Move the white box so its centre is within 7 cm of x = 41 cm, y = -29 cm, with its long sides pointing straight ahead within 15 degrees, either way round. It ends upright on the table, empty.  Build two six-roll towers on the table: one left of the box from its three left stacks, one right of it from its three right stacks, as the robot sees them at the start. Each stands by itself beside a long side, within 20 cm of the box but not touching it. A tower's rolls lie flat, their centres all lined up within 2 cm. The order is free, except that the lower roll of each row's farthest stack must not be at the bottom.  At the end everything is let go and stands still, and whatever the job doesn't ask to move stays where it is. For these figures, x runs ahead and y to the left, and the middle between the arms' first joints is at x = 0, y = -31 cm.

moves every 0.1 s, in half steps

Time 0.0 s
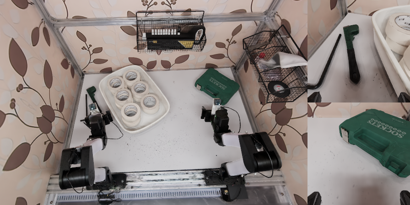C559 R584731375505540591600497496093 L419726367471544585595500532092

R473490508494494501460 L500488500493498495460
R446480519490486500460 L500474500485496490460
R446474521490486500468 L501468503488496489469
R439462526491484503488 L500458510487496486489
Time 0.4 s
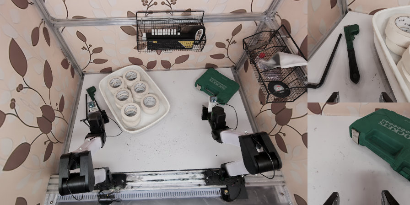C559 R578729378500544590600497502045 L419723368471548583594498533045

R435468521486484503493 L504476505477494484494
R422470522481480504500 L505478503472494481500
R439476514484486501500 L504480501479496485500
R440482512482486502500 L504484498478494482500
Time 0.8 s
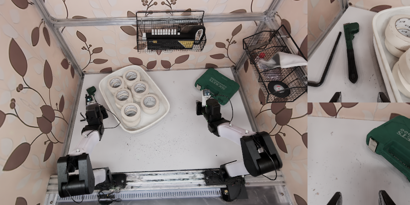C559 R568723382492548588599498510042 L419719370473556578593496536042

R436490512479484502500 L507488500475494483500
R421482519477480501500 L508478510475494480500
R439490514482484502500 L506486509480494484500
R437498510480484501500 L507500505475494483500
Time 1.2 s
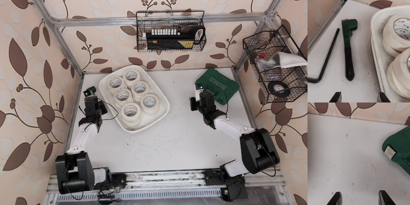C559 R557719386484554583598499519042 L420715372476566571592492538042

R433506510477482501500 L509504504471494482500
R414500519474478502500 L509496516472494481500
R434496515482482502500 L508492510480494484500
R433500512482484502500 L510498510478494482500
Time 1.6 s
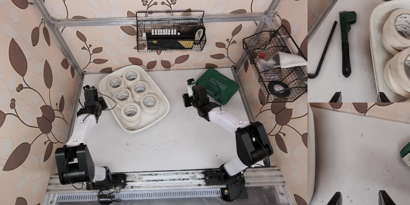C559 R547717389477560577596501528042 L421714375479574564591490541042

R430508510478482500500 L511504512475494483500
R413508518477478501500 L512500525472492481500
R432504511482482502500 L509500516479494485500
R436506509482482502500 L511504512477494484500
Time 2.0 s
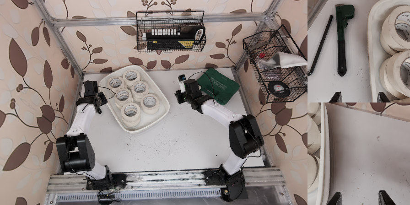C559 R536717393470566569593504537042 L422713380484582554589488545042

R430508510478482500500 L512508511475494483500
R414508519477478501500 L513506524472492481500
R431508508482482502500 L510506514479494485500
R437516503480482501500 L510512510479494485500
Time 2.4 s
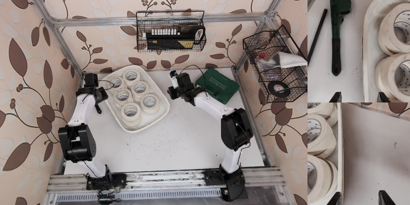C559 R525717397463571561589508544042 L423714385488588546587486548042

R443522505481482499500 L509516504477494487500
R438522513481482499500 L510516514480494486500
R444522507484484499500 L506516512482494488500
R454520500484486499500 L507514505485496490500
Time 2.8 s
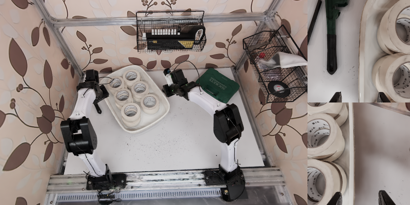C559 R516719400460574554587512549042 L424716388492592539585486550042

R467522499488488499500 L505514503488496492500
R473522501493492500500 L501514503492496494500
R478524500494494498500 L499516504494496498500
R479522502496494499500 L498514506
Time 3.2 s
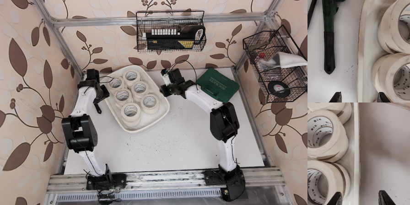C559 R514721401459576550586513550042 L425719388494593536585486551042

R478518504 L499512509
R478516507 L498512511
R477514509 L496514512
R479510505 L496510512
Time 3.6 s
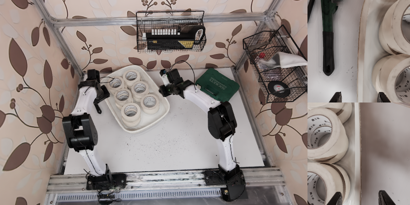C559 R512724402459577549585513550042 L425721389494593535584486552042

R482506502 L497506508
R486502500 L498504506
R486502500 L497502505
R487502501 L498502503
R487502501 L498502503
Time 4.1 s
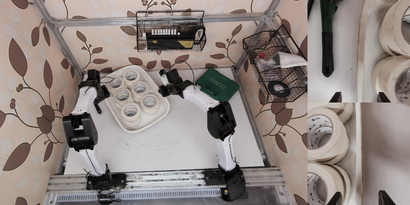C559 R512724402458577549585514551042 L424721390494593535584486552042

R487502501 L498500503
R491502499 L498498503
R496502499
hold
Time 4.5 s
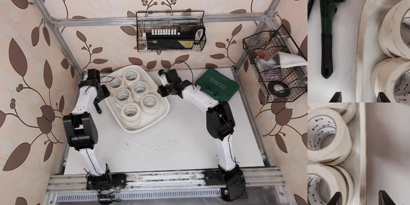C559 R510724402457576548584514552042 L424721391494593536584485553042

L498502496
L498502496
hold
hold
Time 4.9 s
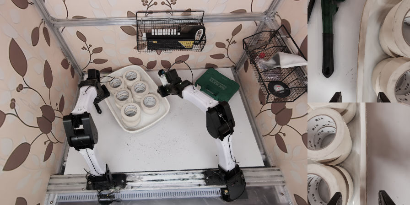C559 R510724402457576548584514552042 L424721390493593535584486553042

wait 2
R487516515 L502526511
R473532528 L503550524
R466546535 L501566530
R468554529 L500572532
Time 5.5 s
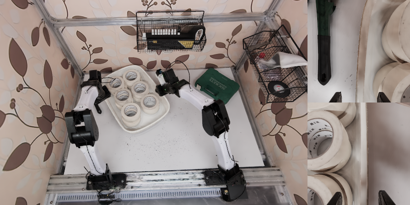C559 R506730407457577548584514553042 L424728393493594533584487553042

R476540520 L501554523
R483522517 L501540516
R490502515 L502524508
R494492513504504501500 L502514504
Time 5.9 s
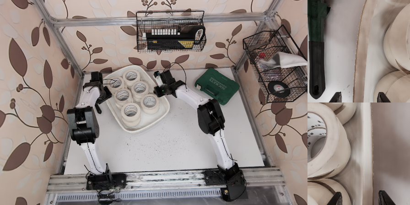C559 R504735408457578546584514553042 L423733396493594534584486553042

R495492507 L503512499
R499496504 L504512498
R501502503 L503514495
L503514495
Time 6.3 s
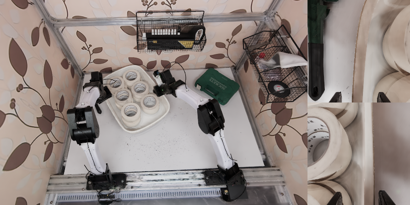C559 R503734409457577547583514553042 L423733396493593535584486553042

R501502503502504501460 L503512495498502499460
R499502502502502501460 L502508497498502499460
R500502500500502500480 L503504499499502497480
R498502499499500502493 L499504497498500499494
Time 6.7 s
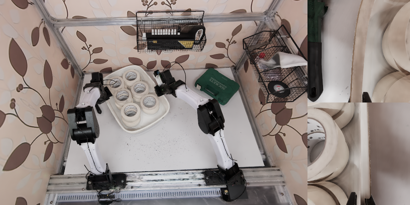C559 R504734410458577548584513552007 L424734396494593535584486553007

R497502498499500502493 L499504497498500499494
R497502498499500502493 L499504497498500499494
R497484498 L499486497
R498468499 L501470496
R498452499 L502454497
R498436499 L501436498
R498428499 L502428501
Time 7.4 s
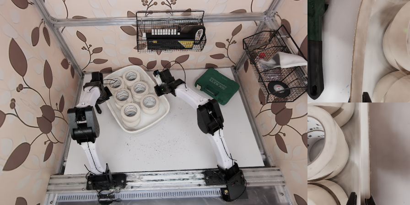C559 R504734409460579546584513552007 L424734395494595532584487553007

R497420501505502506493 L501422503
R495420507509502508493 L502424508509500501494
R494420513512502511493 L500426514512500501494
R493420517512502511493 L499426516514500500494
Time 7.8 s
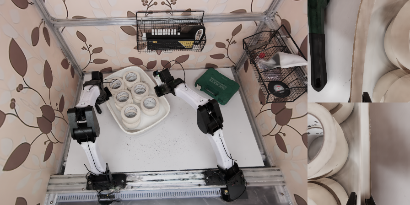C559 R505734407461582543584513552007 L424733393495596528584489553007

R492420519514504512493 L498426518516500501494
R492420519514504512493 L498428520516500501494
R494420520515504513493 L499426519516500501494
R492422522515504513493 L498430520516500501494
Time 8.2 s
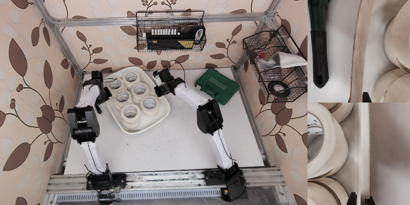C559 R505734406462583541584513552007 L424732392495596527584490553007

R491424523518502512493 L497434525519500501494
R491424523518502512493 L498440528520500502494
R492428526519502511493 L500444532522500500494
R490428525519502511493 L500448532522500500494
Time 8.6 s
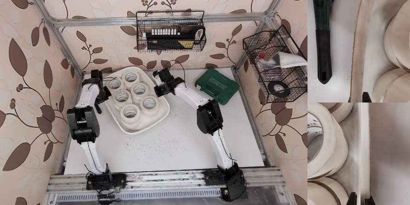C559 R504733406461582541584514552007 L424730392494596525584491554007

R490432522518502510493 L500452529522500500494
R492442519516502509493 L502464526517500500494
R493458514512502508493 L501480523513500499494
R492478512507502507493 L502498518508500498494
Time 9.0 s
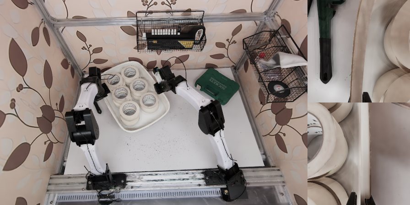C559 R504725408460579547584511553007 L424723394493594533584488552007

R493494507503502507493 L501512513
R493498503500500507493 L501516506
R493500500498500506493 L503516502
R493500500 L503516502
R493500500 L502516501
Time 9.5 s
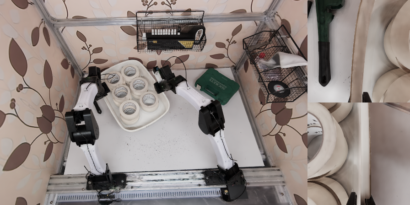C559 R504725409460578548584511552007 L424722395493594535585487552007

R493500500 L502516501
R493502500 L503518499
R494502498 L503518499
R492502497 L502518497
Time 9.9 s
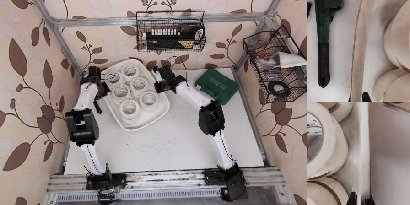C559 R504725409460578548585511552007 L424722396493593536585487552007

R492502497 L501518496
R493504495 L502516494
R493504495 L502514494
R495504497 L502514494
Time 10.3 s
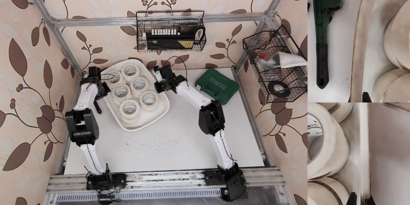C559 R504725409459578548585513551007 L424723396494593536585486551007

R496502499 L500512493
R498504499 L499512494
R498502499 L499510494
R496504499 L497508493
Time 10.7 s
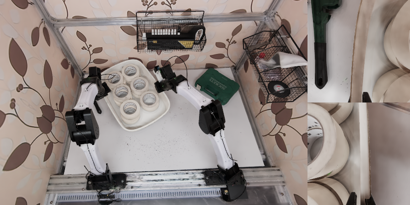C559 R504725409459578548585514551008 L424723396494593536584485552007

R496504499 L497506493
R496502499 L496504492
R496502499 L497504493
R500502493 L500504493
R505502489501500498493 L505504493496502502494
R521502473501506498493 L517504493496506502494
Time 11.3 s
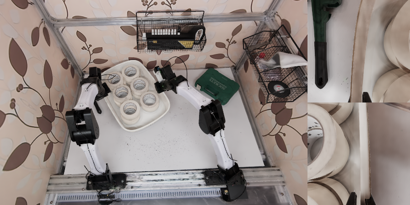C559 R504726409458578547585515551008 L424725396494594534584487552007

R539496461501510498493 L532500493499512502494
R558482448505516496493 L551494494501518498494
R569470443509520494493 L560486500504520498494
R557460459512518496493 L550474508508518498494
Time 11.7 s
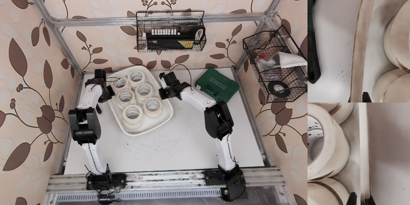C559 R513730399463581546589517542008 L431728393497596529589489545007

R555456463515518496493 L551468511512518501494
R553458461517518497493 L551466511512518501494
R545464466516514499493 L543466508513516502494
R549464461514516497493 L548466504512516501494
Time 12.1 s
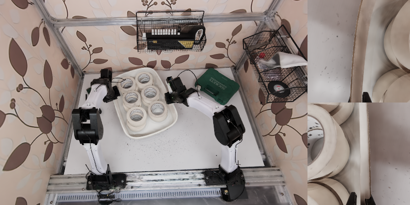C559 R521729391469581550593516533008 L440729393502596529592487536007

R551464458517516497493 L551466504513518502494
R541466465516516499493 L542460507514516505494
R546464461517518497493 L549458507515516503494
R547466460517518497493 L550454508515518503494
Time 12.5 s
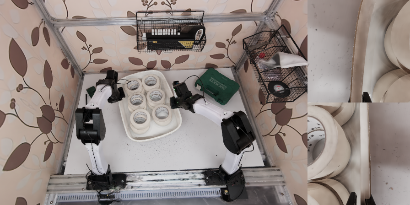C559 R529728382473581552596515525008 L448730392506596528595486528007

R539470468517516497493 L542454507515516506494
R543470462515518496493 L547454506514516505494
R544472460515520496493 L550454505515518506494
R537476467515516496493 L542454507515516506494
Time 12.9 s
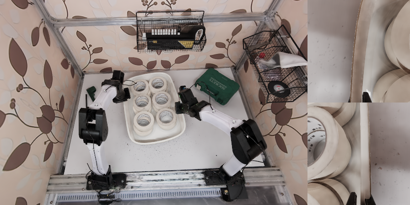C559 R537727374478581555598515516008 L457730391510596528597484519007

R542482463515518496493 L549462507515516506494
R542490463513518495493 L550468508515518506494
R536492469513518495493 L545470509515516506494
R535498473515516493493 L544476511515516506494
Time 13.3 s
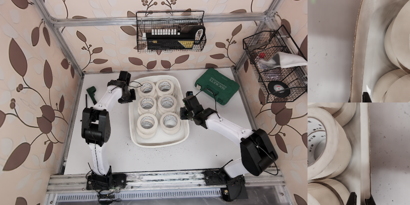C559 R543727366483580557598515508008 L465730389512595527598484510007

R531502480515516493493 L537482513515514506494
R526504487513514492493 L531484514514512505494
R522510496513510492493 L524494514514508505494
R517516504512508489493 L517502517512506504494
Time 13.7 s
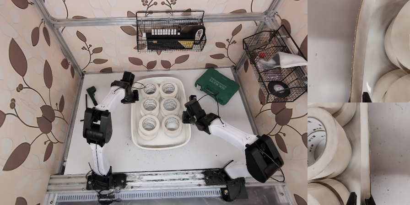C559 R546727361485580558599516504008 L469730389513595527599485506007

R514520507512506489493 L516506519513506502494
R513516509512506489493 L514502519512504504494
R513514514512506489493 L512504521513504502494
R513516516512506489493 L512504521513504502494
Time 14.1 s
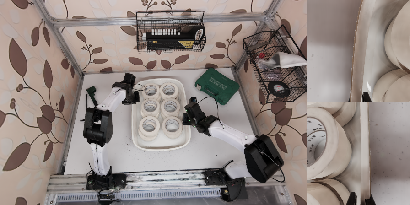C559 R546731360485579559599517503008 L470733388513595527599485504007

R511516515512504489493 L510508521513504502494
R510520517512504489493 L508508520512502504494
R509520518511504488493 L508508520511502502494
R509518518511504488493 L508506520511502502494
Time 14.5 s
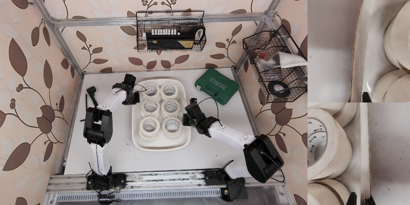C559 R546732360485579560598517502008 L471734388513595528599485504007

R510516517509504487493 L506506519511502502494
R510516517509504487493 L507506517511502502494
R510516517509504487493 L507506517509502501494
R510516517509504487493 L507506517509502501494
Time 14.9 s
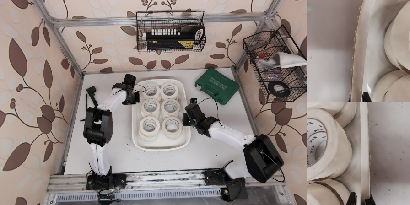C559 R546732360485578560598518502008 L471734389513595529599485504007

R509516516509502487493 L507506517509502501494
R508514513506502487493 L507506515509502501494
R509514511506502487493 L508506513506502502494
R509514511506502487493 L508506510506502502494
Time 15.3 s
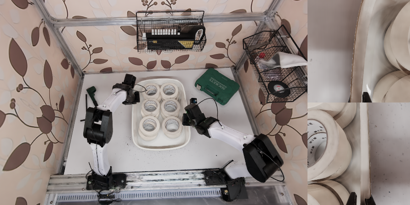C559 R546732361485578561598517502008 L471734390513594531599486504007

R508514510505500489493 L508506510
R509514508505500489493 L507506507
R508512506502500489493 L508506506
R508512506502500489493 L507506505
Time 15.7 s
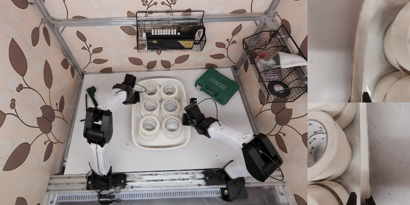C559 R546732361486577562599517501008 L470734390512594532599486504007

R508512506502500489493 L507506505
R508512506502500489493 L508506503
R508510503502498489493 L506506502
R509510501502498489493 L506506502
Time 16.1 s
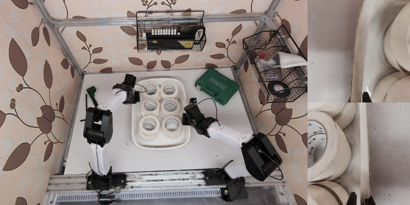C559 R546732362486577563599517501008 L470734391512594533599486504007

R509510501501498491493 L507506500
R509510501501498491493 L506506502
R509510501501498491493 L506506502
R509508501501498491493 L506506499
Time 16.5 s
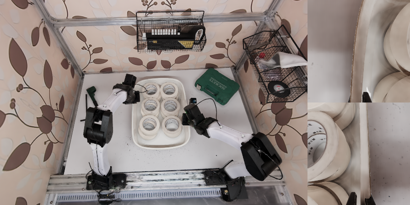C559 R546733362487576564599516501008 L470734391511594533599487504007

R507508500498498492493 L506506499
R507506497497500493493 L504506498
R505504496 L505506496
R505504496 L505506496
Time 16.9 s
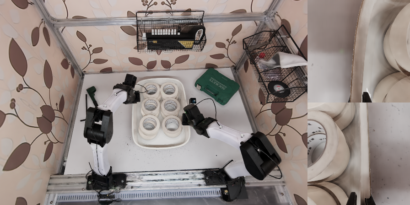C559 R547733363488576564599514502007 L471734391511593534599487504007

R505504496 L505506496
R505504496 L505506496
R505508496 L503506495
R505512496 L505506496
R505514496 L505506496
R503516495 L503506495
R503514495498500499533 L503506495497504498534
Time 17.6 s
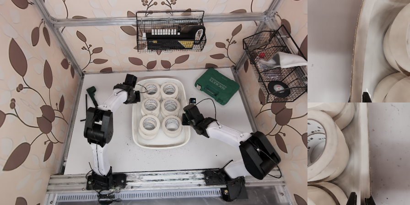C559 R547733363489576564599513502007 L471734392510593535599488504007

R503514495497500501533 L503506495495504497534
R507518490494500498524 L497510486493504500524
R526546469481502489500 L481522465480506508500
R529554462476500489500 L474526460478504511500
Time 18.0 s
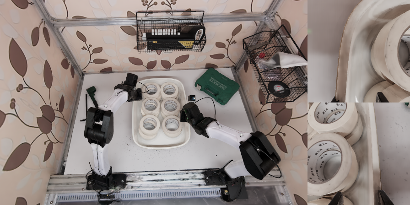C559 R544728367485568572598518503039 L475731396516590542598481503039

R528556459475500487500 L477526460479504510500
R528556459475500487500 L478526461479504510500
R528520449475498487500 L479502464482504509500
R528484442475498487500 L479478466484502509500
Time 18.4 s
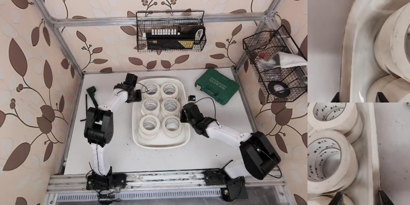C559 R544728366485570570598517503039 L473732393514592537599484502039

R515454433474490485510 L486448468488500506500
R499432434477482484510 L488426465492500504500
R481456426471470478506 L489428456493500503500
R477492414466462469500 L491432450
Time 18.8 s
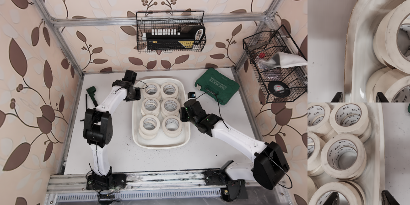C559 R541714362480570568598517510049 L473726392514593534599485502039

R476518408462456464500 L492448458
R475520410463452462500 L494466469
R474516414465452463500 L494480477
R473516416465452463500 L495482479
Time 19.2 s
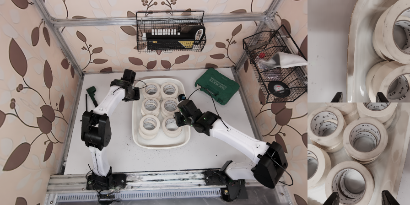C559 R532711352474578556595510531049 L472722389513593534599485502039

R476516415465452463500 L496482481
R477516416466450462500 L497482483
R481520421466450462500 L497482486
R485526424467450460500 L497486491
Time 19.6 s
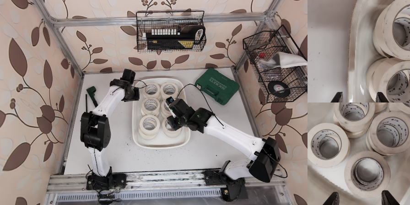C559 R522707344469586541583503555049 L471720387513593533599485502039

R492552438469462464500 L499492494
R498570450474474470500
R504578462477482474500
R507570468481488478500
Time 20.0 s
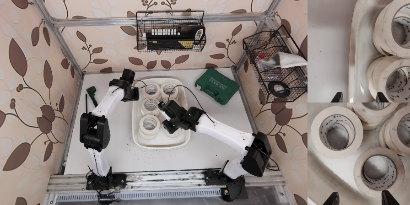C559 R517713340471590532576501565049 L471719387513594533599485502039

R510564475484492481500
R514558480487494484500
R517554483489496485500
R517552483489498485500
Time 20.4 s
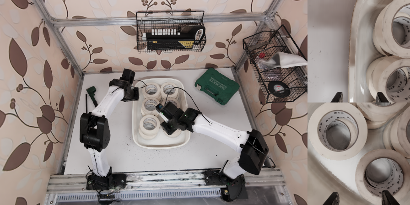C559 R516717340472591531574501567049 L471719387513594533599485502039

R519550484487498484500
R519550484487498484500
R520550482487498484500
R524546480487498484500
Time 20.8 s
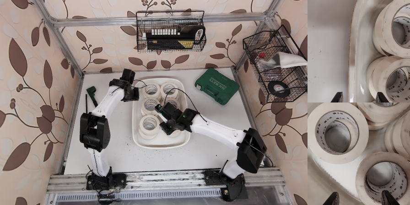C559 R515720341472591531574500567049 L471719387513594533599485502039

R525542478487498484500
R525536478487498484500
R526536477487500484500
R528536478487500484500
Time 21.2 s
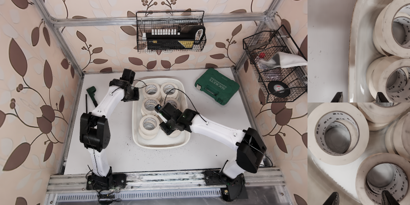C559 R515720341471591531574500567049 L471719387513594533599486502039

R528536478487500484500
R528532478486500485500
R522522481489500488500
R517512485491500492500
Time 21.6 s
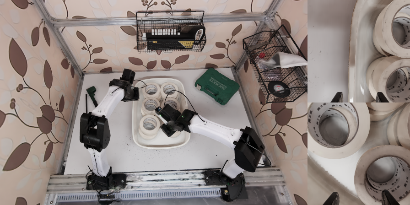C559 R517724339476593527574500568049 L471719387513594533599486502039

R511506491496500495500
R506502495
hold
hold
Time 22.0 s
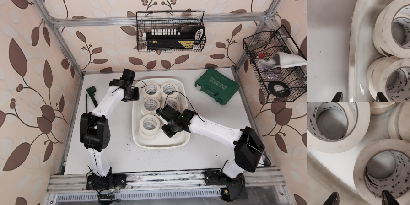C559 R518725338478594525574499568049 L471719387513593533599485502039

hold
hold
hold
R498498503
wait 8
R490526510
R484552520
R485554519
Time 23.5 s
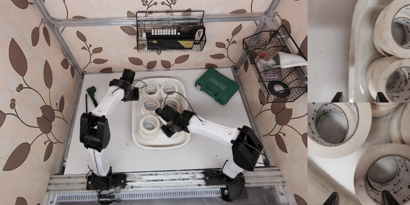C559 R517727339477594526574499568049 L471719387513593533599485502039

R485558519
R482548519
R483538517
R490534515
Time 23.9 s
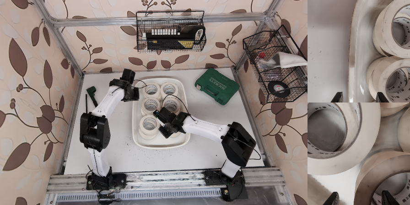C559 R515735341478594525573499568049 L471719387513593533599485502039

R495520511
R497510508
R500508507
R502508504
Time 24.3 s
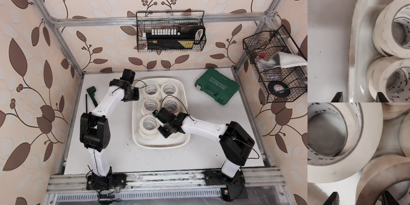C559 R513737342477594526573499568049 L471719387513594533599486502039

R505508503
R506508502
R504508501498500499460
R503506499498500499460
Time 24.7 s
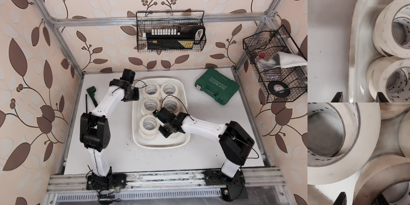C559 R514737342477594526573499568031 L471719387513594533599486502039

R503504499498500499469
R501504498498500499479
R499504497498500499479
R499504497498500499479
R499474497 L507498486499506502510
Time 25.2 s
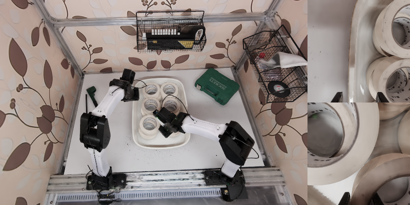C559 R514737342477594526573499568022 L471719387513594533599486502042

R501444498 L517496473501510503510
R501436498 L517496468501512503506
R502412504502508501490 L518494456501516503500
R507396507503514502490 L517482451504518505500
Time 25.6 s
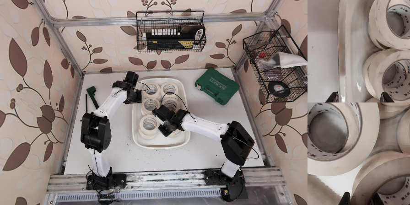C559 R514732341479595522573500568022 L475722383513595530599487498050

R513380509503522502490 L520472446507522505500
R513396509507520505490 L515472457508518503500
R541412521508522503490 L515476457508518503500
R569430530507524500490 L515480454507520505500
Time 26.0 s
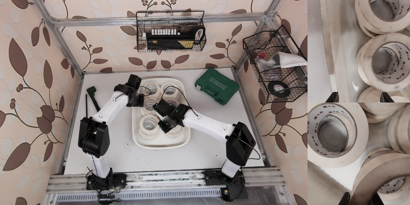C559 R515723343481596522578501563022 L479719376515594530599488489050

R587430543507526500490 L519482445504522505500
R565434535509520504490 L516480455505520503500
R561438535511516505490 L512480455505518503500
R563446536514514505490 L511484449504520505500
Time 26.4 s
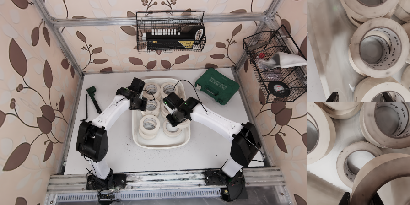C559 R526720349484596523585501553022 L483718370516594530597489480050

R575452542512514504490 L516486441504522505500
R565458533511512502490 L513484453504518505500
R564462530509510504490 L513484453504518505500
R566464528508510503490 L510486451504518505500
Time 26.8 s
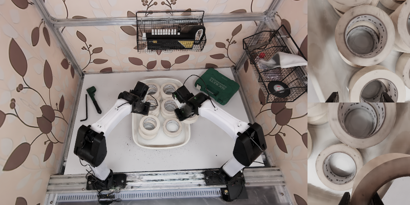C559 R537719356486596525589501546022 L487717364518594530595491471050

R577464533508512503490 L513488439503522507500
R563462529511510502490 L508488450503518507500
R562462526511508502490 L509486452503518507500
R564462527511508502490 L506490449503518507500
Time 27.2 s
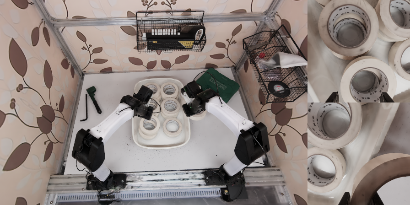C559 R548719361488596526592501539022 L492716357519594529592493462050

R574462534511510502490 L512490437500522507500
R563462529510510500490 L505490447501518506500
R560470529510510500490 L505488450501518506500
R558476533510510500490 L506492446503520507500
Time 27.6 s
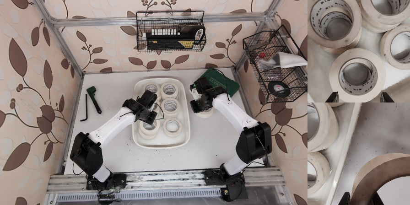C559 R558719365490596526595501532022 L495715352520594528589494455050

R569482540510512500490 L512492437502522508500
R553482536510510500490 L504494449501518506500
R530510528510504500490 L500500461501516506500
R505536521512500501490 L498510464501516506500
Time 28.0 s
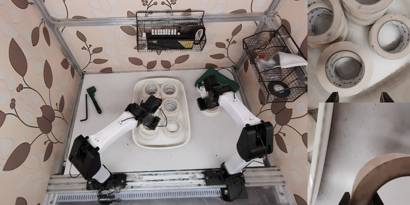C559 R568720369492596526597501525022 L499714345521594527585496447050

R500560517512498501490 L504514462502518508500
R499546516510498500490 L505508467501516506500
R496542524513498502490 L504514483503510502500
R494534530518498502490 L499524494504506501500
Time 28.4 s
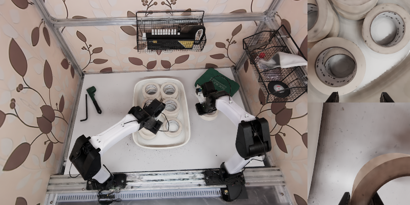C559 R568732368492597524596501527021 L501716340520595525581498441050

R496540527516500501490 L499532497
R499538523513500502490 L501530498
R497524525513500502490 L503524499
R496512527513500502490 L500524500
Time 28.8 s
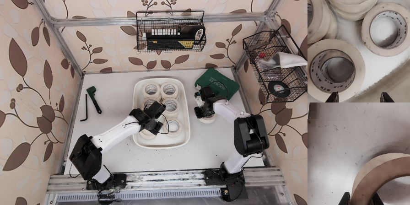C559 R568742368492596525596501527021 L502720341521594526580498441050

R496504527514500500490 L497524501
R499504523512502501490 L496522499
R500504517510502500490 L494522498
R499504516510502500490 L492522497
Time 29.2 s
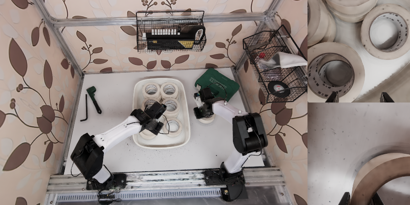C559 R567745369491596527596501528021 L503722341522594526580498440050

R500502514510502500490 L491522496
R500502517510502500490 L491520496
R500498517510502500490 L491518496
R500496514507502500490 L491516496
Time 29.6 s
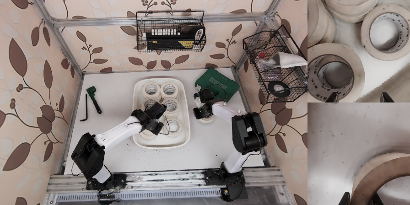C559 R567747370491595529596501528021 L504723342522594526580498440050

R500496510 L489516495
R502494508 L489514495
R501494506 L488514492
R501494506 L489510495
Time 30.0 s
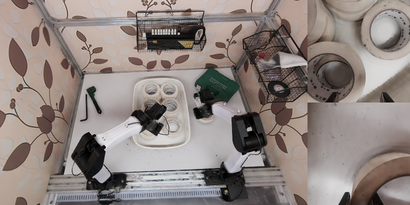C559 R567747370491595529596501528021 L503724341521594526580499440050

R501494506 L492504497
R501494506
R501494506
R501494506
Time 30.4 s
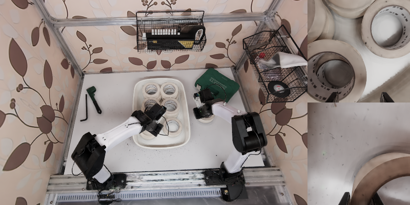C559 R567747370491595530596501527021 L502725341520595525579499439050

R501496503
R501496503
R501496503
R499496502
R499496502
R500496500
R501496503
R499496502
R499496502
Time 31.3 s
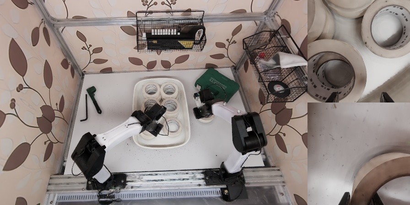C559 R567747371491595530596501527021 L502725341520595526579499439050

hold
hold
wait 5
L506528509
L509554518
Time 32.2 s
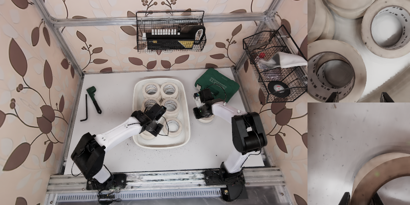C559 R567747371491595530596501527021 L502725341521594526579499439050

L514570522
L518576527
L516560526
L516540523
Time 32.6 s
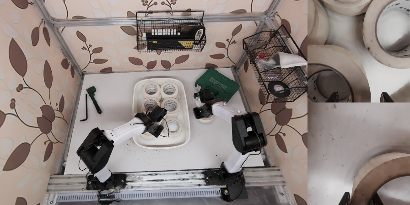C559 R567747371491595530596501527021 L504735343520595525580500439050

L512524518
L508518513
L504518508
L501520506
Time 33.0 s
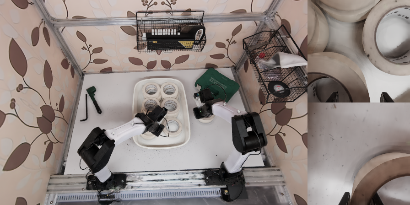C559 R567747371491595530596501527021 L505735344521594527580499439050

L501520503
L499518502
R502498501500500500529 L500510500497500501460
R502498501500498500529 L502502501498500499460
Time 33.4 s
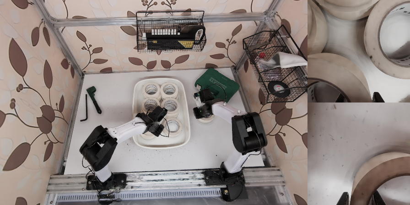C559 R567747371491595531596500527025 L505738345520594526580500439031

R500500500500498500524 L502500501500500500469
L502500501500500500478
R501506496 L502500501500500500478
R501506496 L502500501500500500478
R501506496
R500478493 L501464496
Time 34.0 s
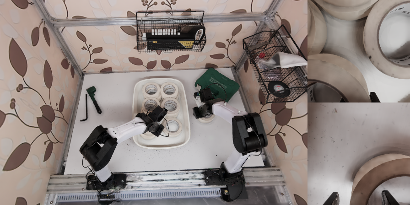C559 R567746371491594532596500527049 L505738345520594526579499439023

R501450491 L501430491500498500490
R502408489498496499500 L494386488500488500490
R502380489500494500500 L492346490504476498490
R496388481497488501500 L463360504505472496490
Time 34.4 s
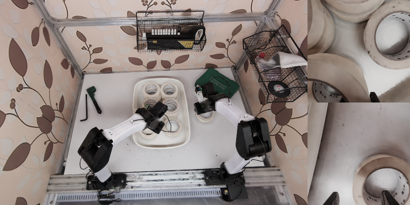C559 R567730373490593536596499529049 L505725345519595525582499443023

R494414467491484499500 L436394512504472498490
R489440456485480497500 L409438515501474503490
R490468459484484499500 L422462514499478504490
R470482452488484499500 L431466518502482501490
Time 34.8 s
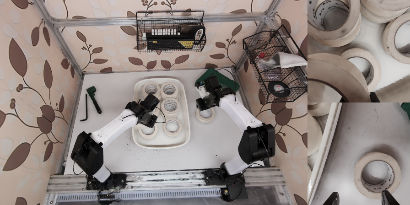C559 R567720371489593534594498534049 L494718348515596526589499454023

R451490444490482500500 L433466524506486499490
R434490437492480502500 L424466533507486497490
R449496448494486501500 L436468526507488497490
R453506448493490500500 L439472521504490498490
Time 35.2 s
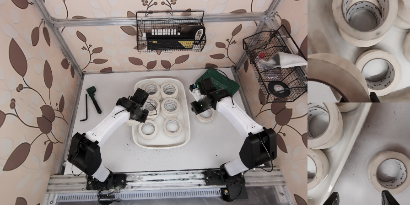C559 R558716365486593533590498544049 L483717354511596527593500463023

R451516444493490500500 L438476520504492498490
R443520439491490499500 L427474525504490498490
R455516449493492500500 L439474521506492499490
R459512454496494499500 L442474521507494497490
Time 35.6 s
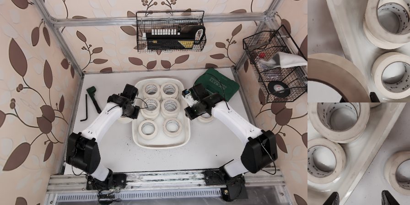C559 R548716357482594530586500552049 L471717359508596527596500471023

R457512453496494499500 L441472525507494497490
R445514445497492498500 L431472533507490497490
R456514455496494499500 L444472529507492497490
R457514456497496498500 L447476531507492497490
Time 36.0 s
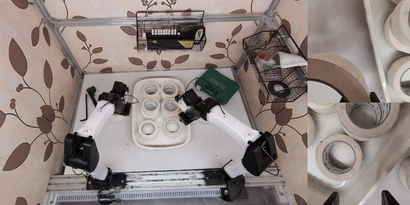C559 R540717351480594528582500558049 L460717363507596528598500478023

R455514457498496499500 L446486536506492499490
R446512451498494499500 L437494542506490499490
R458512459 L451490536506492499490
R461516466498496499500 L476512527508498498490
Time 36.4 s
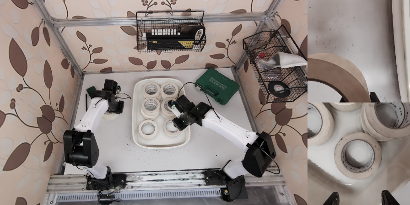C559 R531717343478594526578501563049 L449719367504596526599500485023

R455520467498494499500 L497532522511502498490
R445524460499492497500 L502558518511504498490
R453526465498492499500 L502552511507504497490
R464548485 L503554517508502498490
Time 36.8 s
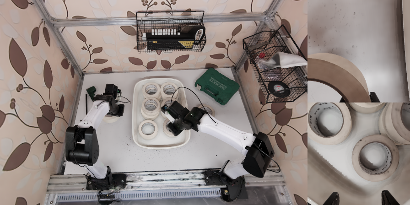C559 R523717337475593526573501568049 L449729367505597526599499484023

R474564502 L504546522511502498490
R477576506496504495500 L504550519511502498490
R479572505496504495500 L504546515508502498490
R482556502 L503532517510500500490
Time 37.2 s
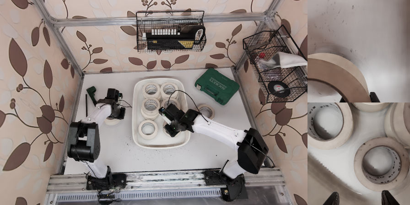C559 R521724338476594525574501568049 L449738367505596526599499484023

R483546503 L503520517511500498490
R489542502 L503514517511500498490
R492542502 L503514514508500498490
R496544499 L502512511506500499490
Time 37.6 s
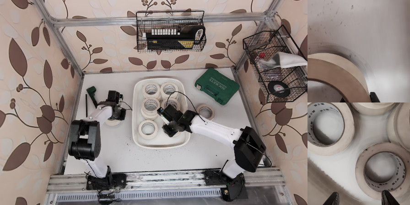C559 R519727340475593526574501567049 L449743368505596528599499484023

R498542499499502494500 L503512509
R498542499497502493500 L503510507
R499542497497502493500 L503512507
R498540496496502495500 L502508504
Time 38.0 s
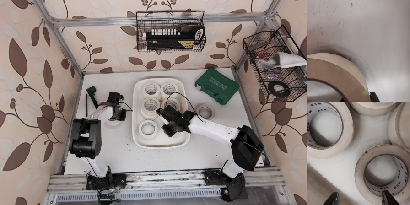C559 R518730340475593526574501567049 L449746369505596528599499484023

R501534496 L502502504
R502532494496502495500 L502496504
R503530492496502495500 L503494507
R503530492496502495500 L502494504
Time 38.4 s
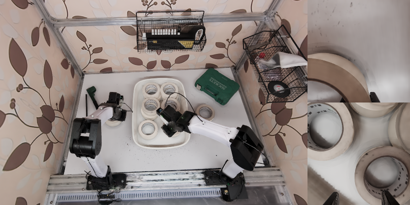C559 R518730341475593527574501567049 L449746369505596529599500484023

R504530491495502494500 L502494504
R503530492495502494500 L502494501
R503526492496500495500 L502494501
R503516495 L502494501
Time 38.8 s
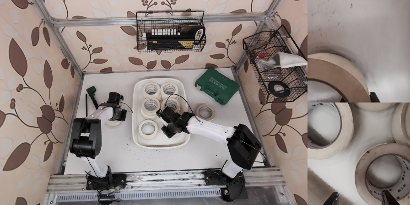C559 R518734340477594525574500567049 L449746369505595529599499484023

R501504498 L502494501
L502494501
L502494501
L502494501
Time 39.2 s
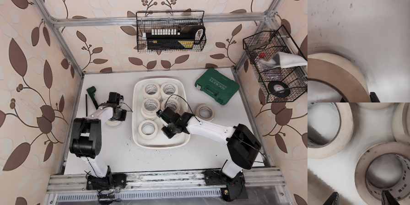C559 R518734340477594525574500567049 L449746369505595529599499484023

L502496501
L502494501
L502496501
L500496500
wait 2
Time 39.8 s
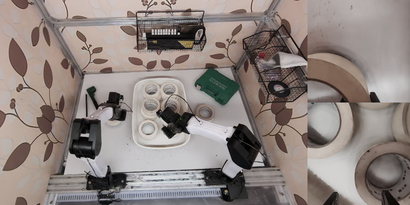C559 R518734340477594525574500567049 L449746369506595530599499484023

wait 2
R494526508
R489554519
R487572523
R491576520
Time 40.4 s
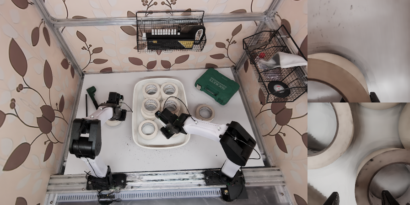C559 R516741341478595524574500567049 L449746369506595530599499484023

R491554516
R490532518
R494516513
R500512507
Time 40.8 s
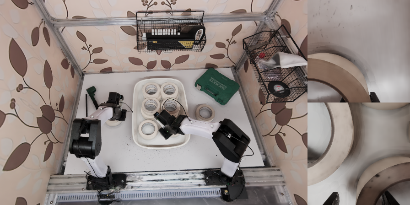C559 R514746343477594525574500567049 L449746369506595530599499484023

R505510503
R508510503
R509512501
R510512500
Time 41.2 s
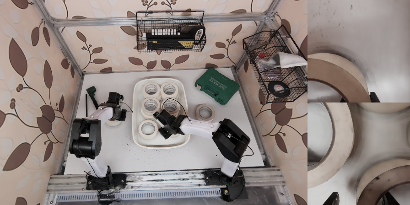C559 R514746343476594526574500567049 L449746369506595530599499484023

R510510500497500498460 L500500500500500500528
R507508500498500499460 L499500502500500500528
R503502499498500499469 L500500500500500500524
R498502499500500500478
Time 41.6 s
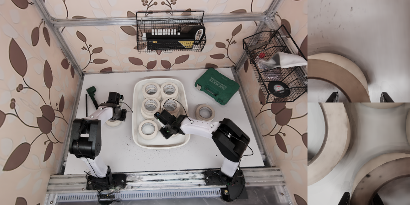C559 R515747343477594525574500567022 L449746370506595530599499484050

R498502499500500500478
R500502500500500500478
R498468499 L499474494
R500436500 L498444492
R500390500500508500490 L498404492500504500500
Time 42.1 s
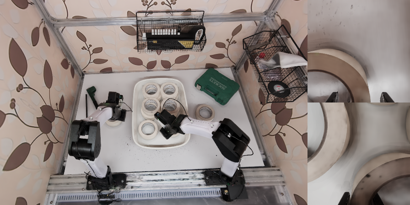C559 R516747343479595524574499567022 L449744368506595530599499484050

R495348504501516503490 L499374497502508501500
R511322512504524505490 L512368489500518500500
R519360508505522503490 L509418480494516501500
R542374507503526499490 L519432465488522499500
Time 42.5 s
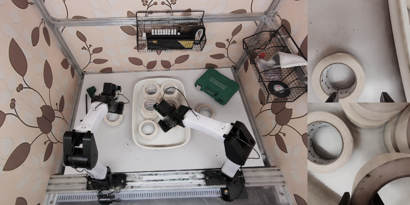C559 R513727345477594526578502563022 L449723371507593536598500480050

R570414514501526496490 L537464450486524500500
R587428529501526496490 L557470445490526500500
R596434537504526498490 L572476441496524499500
R569440526507518500490 L552488456496516499500
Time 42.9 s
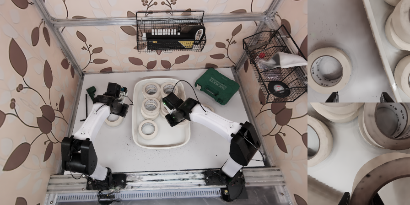C559 R524721349484596525585501552022 L457717364511594533595500468050

R563448524508512503490 L545504453493512500500
R566452528508510503490 L547514452492510502500
R577456533508510503490 L559516443492512502500
R563462524506510502490 L547508457494508501500
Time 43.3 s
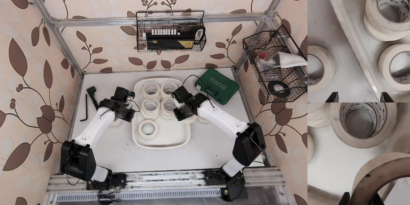C559 R537718357487595527590500543022 L468717356515594530591499458050

R561468518506508502490 L540506460497506501500
R562468519506506502490 L541508458498506503500
R575468525506508502490 L554512450498508503500
R562464523508508503490 L544508465499506502500
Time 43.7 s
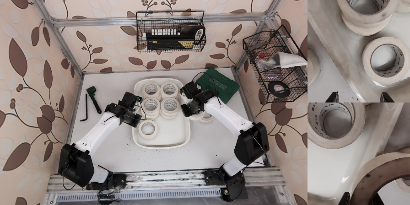C559 R547719362489596527593500537022 L476717348517594528587499451050

R558464521508508503490 L540508467499504502500
R560464522506506502490 L543508466499504502500
R570464529506508502490 L556508458501508503500
R557464523506508502490 L543506466
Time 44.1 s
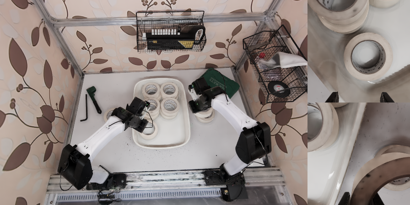C559 R558719366491596527595500531022 L485718342519594526584498445050

R549480524508506503490 L542510468501504503500
R544496528508504503490 L547514467501506503500
R546510532508504503490 L558518462501510503500
R535536524506504502490 L550538476501506503500
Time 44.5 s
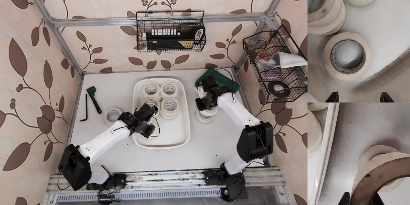C559 R567721370492596529596500527022 L493718335522594526579498439050

R514550515 L535554495
R496552509506498502490 L523566509499496504500
R491538513509498504490 L519560511499496504500
R490522518512498504490 L519546511
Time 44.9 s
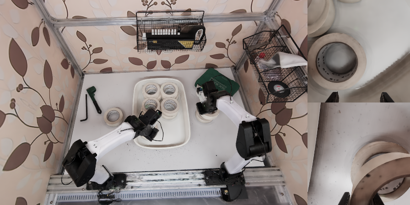C559 R569732369493596526597500526022 L497725335521594525579498439050

R491512520512498504490 L515536513
R489506519511498502490 L511534512
R491506516508498503490 L505536511
R492504512508498503490 L504536508
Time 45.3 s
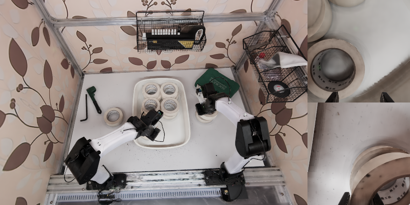C559 R569735370493596528596500526022 L499728336522594526579498439050

R493504510506498502490 L503534507
R492504509506498502490 L502534508
R492506509506498502490 L500534507
R493500507506500502490 L499530504498496506500
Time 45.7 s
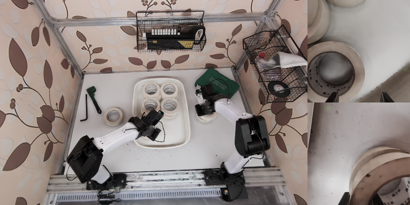C559 R569738370493595529596499527022 L500731337523594526579498439050

R493494507506500502490 L498526503498496506500
R494492505 L496520502498498506500
R495492504 L496520502498498506500
R495490504 L496520499497498505500
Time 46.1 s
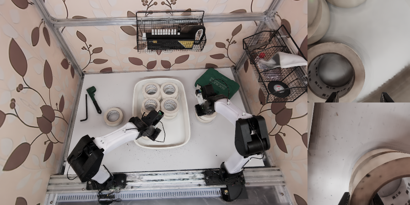C559 R568738371492595530596499527022 L500731337523594527579498439050

R496492502 L494520501497498505500
R496492502 L496518499497498505500
R496492502 L496512499
R496492502 L497504501
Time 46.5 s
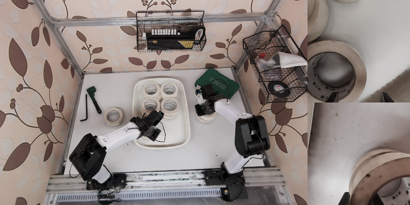C559 R568738371492595530596499527022 L500733337521595525579499439050

R496492502
R496492502
R499492502
R499492502
R501492503
R501492503
R499492502
R501492503
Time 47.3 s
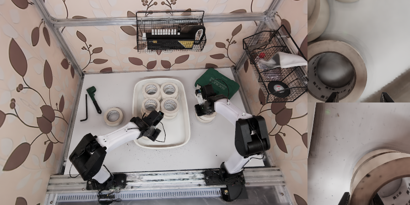C559 R568738371492595530596500526022 L499733337520595525580499440050

R501494503
hold
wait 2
L504526508
L511554515
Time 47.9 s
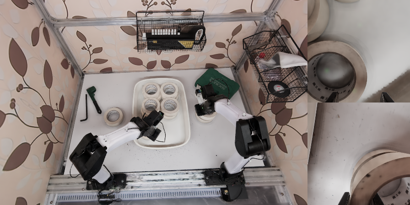C559 R568738371492595531596500526022 L500735338520595525580499440050

L514570519
L515570520
L515544520505500496500
L517524521506500495500
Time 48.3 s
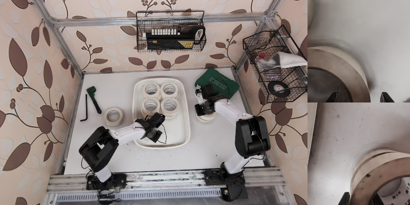C559 R568738371492595531596500526022 L501746339518596523580500440050

L510510517506502495500
L506504512
L503502507
L499504504
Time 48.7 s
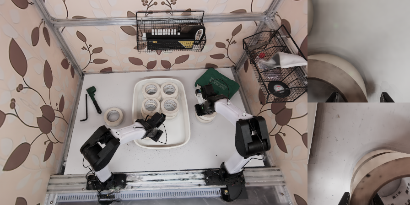C559 R568738371492595531596500526022 L503746340520595525580499440050

L498504503
L496504502
R500500500500500500528 L497504501500500500460
R500500500500500500528 L498504499500502500460
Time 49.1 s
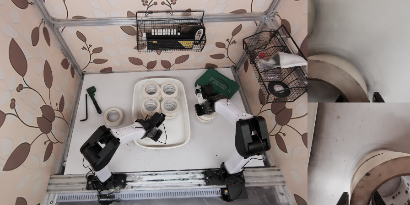C559 R568737371492595531596500526036 L502746341520595526580499440027

R501502498500500500524 L500502500500502500469
R499504497 L500502500500502500479
R501504496 L500502500500500500479
R501504496 L501502498500500500479
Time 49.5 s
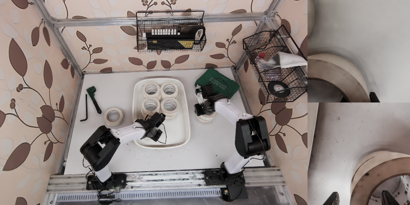C559 R568737371492595532596500526049 L502746341520594526580500439022

R501504496
R502484494 L500472490
R501462491 L501442481
R502432489 L500400468500494500490
R502408489497498501500 L502360462501486498490
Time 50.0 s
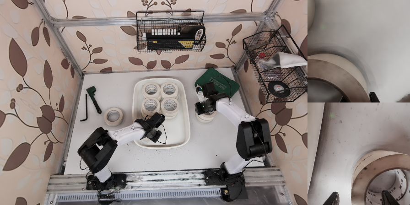C559 R568730372491594534596499526049 L501742338518595523580500439022

R497410486496486499500 L500332471503476495490
R495426479491474499500 L486330478504470498490
R474458470488468496500 L451372498502468501490
R458478469487468498500 L423414513498468506490
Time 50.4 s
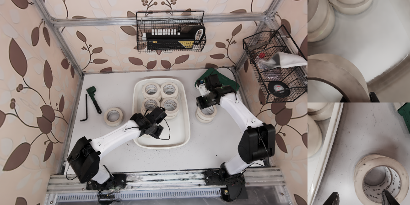C559 R566717373489593535594498535049 L501720336519594527585498448022

R448488469487470498500 L409442522498472506490
R435492475488470499500 L411454538499474504490
R432496480490472500500 L421454545506480499490
R432504482490474500500 L429454550508486496490
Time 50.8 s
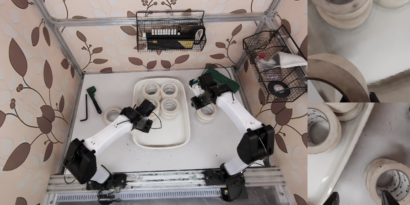C559 R557712370484593534588498548049 L486719342511596525592500462022

R431512484488474499500 L432454553508490496490
R430514486488474496500 L435456552508492496490
R430512486489474498500 L438456552508492496490
R430512486489474498500 L438460555508494496490
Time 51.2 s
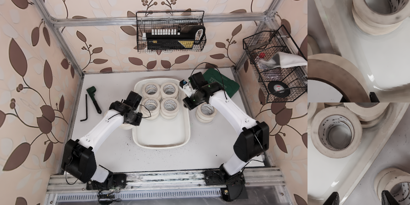C559 R545710369480593531581498559049 L473717351509596527595500470022

R433512485489474498500 L438464555508494496490
R431514487489474498500 L438470555507494497490
R430516486489472498500 L440472556506492499490
R431518484488472496500 L440470558507492497490
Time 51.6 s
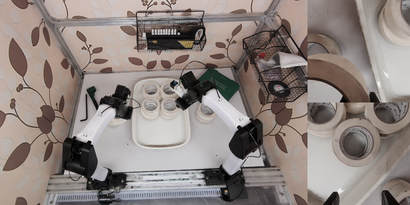C559 R535708368476593529573498569049 L461717359507596527597500477022

R433518485489472495500 L439468560507492497490
R437532488489476495500 L444490553507494497490
R441548491489478495500 L449512550506496499490
R450556492488482496500 L462522542506498499490
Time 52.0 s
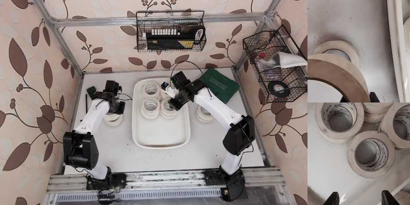C559 R525710367474593525564498576049 L450720366504596527599500484022

R460564499489488498500 L481538531507500497490
R468560504493492500500 L496544519507502497490
R473558508496494499500 L506544512507502497490
R478562504494496498500 L509534516509502497490
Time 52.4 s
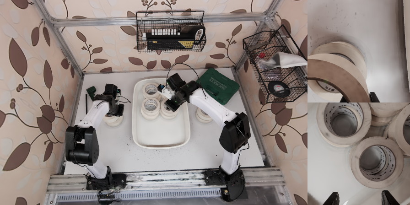C559 R522714369472593524562498578049 L448729367504597526599500484022

R480564501492496497500 L508522520511502498490
R484560499492496497500 L508514520511502498490
R487554498492496497500 L506508519509502497490
R489550498492496497500 L507506515508502498490
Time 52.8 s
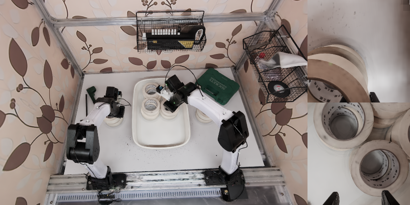C559 R520718370472593524562498579049 L448734368505596528599500484022

R491550496491496496500 L505506513507502497490
R490552493491496496500 L505506511507500497490
R490552493491496496500 L505506511506500499490
R491552492491498496500 L505504511
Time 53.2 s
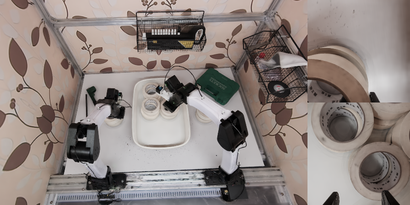C559 R520719370472593525562498579049 L448737368505596528599500484022

R491548492491498496500 L505498511
R494544491491498496500 L505492511
R494542491489498495500 L504490508
R497542491489498495500 L504490508
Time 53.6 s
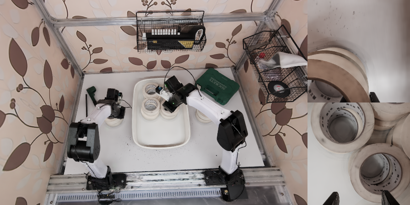C559 R519720370472593525562498579049 L448738369505596529599500484022

R497540491489498495500 L505490506
R497534491491498496500 L505490506
R497518491494498498500 L504490505
R497506493 L503490507
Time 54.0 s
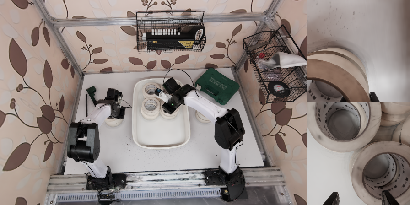C559 R519725369473594521561500579049 L448738369505596529599500484022

L501490506
L501490506
L501490506
L501492506
L501492506
L501492506
L501492506
L501492506
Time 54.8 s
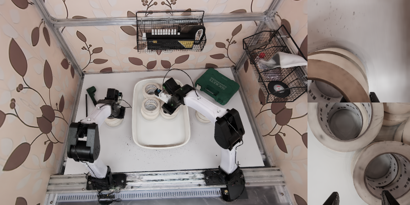C559 R519725369473594520561500579049 L448738369505596529599500484022

L501492506
L502494504
L501494503
L500496500
hold
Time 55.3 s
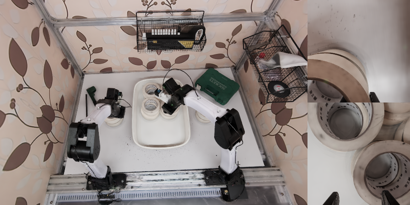C559 R519725369473594520561500579049 L449737369505595530599500484022

hold
hold
hold
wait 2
R492526509
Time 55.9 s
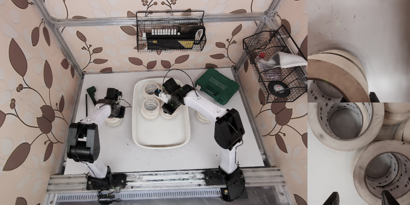C559 R519725369473594520561500579049 L449737369505595530599500484022

R481554516
R481552516
R481556514
R482552512
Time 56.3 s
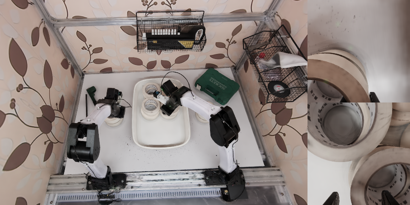C559 R517733371474595519560501580049 L449737369505595530599500484022

R484542513
R486538510
R491524506
R495512504
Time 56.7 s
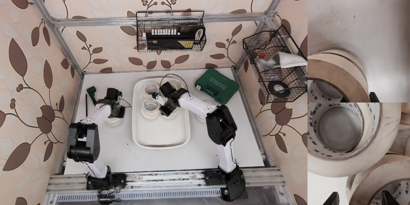C559 R515737372474595519560501580049 L449737369505595530599500484022

R497506501
R498508499
R499508497
R499508497
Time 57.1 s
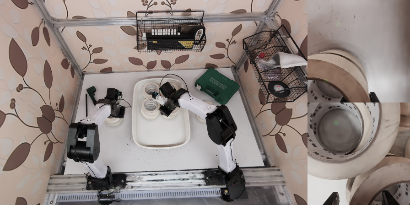C559 R515738373473594520560500580049 L449737369505595530599500484022

R499506497500502500460 L500502500500500500529
R500502500502500501460 L500502500500500500529
R501500503502500501469 L500502500500500500524
R498498503503498499477 L499504497
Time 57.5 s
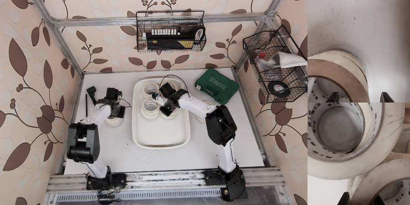C559 R515739372474595519561501579023 L449736370505595531599500484050

R499498504502500501477 L499506497
R501498503502500501477 L499506497
R499464497 L499474494
R500430493 L500444490
R506388487503516499490 L502402489498506499500
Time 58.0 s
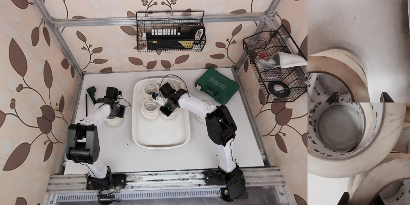C559 R515737371475595518561501579023 L449732370505595531599500484050

R510348482503530499490 L504374491500510500500
R540352488506538502490 L530398484497514501500
R570374490506540502490 L556440475490518500500
R599408490503540499490 L576476467484520501500
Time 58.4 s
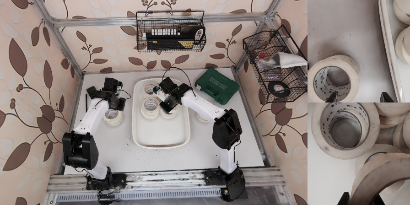C559 R515722369474594522569502572023 L453714372508593537598500479050

R614446496499538497490 L580490472484516501500
R619468500499536494490 L575494483489512502500
R615474502501534496490 L573502489489508502500
R584468502504526498490 L549510492489504502500
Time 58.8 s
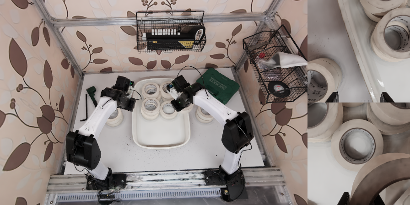C559 R533720369481595524582502557023 L469710368513593533594499467050

R580462504506524499490 L549510495491502503500
R584460505507524500490 L554506496492504504500
R598462502507528500490 L569502499493506503500
R583464503507524500490 L554504499493506503500
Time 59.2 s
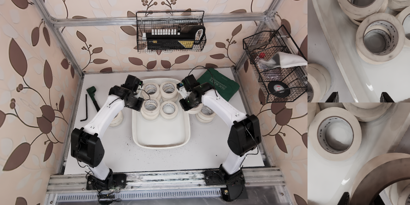C559 R545719370485596525588502547023 L479708368515593532592499461050

R579462506507524500490 L552506499492504504500
R581464505507522500490 L553506497492504504500
R595468503506526499490 L566504499494506505500
R581468502507522500490 L554508496494506505500
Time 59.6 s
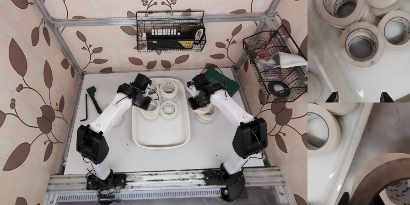C559 R557718371488596527593501536023 L490705368517593532590498456050

R565490501507518500490 L556520500493504507500
R553516500507514500490 L557528505493504507500
R550530501507514500490 L564534510493506507500
R538524509510510500490 L551556511494504505500
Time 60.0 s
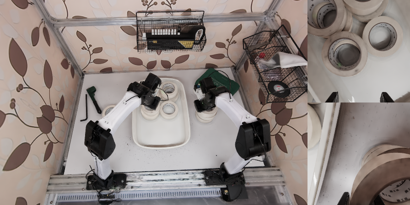C559 R565726368491597525596502529023 L501707369519593530587499451050

R522508518513506502490 L529568515494500505500
R508498520516502501490 L512572521494496505500
R506496519514502500490 L508576520494496505500
R507494515512502501490 L505572518494496505500
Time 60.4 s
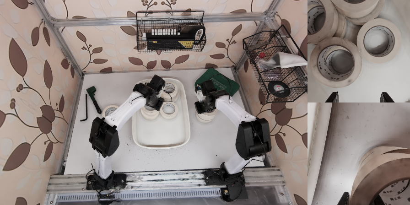C559 R566730370490596528596501528023 L505713371519594530587498450050

R508490510507502500490 L501566513494496505500
R508488506 L501556513497496505500
R511488502 L498554511497496505500
R511488502 L496554509494496505500
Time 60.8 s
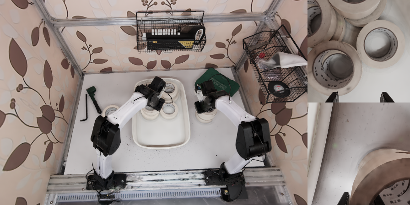C559 R566730371490595529596501528023 L506716372519593530587498450050

R511488502 L496556509494496505500
R511488502 L495556507494496505500
R511488502 L495554507494496505500
R509488501 L493546503494496505500
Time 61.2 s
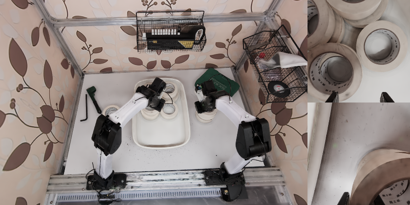C559 R566730371490595530596501528023 L506719373519593531587498450050

R507488500 L493542503494498505500
R503488499 L493540500493498507500
R500488500 L491538499493498507500
R499490502 L491538499493498507500
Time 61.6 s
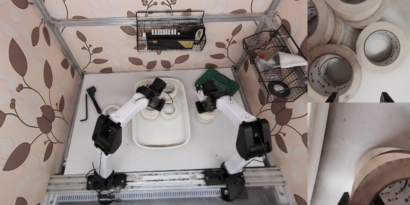C559 R567730370491595529596501527023 L507719373519593531587498451050

R499490504 L491538499493496507500
R499492504 L491534499493498507500
R497494505 L492524497495498504500
R497496505 L494508498
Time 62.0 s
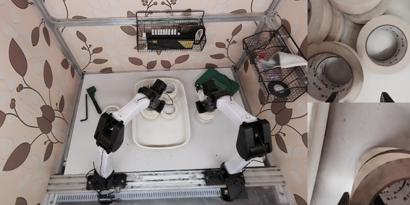C559 R567729370491595530596501527023 L506725373516595528587499451050

R498496503 L496500499
L498494503
L498494503
L498494503
L501494503
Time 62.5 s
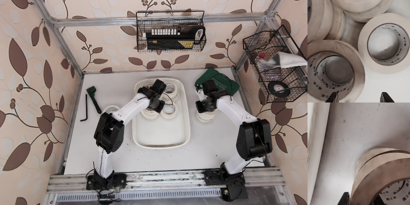C559 R567729371491595530596501527023 L505725373516595527587499451050

L502494501
L502494501
L502494501
L502494501
L502494501
L502494501
L502494501
L502494501
L502494501
L502496501
L502496501
L505522511
L508550520
L510568524
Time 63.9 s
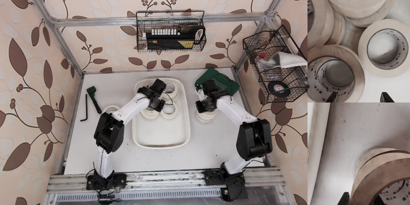C559 R567729371491595530596501527023 L506725375518594530588499452050

L508590520
L504588512494500505500
L501572506494502505500
L501546503
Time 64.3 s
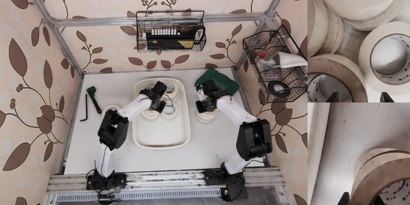C559 R567729371491595530596501527023 L508733378518594530588499452050

L498536499
L496534495495502504500
L495536494494500505500
L493536493494500505500
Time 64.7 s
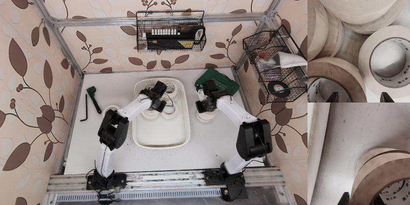C559 R567729371491595530596501527023 L508733379518593531588499452050

L493536493494502505500
R500500500500500500527 L494534491494502505460
R499500502500500500527 L495524494495500504460
R500500500500500500523 L497510498499500502469
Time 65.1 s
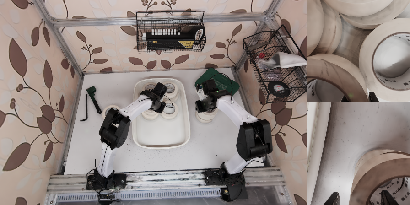C559 R567728372491594531596500527048 L507737378517594529588499452021

R501506498 L498506499499500502480
R502510494 L499506497497500501480
R500510493 L498506499497500501480
R500510493 L498506499
R502482489 L499474494
R504456488 L498444489
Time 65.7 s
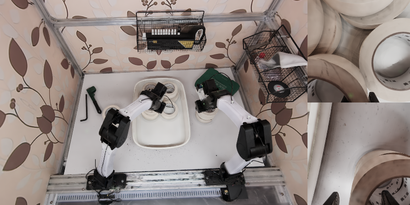C559 R567727372491595531596500527049 L507737377516595528588499452021

R492442487498496499500 L497416483499496502490
R479436485500490500500 L499388484501492498490
R470448480497486498500 L501370488505488496490
R451474476494478498500 L475370490508484496490
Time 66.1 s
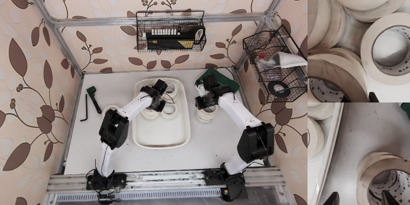C559 R564717372489594534595500531049 L506730376513596524589499455021

R438494474494472498500 L449378486511482495490
R434508476491470499500 L429390483511482495490
R432512480494470498500 L413408489511482495490
R429512487494470498500 L405430490509482497490
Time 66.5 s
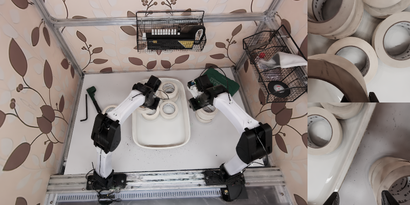C559 R554715369485593533590498544049 L496720374511596525592499462021

R427520489493470500500 L408446490508484498490
R425524489493468500500 L411452488509488497490
R426524488493468500500 L415448493512490496490
R423520488493468500500 L419444495513492495490
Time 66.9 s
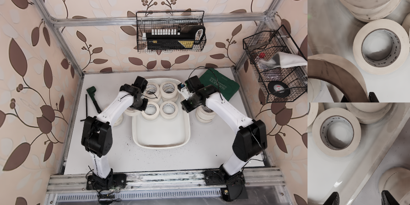C559 R544716368482594530582498557049 L479721371507597523596500471021

R419518490494468501500 L421442499516492494490
R420520489492466502500 L423446498516494494490
R423522485492466502500 L425448497513494495490
R427530486492466502500 L423450498513494495490
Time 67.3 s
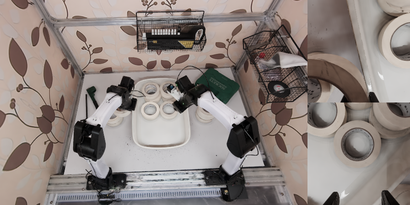C559 R533716368477593528573497568049 L466719370505597524598500478021

R431536487491468499500 L422452497513496495490
R435540489491468499500 L422456493513496495490
R442554496493476500500 L445476496515498496490
R452564499493484500500 L467492499515502496490
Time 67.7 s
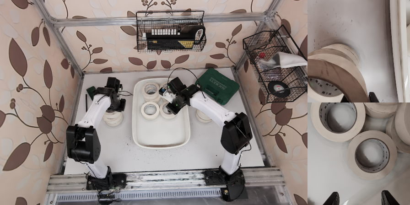C559 R523720367474594523562497579049 L451721369504597524599500485021

R460566502494492501500 L485502504515504496490
R464564502493494503500 L493498510517504497490
R472558498493496503500 L496486517519502496490
R479554495493498500500 L499480519519502496490
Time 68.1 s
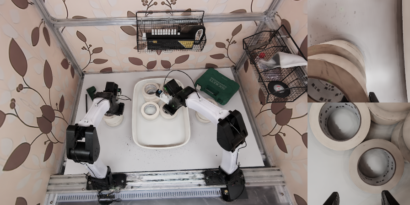C559 R520725369473593524560497580049 L448727367504597523599500485021

R483552493491498499500 L504478519519504496490
R486550493491498499500 L505478518517504497490
R488550492491498499500 L505482513517502497490
R488550492491498499500 L505486511514502497490
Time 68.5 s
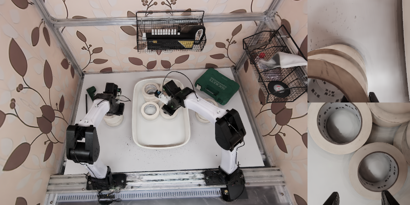C559 R518728370473593524560497580049 L448728369504596526599500484021

R490550490491498499500 L504492508511502498490
R490552490489498498500 L504494508508502498490
R492546487489498498500 L504492505507502497490
R493542485489498498500 L503492502
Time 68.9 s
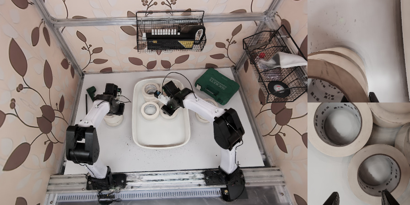C559 R518730370473593524560497580049 L449728369505596529599500484021

R493536485491498499500 L503492499
R493534485491498499500 L503492499
R494536484491498499500 L503492499
R496536485489500498500 L503492499
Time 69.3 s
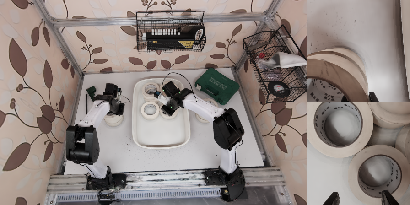C559 R517731370473593523559497580049 L449728370505596529599500484021

R496532485491500499500 L503492499
R497522491493500500500 L501492498
R499508494 L503492499
L501492498
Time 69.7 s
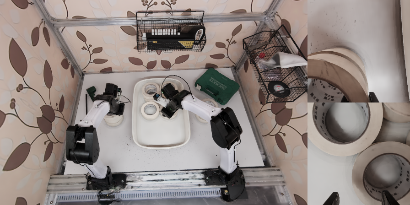C559 R517735368473594520559500581049 L449728370505596529599500484021

L503492499
L501492498
L503492499
L503490499
L501492498
L501492498
L501492498
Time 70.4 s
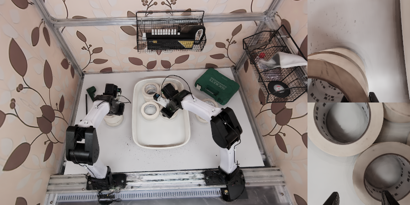C559 R517735368473594520559500581049 L449728370505595530599500484021

L503492499
L503492499
L504492501
L503492499
L503492499
L504492501
L502492501
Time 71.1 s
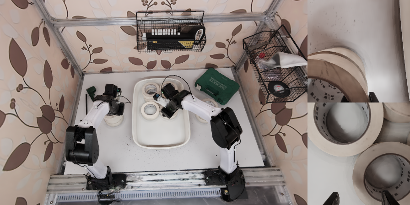C559 R517735368473594520559500581049 L449728369506595530599499484021

L502492501
L501492503
L501494503
L499494504
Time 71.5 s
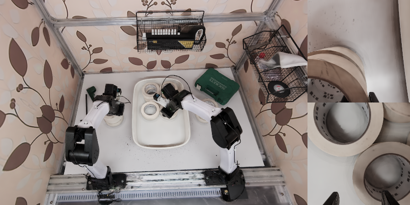C559 R517735368473594520559500581049 L449728369506595529599499483021

L499494504
L498496506
L499496504
L499496504
R493526507 L499496504
R485554511 L499496504
R481572516 L499496504
R482582512 L499496504
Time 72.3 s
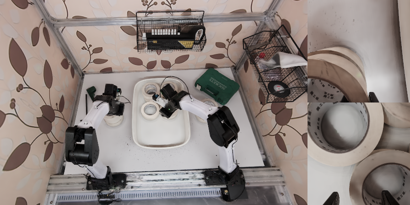C559 R515740371472594521559500581049 L449728369506595530599499483021

R488568504 L499496504
R490548500 L499496504
R495532497 L499496504
R497524493 L499496504
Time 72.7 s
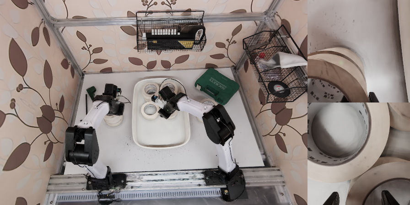C559 R513745372472594521559500581049 L449728369506595530599499483021

R501522491
R504524488
R504524488495500497500
R505524486495500497500
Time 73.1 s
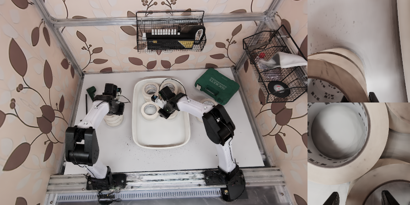C559 R513745373471593522559500581049 L449727369506595530599499483021

R504522488495500497460 L500502500500500500530
R501516491497500498460 L500502500500500500530
R499506497498500499469 L500502500500500500525
R501504503501498498478
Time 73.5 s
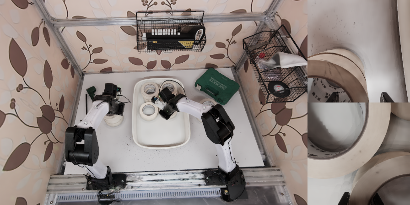C559 R513747371472594519560501580022 L449727370506595531599499484049

R501504503501498498478 L499504497
R501504503501498498478 L499504497
R503472499 L499480494
R505438493501500498490 L501454491
R511394488501512498490 L521432488500504500500
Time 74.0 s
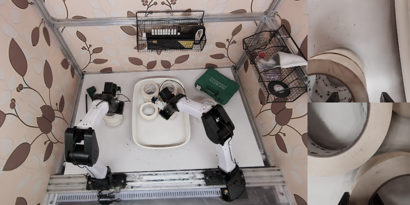C559 R514747370474595518560502580022 L449723370506595532599499483050

R515352486503522499490 L541424482497508501500
R510358492508520503490 L535454478494506501500
R513350495508524506490 L547488474490508500500
R523360491507526505490 L550516474487506501500
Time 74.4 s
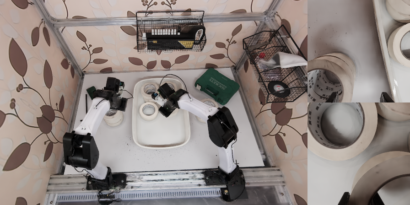C559 R514734368475595519565501576022 L455713370508593535598500478050

R531364487503528502490 L564520478489508502500
R528386488505522503490 L551518486492506502500
R544388489507524505490 L550518491492506502500
R562392492508528503490 L552522495492506502500
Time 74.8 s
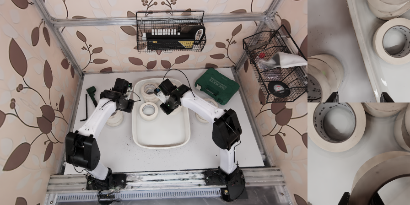C559 R517723367479596521573501569022 L465713368510594534596500471050

R577388495506534502490 L565526494492508502500
R591398502508534503490 L576528492492510502500
R605414509508536503490 L575528493492510502500
R611430508508534503490 L572526498493508503500
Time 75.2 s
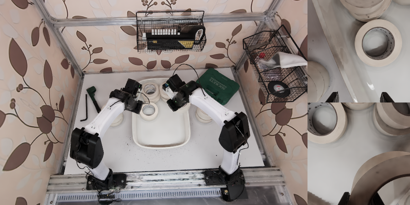C559 R528715368482595524582501557022 L478714367513594532593499464050

R585446500506524502490 L547524499493504503500
R583456496506522502490 L547526499493504503500
R584458497506522502490 L553526497493506503500
R598456499508524503490 L567526498495508504500
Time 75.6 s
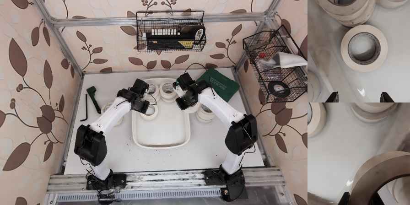C559 R539715368486596524587501550022 L485714367515594532592499460050

R578452503509520504490 L554528496493506503500
R578452503511520505490 L548536497493506503500
R579454501509518504490 L548542504495506504500
R591456502509520504490 L560548508495508504500
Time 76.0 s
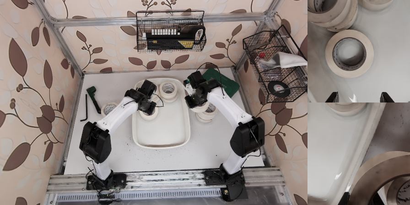C559 R553714370489596525592500538022 L495716367517594530589499454050

R574454502509516504490 L550544505496506502500
R562470499511514502490 L535554509
R548484494511510502490 L520562514
R548494494509510501490 L517572517495498504500
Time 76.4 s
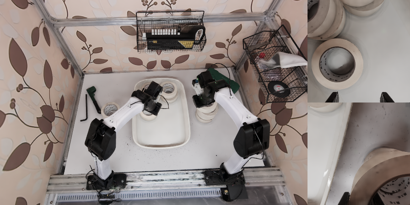C559 R562716370492597525595500531022 L502720368519593531587499451050

R545488502512510504490 L513576514492498504500
R533474508514508505490 L507566505492498504500
R519472508517504504490 L503556502492498504500
R508472506517500504490 L501552498492498504500
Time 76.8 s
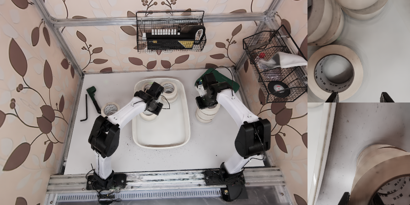C559 R566720371493597525596500527022 L503724371519593531587499451050

R507476505515500503490 L499556497492498504500
R506478502512500504490 L499558494491498506500
R506484502511502502490 L497558493491498506500
R507488500509502504490 L496558492491498506500
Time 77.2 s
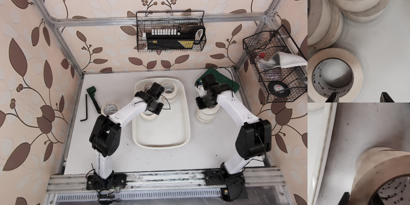C559 R566720371492596528596500528022 L504726372519593532587499451050

R508494498508502503490 L496560492490498508500
R509492497506502502490 L495556489490498508500
R508492496 L494552488490498508500
R509492497 L494546488491498506500
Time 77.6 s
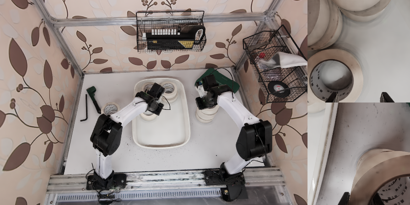C559 R566721372492595530596500528022 L504728372519593532587499451050

R511492495 L494544488491498506500
R509492494 L492544487490498508500
R508492496 L492544487488498506500
R508490496 L492540487491498506500
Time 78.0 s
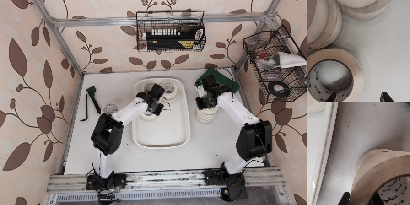C559 R566721372492595530596500528022 L504730372518593531587499451050

R509490494 L494528488492498504500
R508492496 L497510493
R508492496
R505492496 L502496501
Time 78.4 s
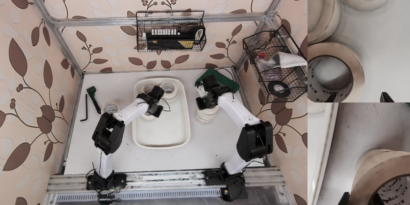C559 R566721371491595531596501528022 L503734370516595528588499452050

R505492496 L502496501
R505492496
R505492496
R504492498 L502496501
R501492498 L502496501
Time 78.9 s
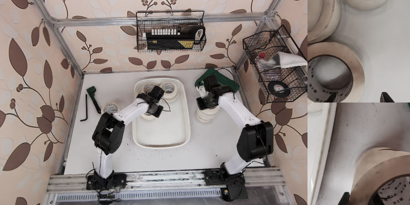C559 R567720371491595530596501527022 L503734370516595528588499452050

R500494500 L503496502
R499494502 L503496502
R497494505 L503496502
R497494505
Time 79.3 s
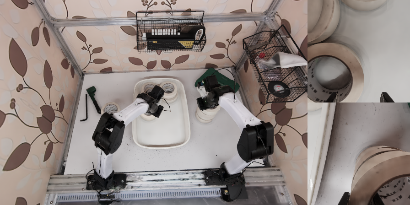C559 R567720370492595530596500527022 L503733370516595528588499452050

R497496505
R497496505
R497496505
R497496505
R497496505
R498496506
R498496506 L498528506
R498496506 L495554511
R498496506 L496570517
R499496504 L497578515
R499496504 L498560513
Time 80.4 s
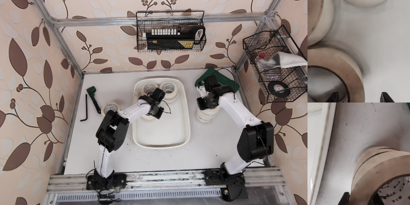C559 R567720371491595530596500527022 L504741372515595527588499452050

R498498503 L498542513
L496522509
L492514504
L490512500
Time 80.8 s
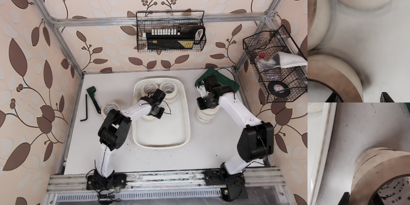C559 R567720371491595531596500527022 L506744374516594529588499452050

L488514499
L487514498
L487514498
R500500500500500500528 L488512496499500502460
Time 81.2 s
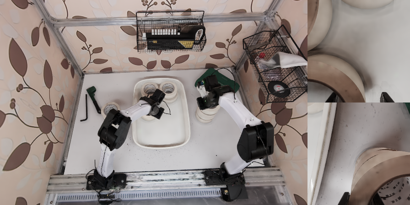C559 R567720371491595531596500527024 L505745374516595528588499452040

R501500498500500500528 L492508497500502500460
R501500498500500500524 L498504499500502500469
R501504496 L498502496499502502478
R502506494 L498502496499502502478
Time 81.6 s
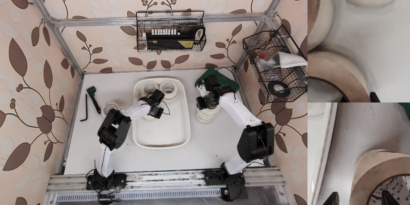C559 R567719372491594532596500527049 L504746374516594529588499452023

R502508494 L498502496499502502478
R502506494 L498502496
R501480491 L497470491
R502452489 L496438488
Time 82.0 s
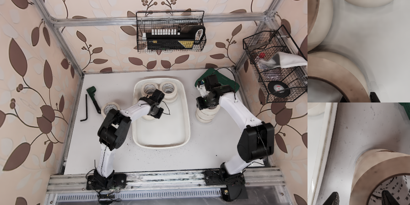C559 R567718372491594532596500527049 L504746374516594528588500452023

R492442494497494501500 L493410483497496501490
R481444499499490502500 L491380484501492498490
R475460497496486502500 L496356492506488495490
R480484491493488500500 L503372502510488492490
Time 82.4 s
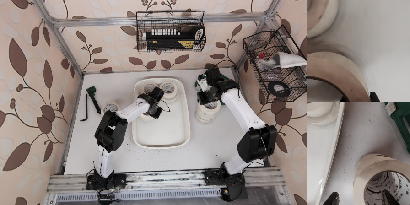C559 R566707374490593536595499530049 L502737370513596524588500453023

R464506502492482502500 L498374503510486492490
R450526512492478502500 L488380496508486496490
R435536523493472503500 L483372493507484497490
R447534517492478504500 L488384496511486495490
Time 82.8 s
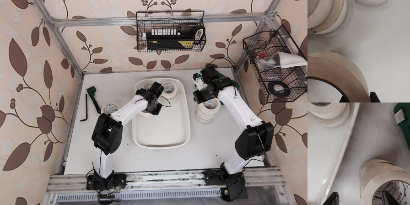C559 R560707376487593535592498539049 L501726369512596524590499456023

R446530526498476506500 L468388500512484496490
R441524532500474507500 L448396498509482497490
R428526541503470509500 L432394500509478497490
R422530543502468508500 L418402506512478496490
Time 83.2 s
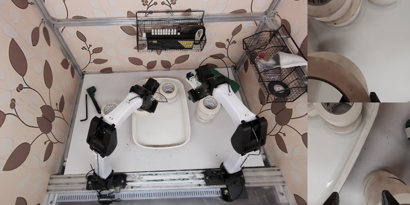C559 R553709380481592534587499549049 L493717368510597524593499462023

R424532540502468508500 L413414506513480495490
R424530540502466508500 L409432505512482496490
R442526528502474508500 L433452498508488498490
R442526528500474507500 L436464497506492499490
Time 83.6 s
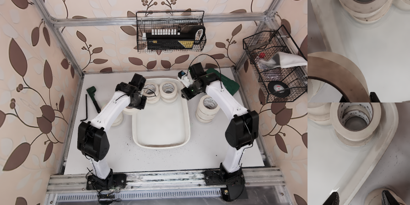C559 R545711385475591534580499561049 L479712369508596527596499472023

R438528530500474507500 L433466498507494497490
R428532538502470508500 L421464499508494498490
R441534522498474506500 L436460502511494498490
R442536521498474506500 L440456502512496496490
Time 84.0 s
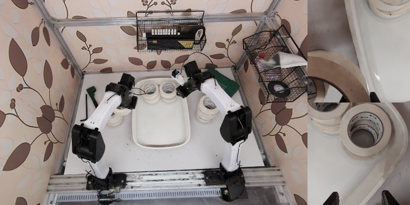C559 R537713390469589533572499569049 L467712369506596526597500477023

R440534524498472506500 L438460501511496495490
R428534533500468507500 L426462502509494497490
R442536521498474506500 L439462504511494498490
R447548514494478505500 L453478501511496498490
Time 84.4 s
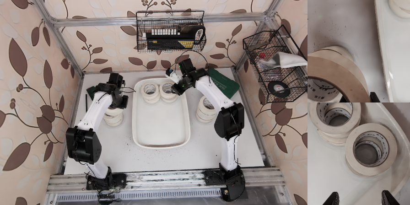C559 R530714396464587533564497577049 L455711370505596526598500483023

R452554510494482505500 L464490499511500498490
R447556517494482505500 L464496502511500498490
R449556514495484504500 L465490512514498497490
R460546509495486504500 L477478516517498497490
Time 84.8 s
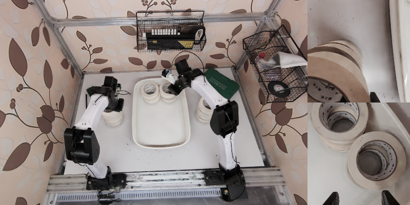C559 R525718398462587530559498581049 L449717368504597523599499484023

R468540504495490504500 L494478515517500497490
R473538503494494505500 L503478514517502497490
R475540505494494505500 L505482513516502499490
R473544503492496504500 L505480513516500499490
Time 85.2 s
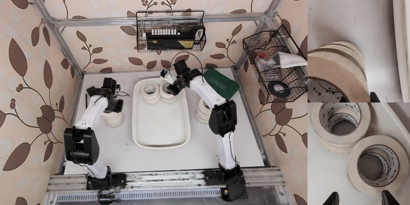C559 R524720399461587530557497582049 L449719368505597524599499483023

R472544502492496504500 L504482512514500497490
R472542502493496503500 L504488512514500497490
R473542501495496504500 L505492511511500498490
R477538501495496504500 L503492509510500500490
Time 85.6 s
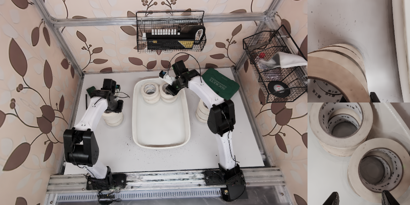C559 R522721400460587530557497582049 L449719369505596527599500483023

R483536500493498503500 L503490509508500498490
R485538497491498503500 L503490507506500499490
R486538495491498503500 L504490505
R486538495491498503500 L504490505
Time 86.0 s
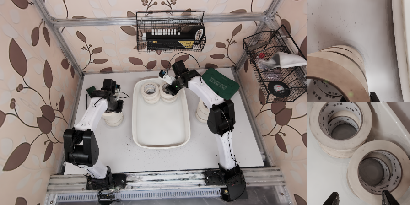C559 R521722400460586531556497583049 L449719369505596528599500483023

R486538495491498503500 L504490505
R488534496492498502500 L504490505
R491522496494498501500 L502490504
R492506497 L502490504
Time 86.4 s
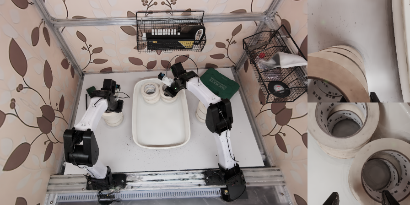C559 R520727400459587527556500583049 L449719369505596528599500483023

R496494499 L501490506
R497492501 L502490504
R500492500 L501490503
R502494501 L501490503
R502494501 L501492503
R502494501 L501492503
R502494501 L501492503
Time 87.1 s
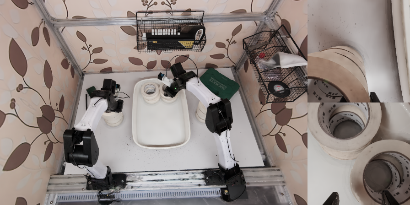C559 R520727400459587527555501583049 L449719369505596529599500483023

R502494501 L501494503
R502494501 L501494503
R502494501 L501496503
R502494501
R502494501
R500494500
R502494501
R502494501
R500494500
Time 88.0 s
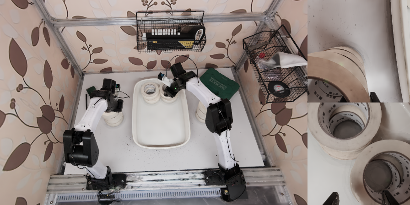C559 R520727400459587527555501583049 L449718369505595530599500483023

R500496500
R500496500
R502496501
R500496500
R486520510
R473544518
R467560523
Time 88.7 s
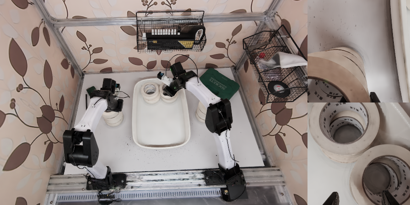C559 R518726401457586529555499584049 L449718370505595530599500484023

R465586522
R477594516491502496500
R488584511492504494500
R494558508493504495500
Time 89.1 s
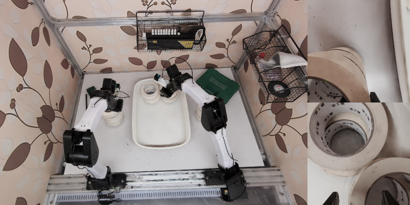C559 R514733403457586528555500584049 L449718370505595530599500484023

R498540506
R498538503
R499542502495502497500
R500546500493502495500
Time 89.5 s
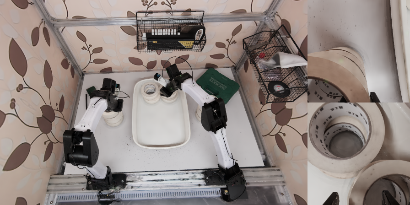C559 R513732404457585529555500583049 L449718370505595530599500484023

R501546498493502495500
R501544498493502495500
R501530498
R501514498498500499460 L500502500500500500528
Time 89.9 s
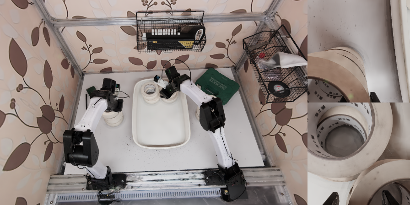C559 R513738404459587527556501583049 L449718370505595530599500484023

R500502500500500500460 L500502500500500500528
R500498500500500500468 L500502500500500500523
R500500500500498500476
R500498500500498500476
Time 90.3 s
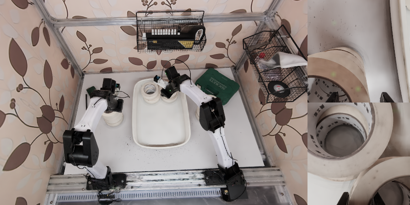C559 R514738404459587527556501583024 L449718370505595530599500484049

R500500500500498500476
R501466484 L498478496
R503434471500500500490 L497452493
R507412454500508500490 L511442498501502498500
R512388440500514500490 L524446500501504498500
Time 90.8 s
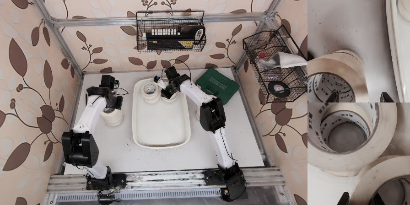C559 R514736400461588525557502582024 L449711372506594533599500483049

R514370437503520502490 L534460499497506501500
R512380457508520503490 L532480496493506500500
R517386461508522503490 L538502504493506500500
R522396457504526501490 L544528513492508502500
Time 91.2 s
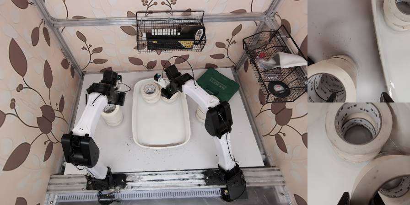C559 R514722394462588530563501578023 L455703373508593537598499480049

R527398446503528499490 L557540523492510502500
R525408454502524501490 L548536521494508501500
R536404455503526502490 L547528530500506500500
R551406455504530501490 L551522535503506499500
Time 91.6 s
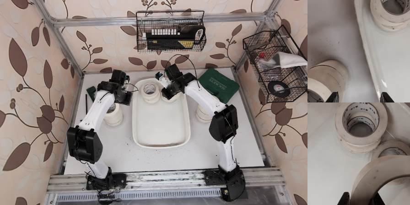C559 R515714388465588532569502572023 L462707375510593534597498475049

R564406447503532499490 L563524543503510499500
R552418456504526501490 L551526535500508500500
R564430464506526502490 L547528535499508502500
R580448468504528501490 L548528536502506501500
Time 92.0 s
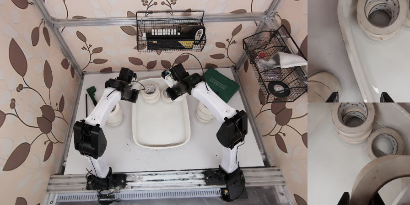C559 R523705381470588536578502562023 L472708381514592536595498469049

R598458468503530499490 L559530541502508501500
R584456480506526499490 L549530531501508503500
R590456486509526501490 L548530533501508503500
R592460486509526501490 L549530534502508501500
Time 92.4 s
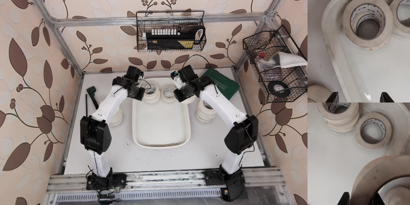C559 R533703378474589537584501554023 L479709385516592537594498465049

R603466481507526500490 L559530541502508501500
R584462490509524501490 L551532532501508503500
R583462489511522502490 L549536531501508503500
R585466486509522501490 L549536531501508503500
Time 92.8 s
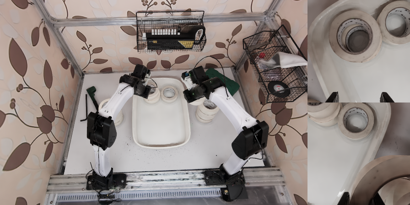C559 R545703376479589539589501545023 L488711390519591538592498460049

R598470480509526501490 L558536540503510502500
R582466486509522501490 L549536534501508503500
R572482487510520500490 L544548531501508503500
R562494487510516500490 L537554531499506504500
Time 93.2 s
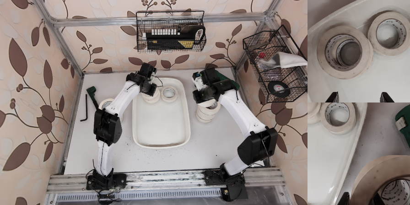C559 R558703374483590541594501535023 L496713395521589540590498456049

R562508484507516500490 L536558532499506504500
R559500492510516500490 L534556531499506504500
R539484500513510502490 L525546520499506504500
R523484506516506501490 L516540516
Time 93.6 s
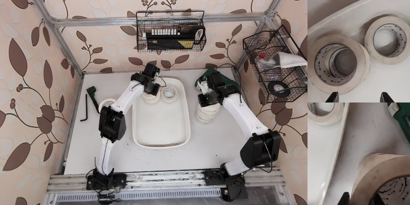C559 R565708371487591540596501529023 L501717399522589540589498455049

R513486506516504501490 L511538512
R512492504513504502490 L510538514
R511492502512502501490 L509544511
R511488505513502502490 L509544511
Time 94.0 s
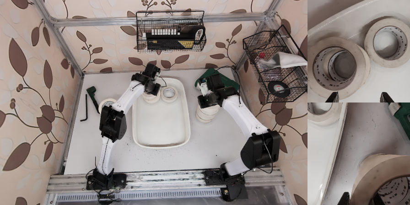C559 R565711371487590541596501529023 L501719400522589540589498455049

R511488505513504502490 L509542511
R512490504512504501490 L509542511
R512492501510504500490 L509538508
R512492501508502498490 L507536507
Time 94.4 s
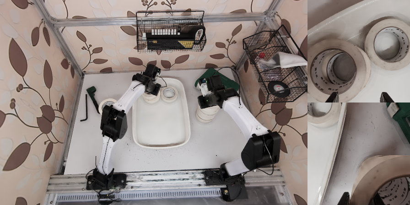C559 R566711372487589543596501528023 L502720401522589540589498455049

R511492502507502500490 L507534505
R511492502507502500490 L507532505
R509492501507502500490 L505532503
R511492502507502500490 L505532503497502505500
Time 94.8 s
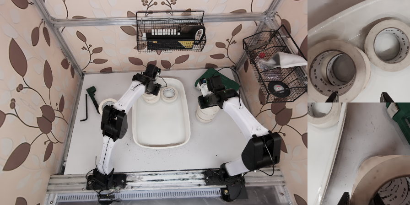C559 R566711372486589544596501528023 L502721402522589540589498455049

R511492502 L503530502497502505500
R509494501 L502520501
R507494500 L500504500
R501496498 L499496502
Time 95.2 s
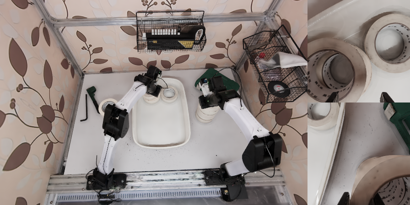C559 R567711372486588546596500527023 L503725401521590538589499454049

R501496498 L499494502
R499496497 L500496500
R499496497 L500496500
R499496497 L500496500
R499496497 L500496500
R498496499 L500496500
R498496499 L500496500
hold
hold
L500496500
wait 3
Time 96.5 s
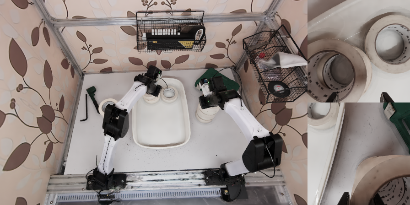C559 R567711372487588546596500528023 L503725402521590539589499454049

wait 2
L505522513
R501496503 L512548528
L516566533
L514588532
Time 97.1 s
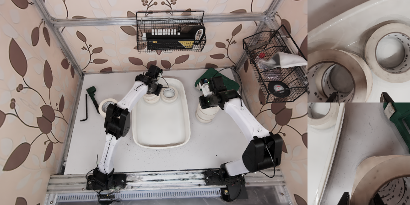C559 R567711372487588546596500528023 L505728405522589541589499454049

L509580518
L506556516
L504528512
L505516511
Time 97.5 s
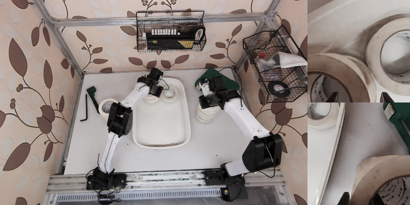C559 R567711372487588546596500528023 L506734407521590539589499454049

L503518507
L501522503
L499524502
L499524502
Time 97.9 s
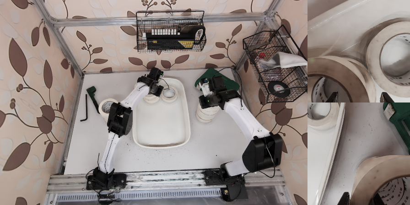C559 R567710372487588546596500528023 L506734408522589540589499454049

L499524502
L499518502
R500500500500500500527 L500508500500500500460
R500500500500500500527 L499498502500500500460
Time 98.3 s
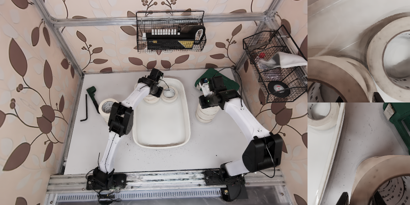C559 R567710372486588546596500528037 L506737408521590539589499454027

R500500500500500500523 L499496502501500498469
R499506497 L500496500500500500477
R499510497 L501496498500500500477
R499510497 L501496498500500500477
R499510497
R502486494 L497468486
R502462489 L498438472
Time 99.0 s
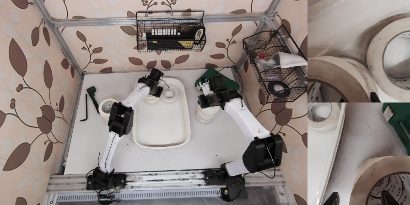C559 R567708372486587547596500528049 L506737408521590539589500454024

R490438493497496498500 L492402448500496500490
R477424499497490498500 L489364427501492498490
R465454505492484497500 L489350424504488498490
R454500507485476494500 L487356430507486497490
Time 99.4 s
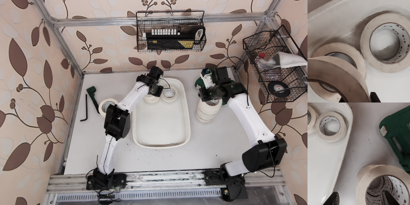C559 R564693375484584552595499531049 L506722399521590539589499455024

R450540509477472491500 L482384434503486499490
R463544501478478492500 L478434448498488503490
R457536507485478494500 L469448447497486505490
R448530513488476496500 L462442442497486505490
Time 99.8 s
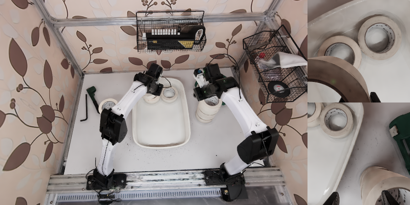C559 R558697377483588544591498540049 L504712393519590539591498460024

R435534523489472498500 L455422435499484504490
R450536516489476498500 L466422450504488501490
R452544513489478498500 L450432453504488501490
R449542518491478499500 L432454453502488501490
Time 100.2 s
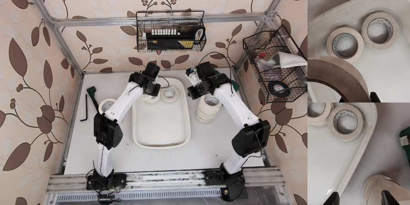C559 R551701381480589540587497550049 L499703386517590540593498464024

R435544528491476499500 L413464450498486503490
R446540521491480499500 L429466466502488501490
R448544520491480499500 L425466475504488501490
R448544520491478499500 L422474473504490501490
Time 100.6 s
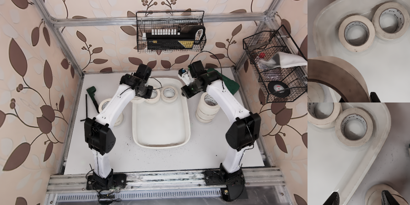C559 R544705385477590537582497557049 L489701381514591539595499469024

R436548526491474499500 L409482469504488501490
R448546515491478499500 L430478478506492499490
R449550511488476499500 L433474481508494498490
R448550513489476498500 L433474481508496498490
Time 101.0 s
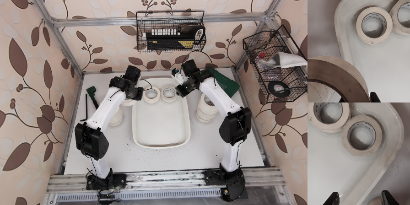C559 R538709389475591534577497564049 L477700379511591540597499475024

R437552525489472498500 L420482472506496499490
R449552511488476496500 L434480479506496499490
R454562503485478497500 L434480479507498500490
R458568500485480497500 L434482476506498499490
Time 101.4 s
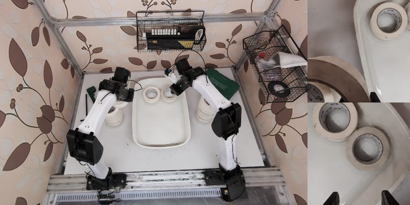C559 R530714394472591531570497572049 L465700376509591540598499480024

R452574510487478498500 L422486468506498499490
R459566503487482498500 L437484476506498499490
R465572498487486498500 L450498478507500500490
R472572495488492499500 L464514482504502501490
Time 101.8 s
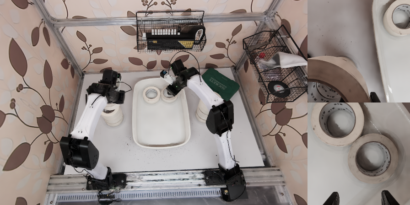C559 R525721397471592527565498576049 L454700373507591541599499484024

R471570500491494499500 L465526481
R471572504493494500500 L463518487506500499490
R477564499491496499500 L474504492508500498490
R482560498491496499500 L488498496510502500490
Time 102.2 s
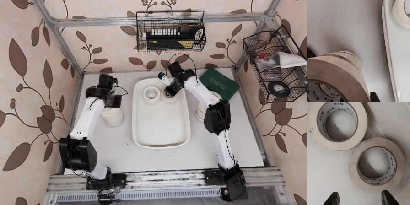C559 R522726398471592527564498577049 L449706371507592538599499485024

R485552497493498500500 L498500499510504500490
R486552495493498500500 L499506497508504498490
R486554493491498499500 L501508496507502500490
R487558491489498498500 L499504497508502498490
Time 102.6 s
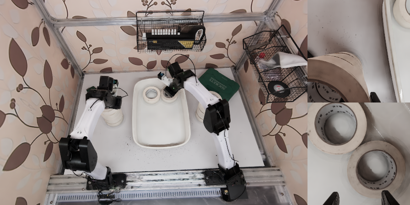C559 R521727399470591528564497577049 L449709371507592539599499484024

R487558491488498499500 L498502499510502500490
R488560492489498498500 L499502497508502498490
R490554490489498498500 L499496497507502500490
R491548489489498498500 L499490497507502500490
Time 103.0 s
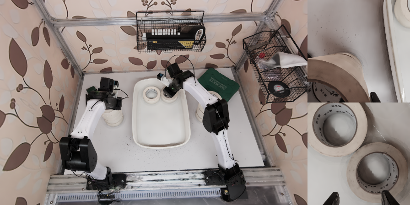C559 R521729400470591528564497577049 L449711371507592539599499484024

R492546487489498498500 L498488496507502500490
R492546487489498498500 L498488496507502500490
R492546487489498498500 L499488494507502500490
R493546485489498498500 L497490493506502499490
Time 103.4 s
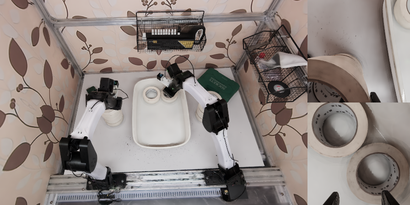C559 R521729400470591528564497577049 L449711371507591540599499484024

R493542485489498498500 L497490493
R496528488491498499500 L498492499
R498508496
R499496497
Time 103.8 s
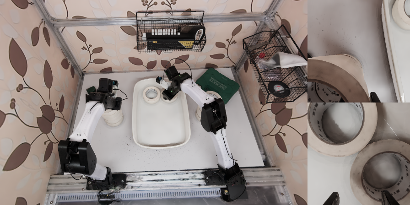C559 R520735398471593523563500578049 L449709370508590542599499483024

R501492498
R501492498
R503492499
R502492501
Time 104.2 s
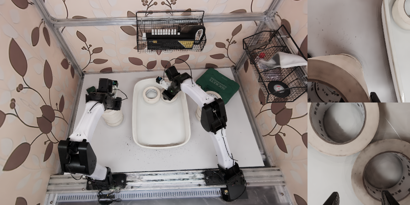C559 R520735398471593523562500578049 L449709370508590542599499483024

R502492501
R501492503
R501494503
R501494503
R501494503
R501494503
R501496503
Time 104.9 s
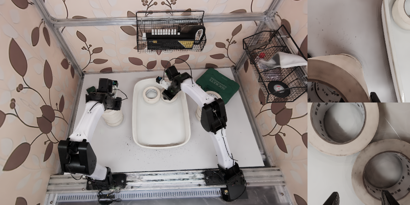C559 R520735398471593523562500578049 L449709370508590542599499483024

R501496503
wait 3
R490526508
R480552515
R475570522
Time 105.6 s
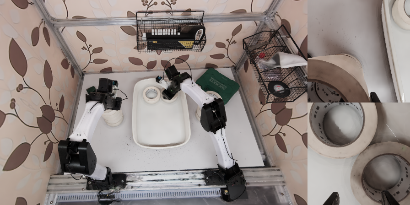C559 R519736399471593523563500578049 L449709370508590542599499483024

R474584521
R476570513
R479548512
R482522512
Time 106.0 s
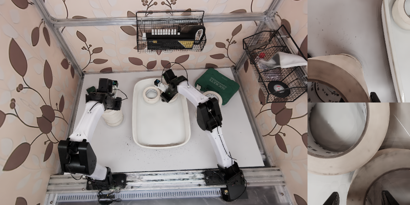C559 R517745400471593521563501578049 L449709370508590542599499483024

R488512511
R490514508
R492516504
R493516503
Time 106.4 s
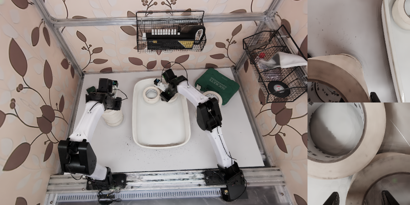C559 R516745401471593523563501578049 L449709370508590542599499483024

R493518503
R494518501
R497516501
R500510500500502500460 L500500500500500500527
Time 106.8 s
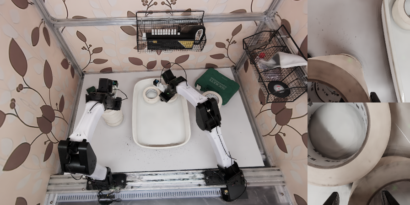C559 R515747402470593523562501578040 L449709370508590542599499483025

R503504499500502500460 L500500500500500500527
R503502499500502500469 L500500500500500500523
R503502499500498500477
R503502499500498500477
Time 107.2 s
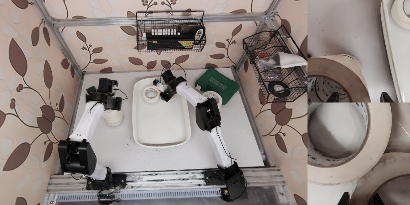C559 R515747402470593523563501577023 L449709371508590543599499483049

R503502499500498500477
R503470485 L499478494
R503438471 L498456492
R505400447498508499490 L513430495
R504360427498516499490 L529414500500504500500
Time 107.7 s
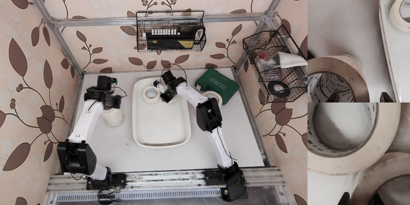C559 R516747399472593521563502577023 L449704371508590543599499483049

R501364445504516501490 L527440497
R498358457509516504490 L540482498492506502500
R504372462508518503490 L548518501486504503500
R513386453503520499490 L561522513488506504500
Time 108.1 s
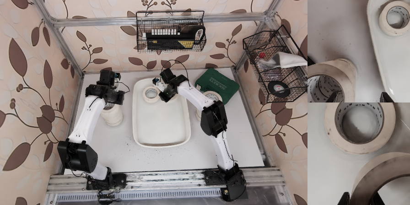C559 R514730390472593524568502573023 L456697373510590543598499478049

R512406457501518498490 L549510514493504503500
R510398454503518499490 L545506519497502501500
R511388452504518501490 L546508522497502501500
R513376446506520502490 L557514527497504501500
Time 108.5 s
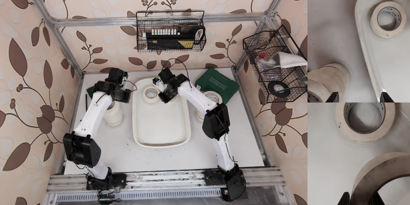C559 R514723385475594523573502569023 L462698375512590542597499476049

R512384457508516503490 L548516521
R512378457509518504490 L547516520499502502500
R515376457508520503490 L548514526502502501500
R517370451509522501490 L559516534
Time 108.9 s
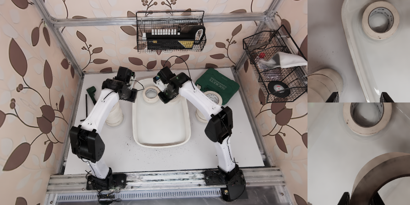C559 R514713379477594524577502564023 L470702378513591539596499472049

R517384458509518501490 L548516528502502501500
R538388458509520501490 L548520528502502501500
R564394459506522502490 L550520530502502501500
R582392459507526500490 L561524535503504499500
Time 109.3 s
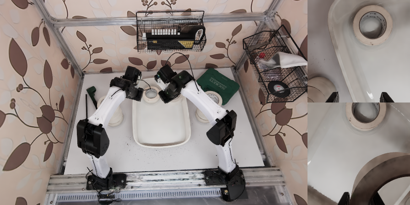C559 R516702373479594527582502557023 L479706382514591538595499468049

R564408467507520500490 L548518526
R582430479507522500490 L546520525502502501500
R594454490506522499490 L550518527502502501500
R613464495504524498490 L562522533503504499500
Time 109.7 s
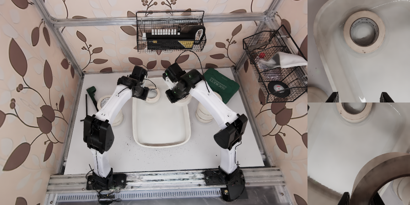C559 R526696369483595527587501550023 L486709386515591538594499466049

R588456500509518501490 L552522524
R581450502512516504490 L548526521499504502500
R582452501512514504490 L549524524
R594456501511514502490 L557526530502504501500
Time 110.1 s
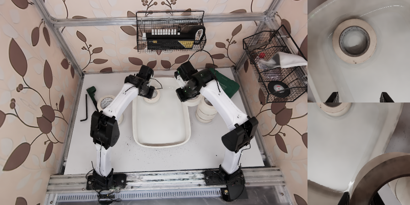C559 R539696370486595528591501541023 L493713390516591538593499463049

R578456503511512502490 L546528517
R577456502512510504490 L542536520499504502500
R577458497512510504490 L539540524
R588462495511510502490 L543546532500502500500
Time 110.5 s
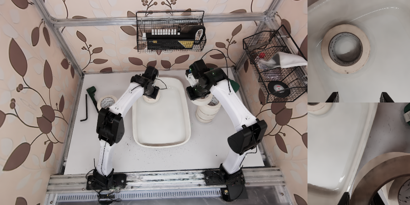C559 R550695371489595529594500535023 L498717393517591537592499460049

R574458498511510502490 L537540523
R564474498512508501490 L531544522
R552488495512504501490 L525544520
R551498494511504502490 L525544524
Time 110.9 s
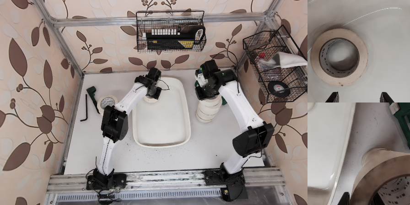C559 R562697371491595529596500529023 L502725396517592536591499459049

R546490500512504504490 L523544523
R533476505515504503490 L520530516
R514476505515500503490 L518522512
R504480501515498503490 L516514511
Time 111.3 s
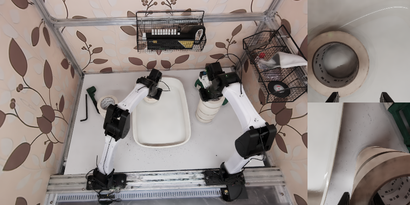C559 R567701372492595529596500526023 L503730398517592536591499459049

R504484498512498504490 L516514511
R504482498512498504490 L516520509
R504482501512500504490 L514520507
R506488499511500502490 L513520506
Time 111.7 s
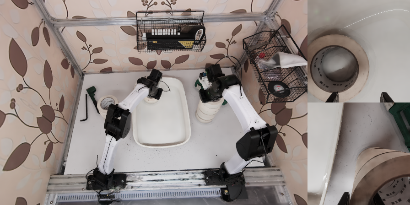C559 R567702372492595531596500527023 L504731399517592537591499459049

R506492499509500501490 L513520506
R506492499506500502490 L513518506
R506492499 L512514504
R506492499 L512512504
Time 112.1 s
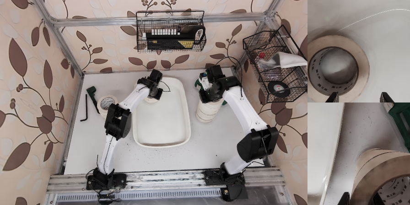C559 R567702372491594533596500527023 L504732400517592536591499459049

R506492499 L511510502
R506492499 L511510502
R506492499 L511510502
R506492499 L510508500
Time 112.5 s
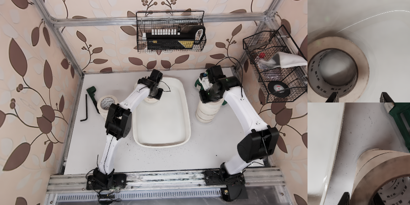C559 R567702372490594533596501527023 L505733400517591537592499460049

R504492498 L508506498
R503492499 L504500498
R501492498
R501492498 L496498502
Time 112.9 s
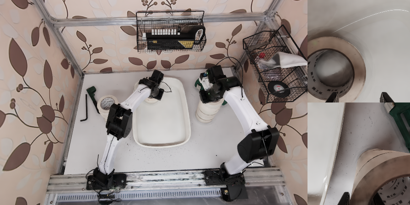C559 R567702372490594534596501527023 L506733400517591537592499460049

R503492499 L496500502
R503492499
R501494498
R501494498
R501494498
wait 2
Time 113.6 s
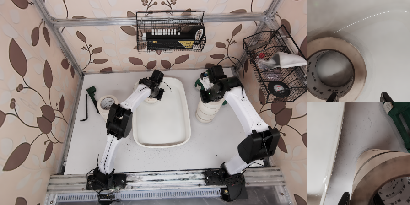C559 R567702372490593534596501527023 L506733400517591537592499460049

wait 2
L505526513
L508552530
L508550527
L506552523
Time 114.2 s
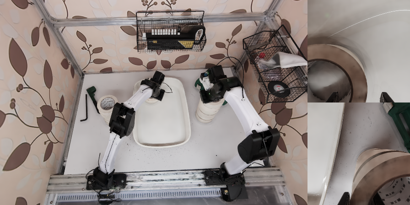C559 R567702371490593534596500527023 L507741403516592535592499460049

L504540522
L508522527507502497500
L506518523
L501508516
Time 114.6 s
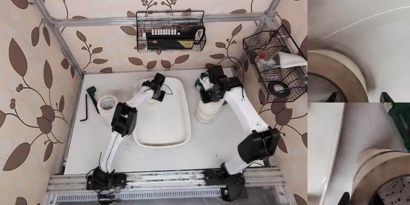C559 R567702371490593534596500527023 L508746405516592535592499460049

L501500513
L498496511
L498496511
L497498508
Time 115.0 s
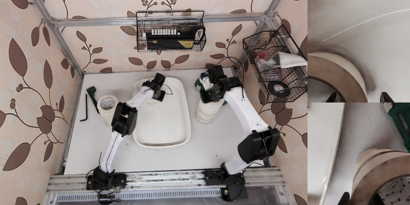C559 R567702371490593534596500527023 L509746405517592536592499460049

L497496508
L497498505
L498498503
R499498502500500500527 L501500503500500500460
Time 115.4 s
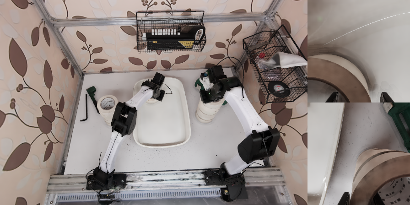C559 R567702371490593534596500527023 L508746406517591537591499460049

R499498502500500500527 L503500499500500500460
R499500502500500500523 L501500498498500499469
R499506497 L501504496497500501477
R498508496 L501502496498500499477
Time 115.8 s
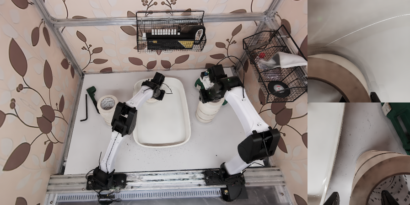C559 R567700372490593536596500527048 L508746407517591537591500460024

R498508496 L499500497498500499477
R499508497
R501504496 L500474486
R501498496 L499446473
R501498496 L499444473
R501492496 L497420459500498500490
R499488497 L496394456504496498490
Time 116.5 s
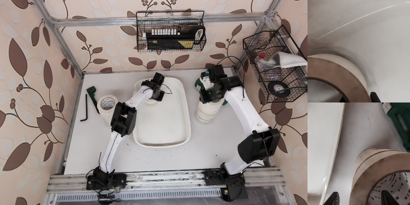C559 R567700371490593535596500527048 L506745403515593533591499460024

R498482499 L499370448507494497490
R500480500 L502358451509492497490
R501480498 L500364447509490497490
R499482497 L493378444506490499490
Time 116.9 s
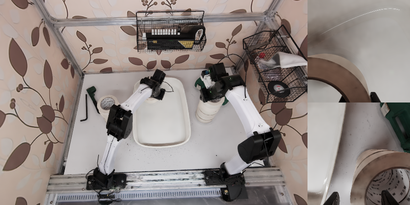C559 R567697371490593536596500527048 L508729396517592535592498461024

R501484496 L486390439502488501490
R501482496 L484394438502488501490
R499482497 L484390438503488502490
R499484494 L484382438507488500490
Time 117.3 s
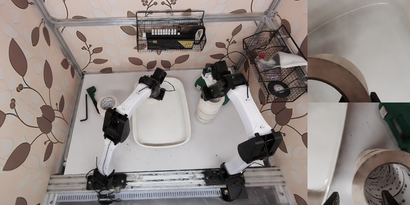C559 R567692371490592537596500527048 L506718388514593534593499464024

R500488493 L484376438507488500490
R498492492494500498500 L485372441508488498490
R498492489 L474374443508488498490
R499492487 L462380442508488498490
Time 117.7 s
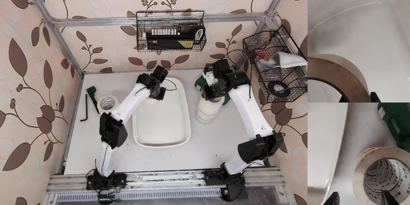C559 R568689369490592537596500527048 L505705381513593534594499467024

R501494484 L450386442507488500490
R501494481 L432402451507486500490
R499492477 L415416461508486498490
R498488474 L403434467507488500490
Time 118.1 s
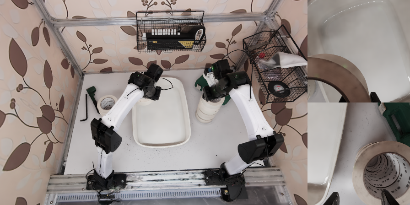C559 R568689367491593535596500527048 L497694375512593536596498471024

R498486472 L391454476504488501490
R499492470 L396468482504492501490
R499498470 L403476482504496501490
R498504472 L409474484506498499490
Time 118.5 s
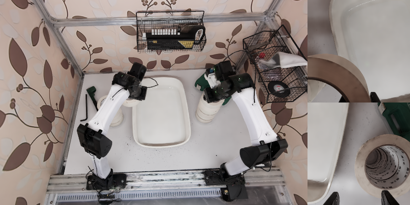C559 R568686364490593537596499527048 L480693373508594534598500479024

R497506473 L413470486508498498490
R498506474 L411468488511500498490
R498504474 L411470488511500498490
R499502477 L414472487509500497490
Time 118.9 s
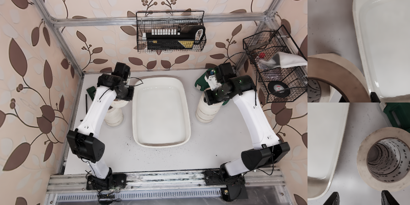C559 R568685361490593536596499527048 L464692372507594534599499483024

R498504479 L416472488509500497490
R498506482 L446474490508504498490
R499508484 L459492489510506500490
R497506486 L469506488510506500490
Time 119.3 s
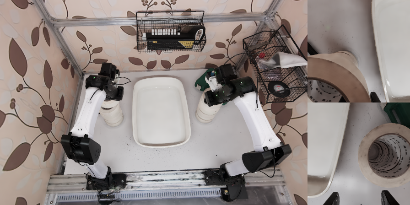C559 R568685359490593536596499527048 L454693371506594535599499485024

R497506486 L470514487508504498490
R497506486 L469506496511502498490
R499506487 L479492502513502499490
R498506489 L492490502513504499490
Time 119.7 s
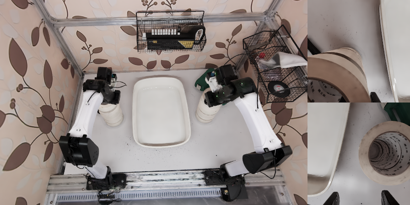C559 R568685358490593536596499527048 L449698371506594533599499485024

R498506489 L500490500513504499490
R498508489 L501496496513502499490
R498508489 L501496496513502499490
R497508491 L499492497513502499490
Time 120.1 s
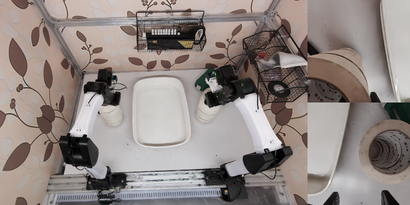C559 R568685358490593536596499527048 L449701370506594533599499484024

R498506492 L500490500513502499490
R498506492 L500492500513500499490
R498506492 L499490497510500500490
R499504494 L501490496508500498490
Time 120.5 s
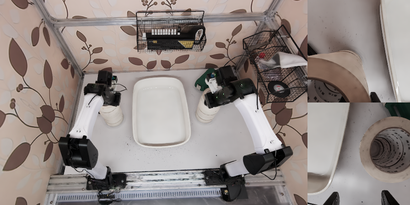C559 R568686357490593535596500527048 L449702371507593536599499484024

L501488496506500499490
L499488494506500499490
L499488494
L501488496506500499490
L501490496
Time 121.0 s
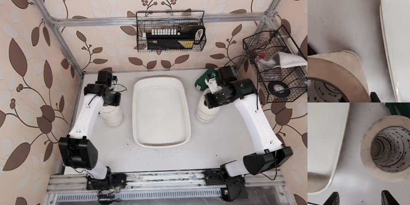C559 R568686357491593535596500527048 L449702371507593536599499484024

L501490496
L501490498
L500492500
L501496503
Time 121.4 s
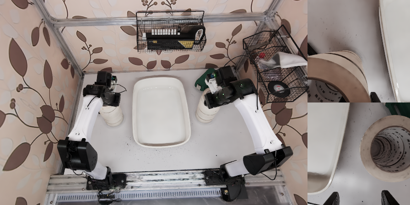C559 R568686357491593535596500527048 L449700370507592538599499484024

hold
hold
hold
L500500500500500500527
L500500500500500500527
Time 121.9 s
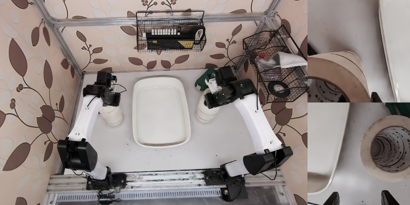C559 R568686357491593535596500527048 L449700370507592538599499484027

L500500500500500500523
hold
hold
hold
L498470492
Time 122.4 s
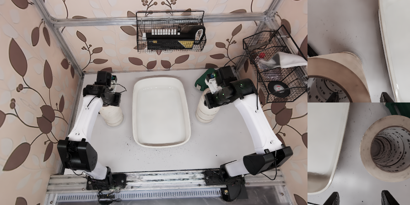C559 R568686357491593535596500527048 L449700370507592539599499484050

L498436489
L499414456
L499414424
L500456412490500500500
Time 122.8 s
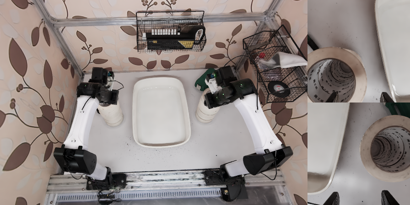C559 R568686357491593535596500527048 L449687365507590542599499484050

L500476430492500502500
L501494457492500502500
L503506471492500502500
L503510475492500502500
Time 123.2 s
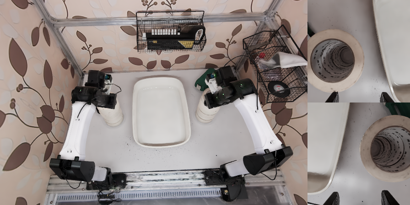C559 R568686357491593535596500527048 L448684359508591541599499483050

L504510473492500502500
L504508473493500500500
L503510478493498500500
L504512483494498501500
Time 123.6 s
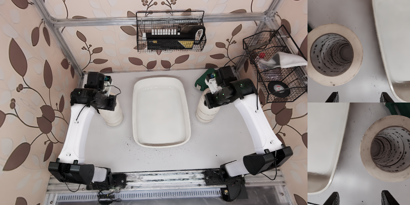C559 R568686357491593535596500527048 L448683356508591541599499483050

L504512488494498501500
L503512492494500501500
L502510494494498501500
L503510495494498501500
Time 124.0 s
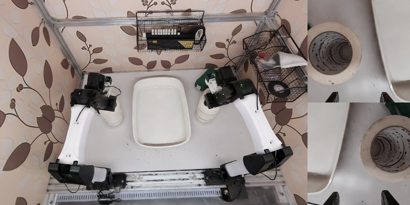C559 R568686357491593535596500527048 L449683355508591541599499483050

L503510495
L501510496
L498508499
L497504501
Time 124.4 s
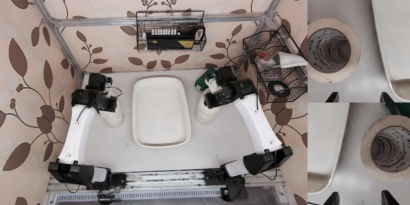C559 R568686357491593535596500527048 L449684355507592539599499484050

hold
hold
hold
hold
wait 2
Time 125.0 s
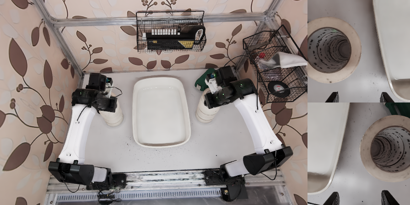C559 R568686357491593535596500527048 L449685355507592538599499484050

hold
hold
hold
hold
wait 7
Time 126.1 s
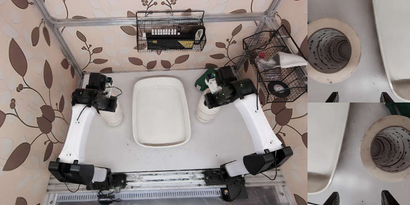C559 R568686357491593535596500527048 L449684355507592539599499484050

hold
hold
hold
hold
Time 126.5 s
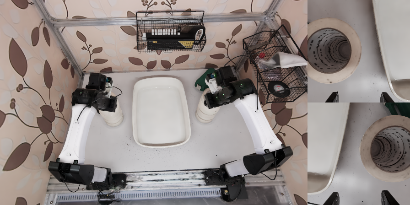C559 R568686357491593535596500527048 L449684355507592539599499484050

done
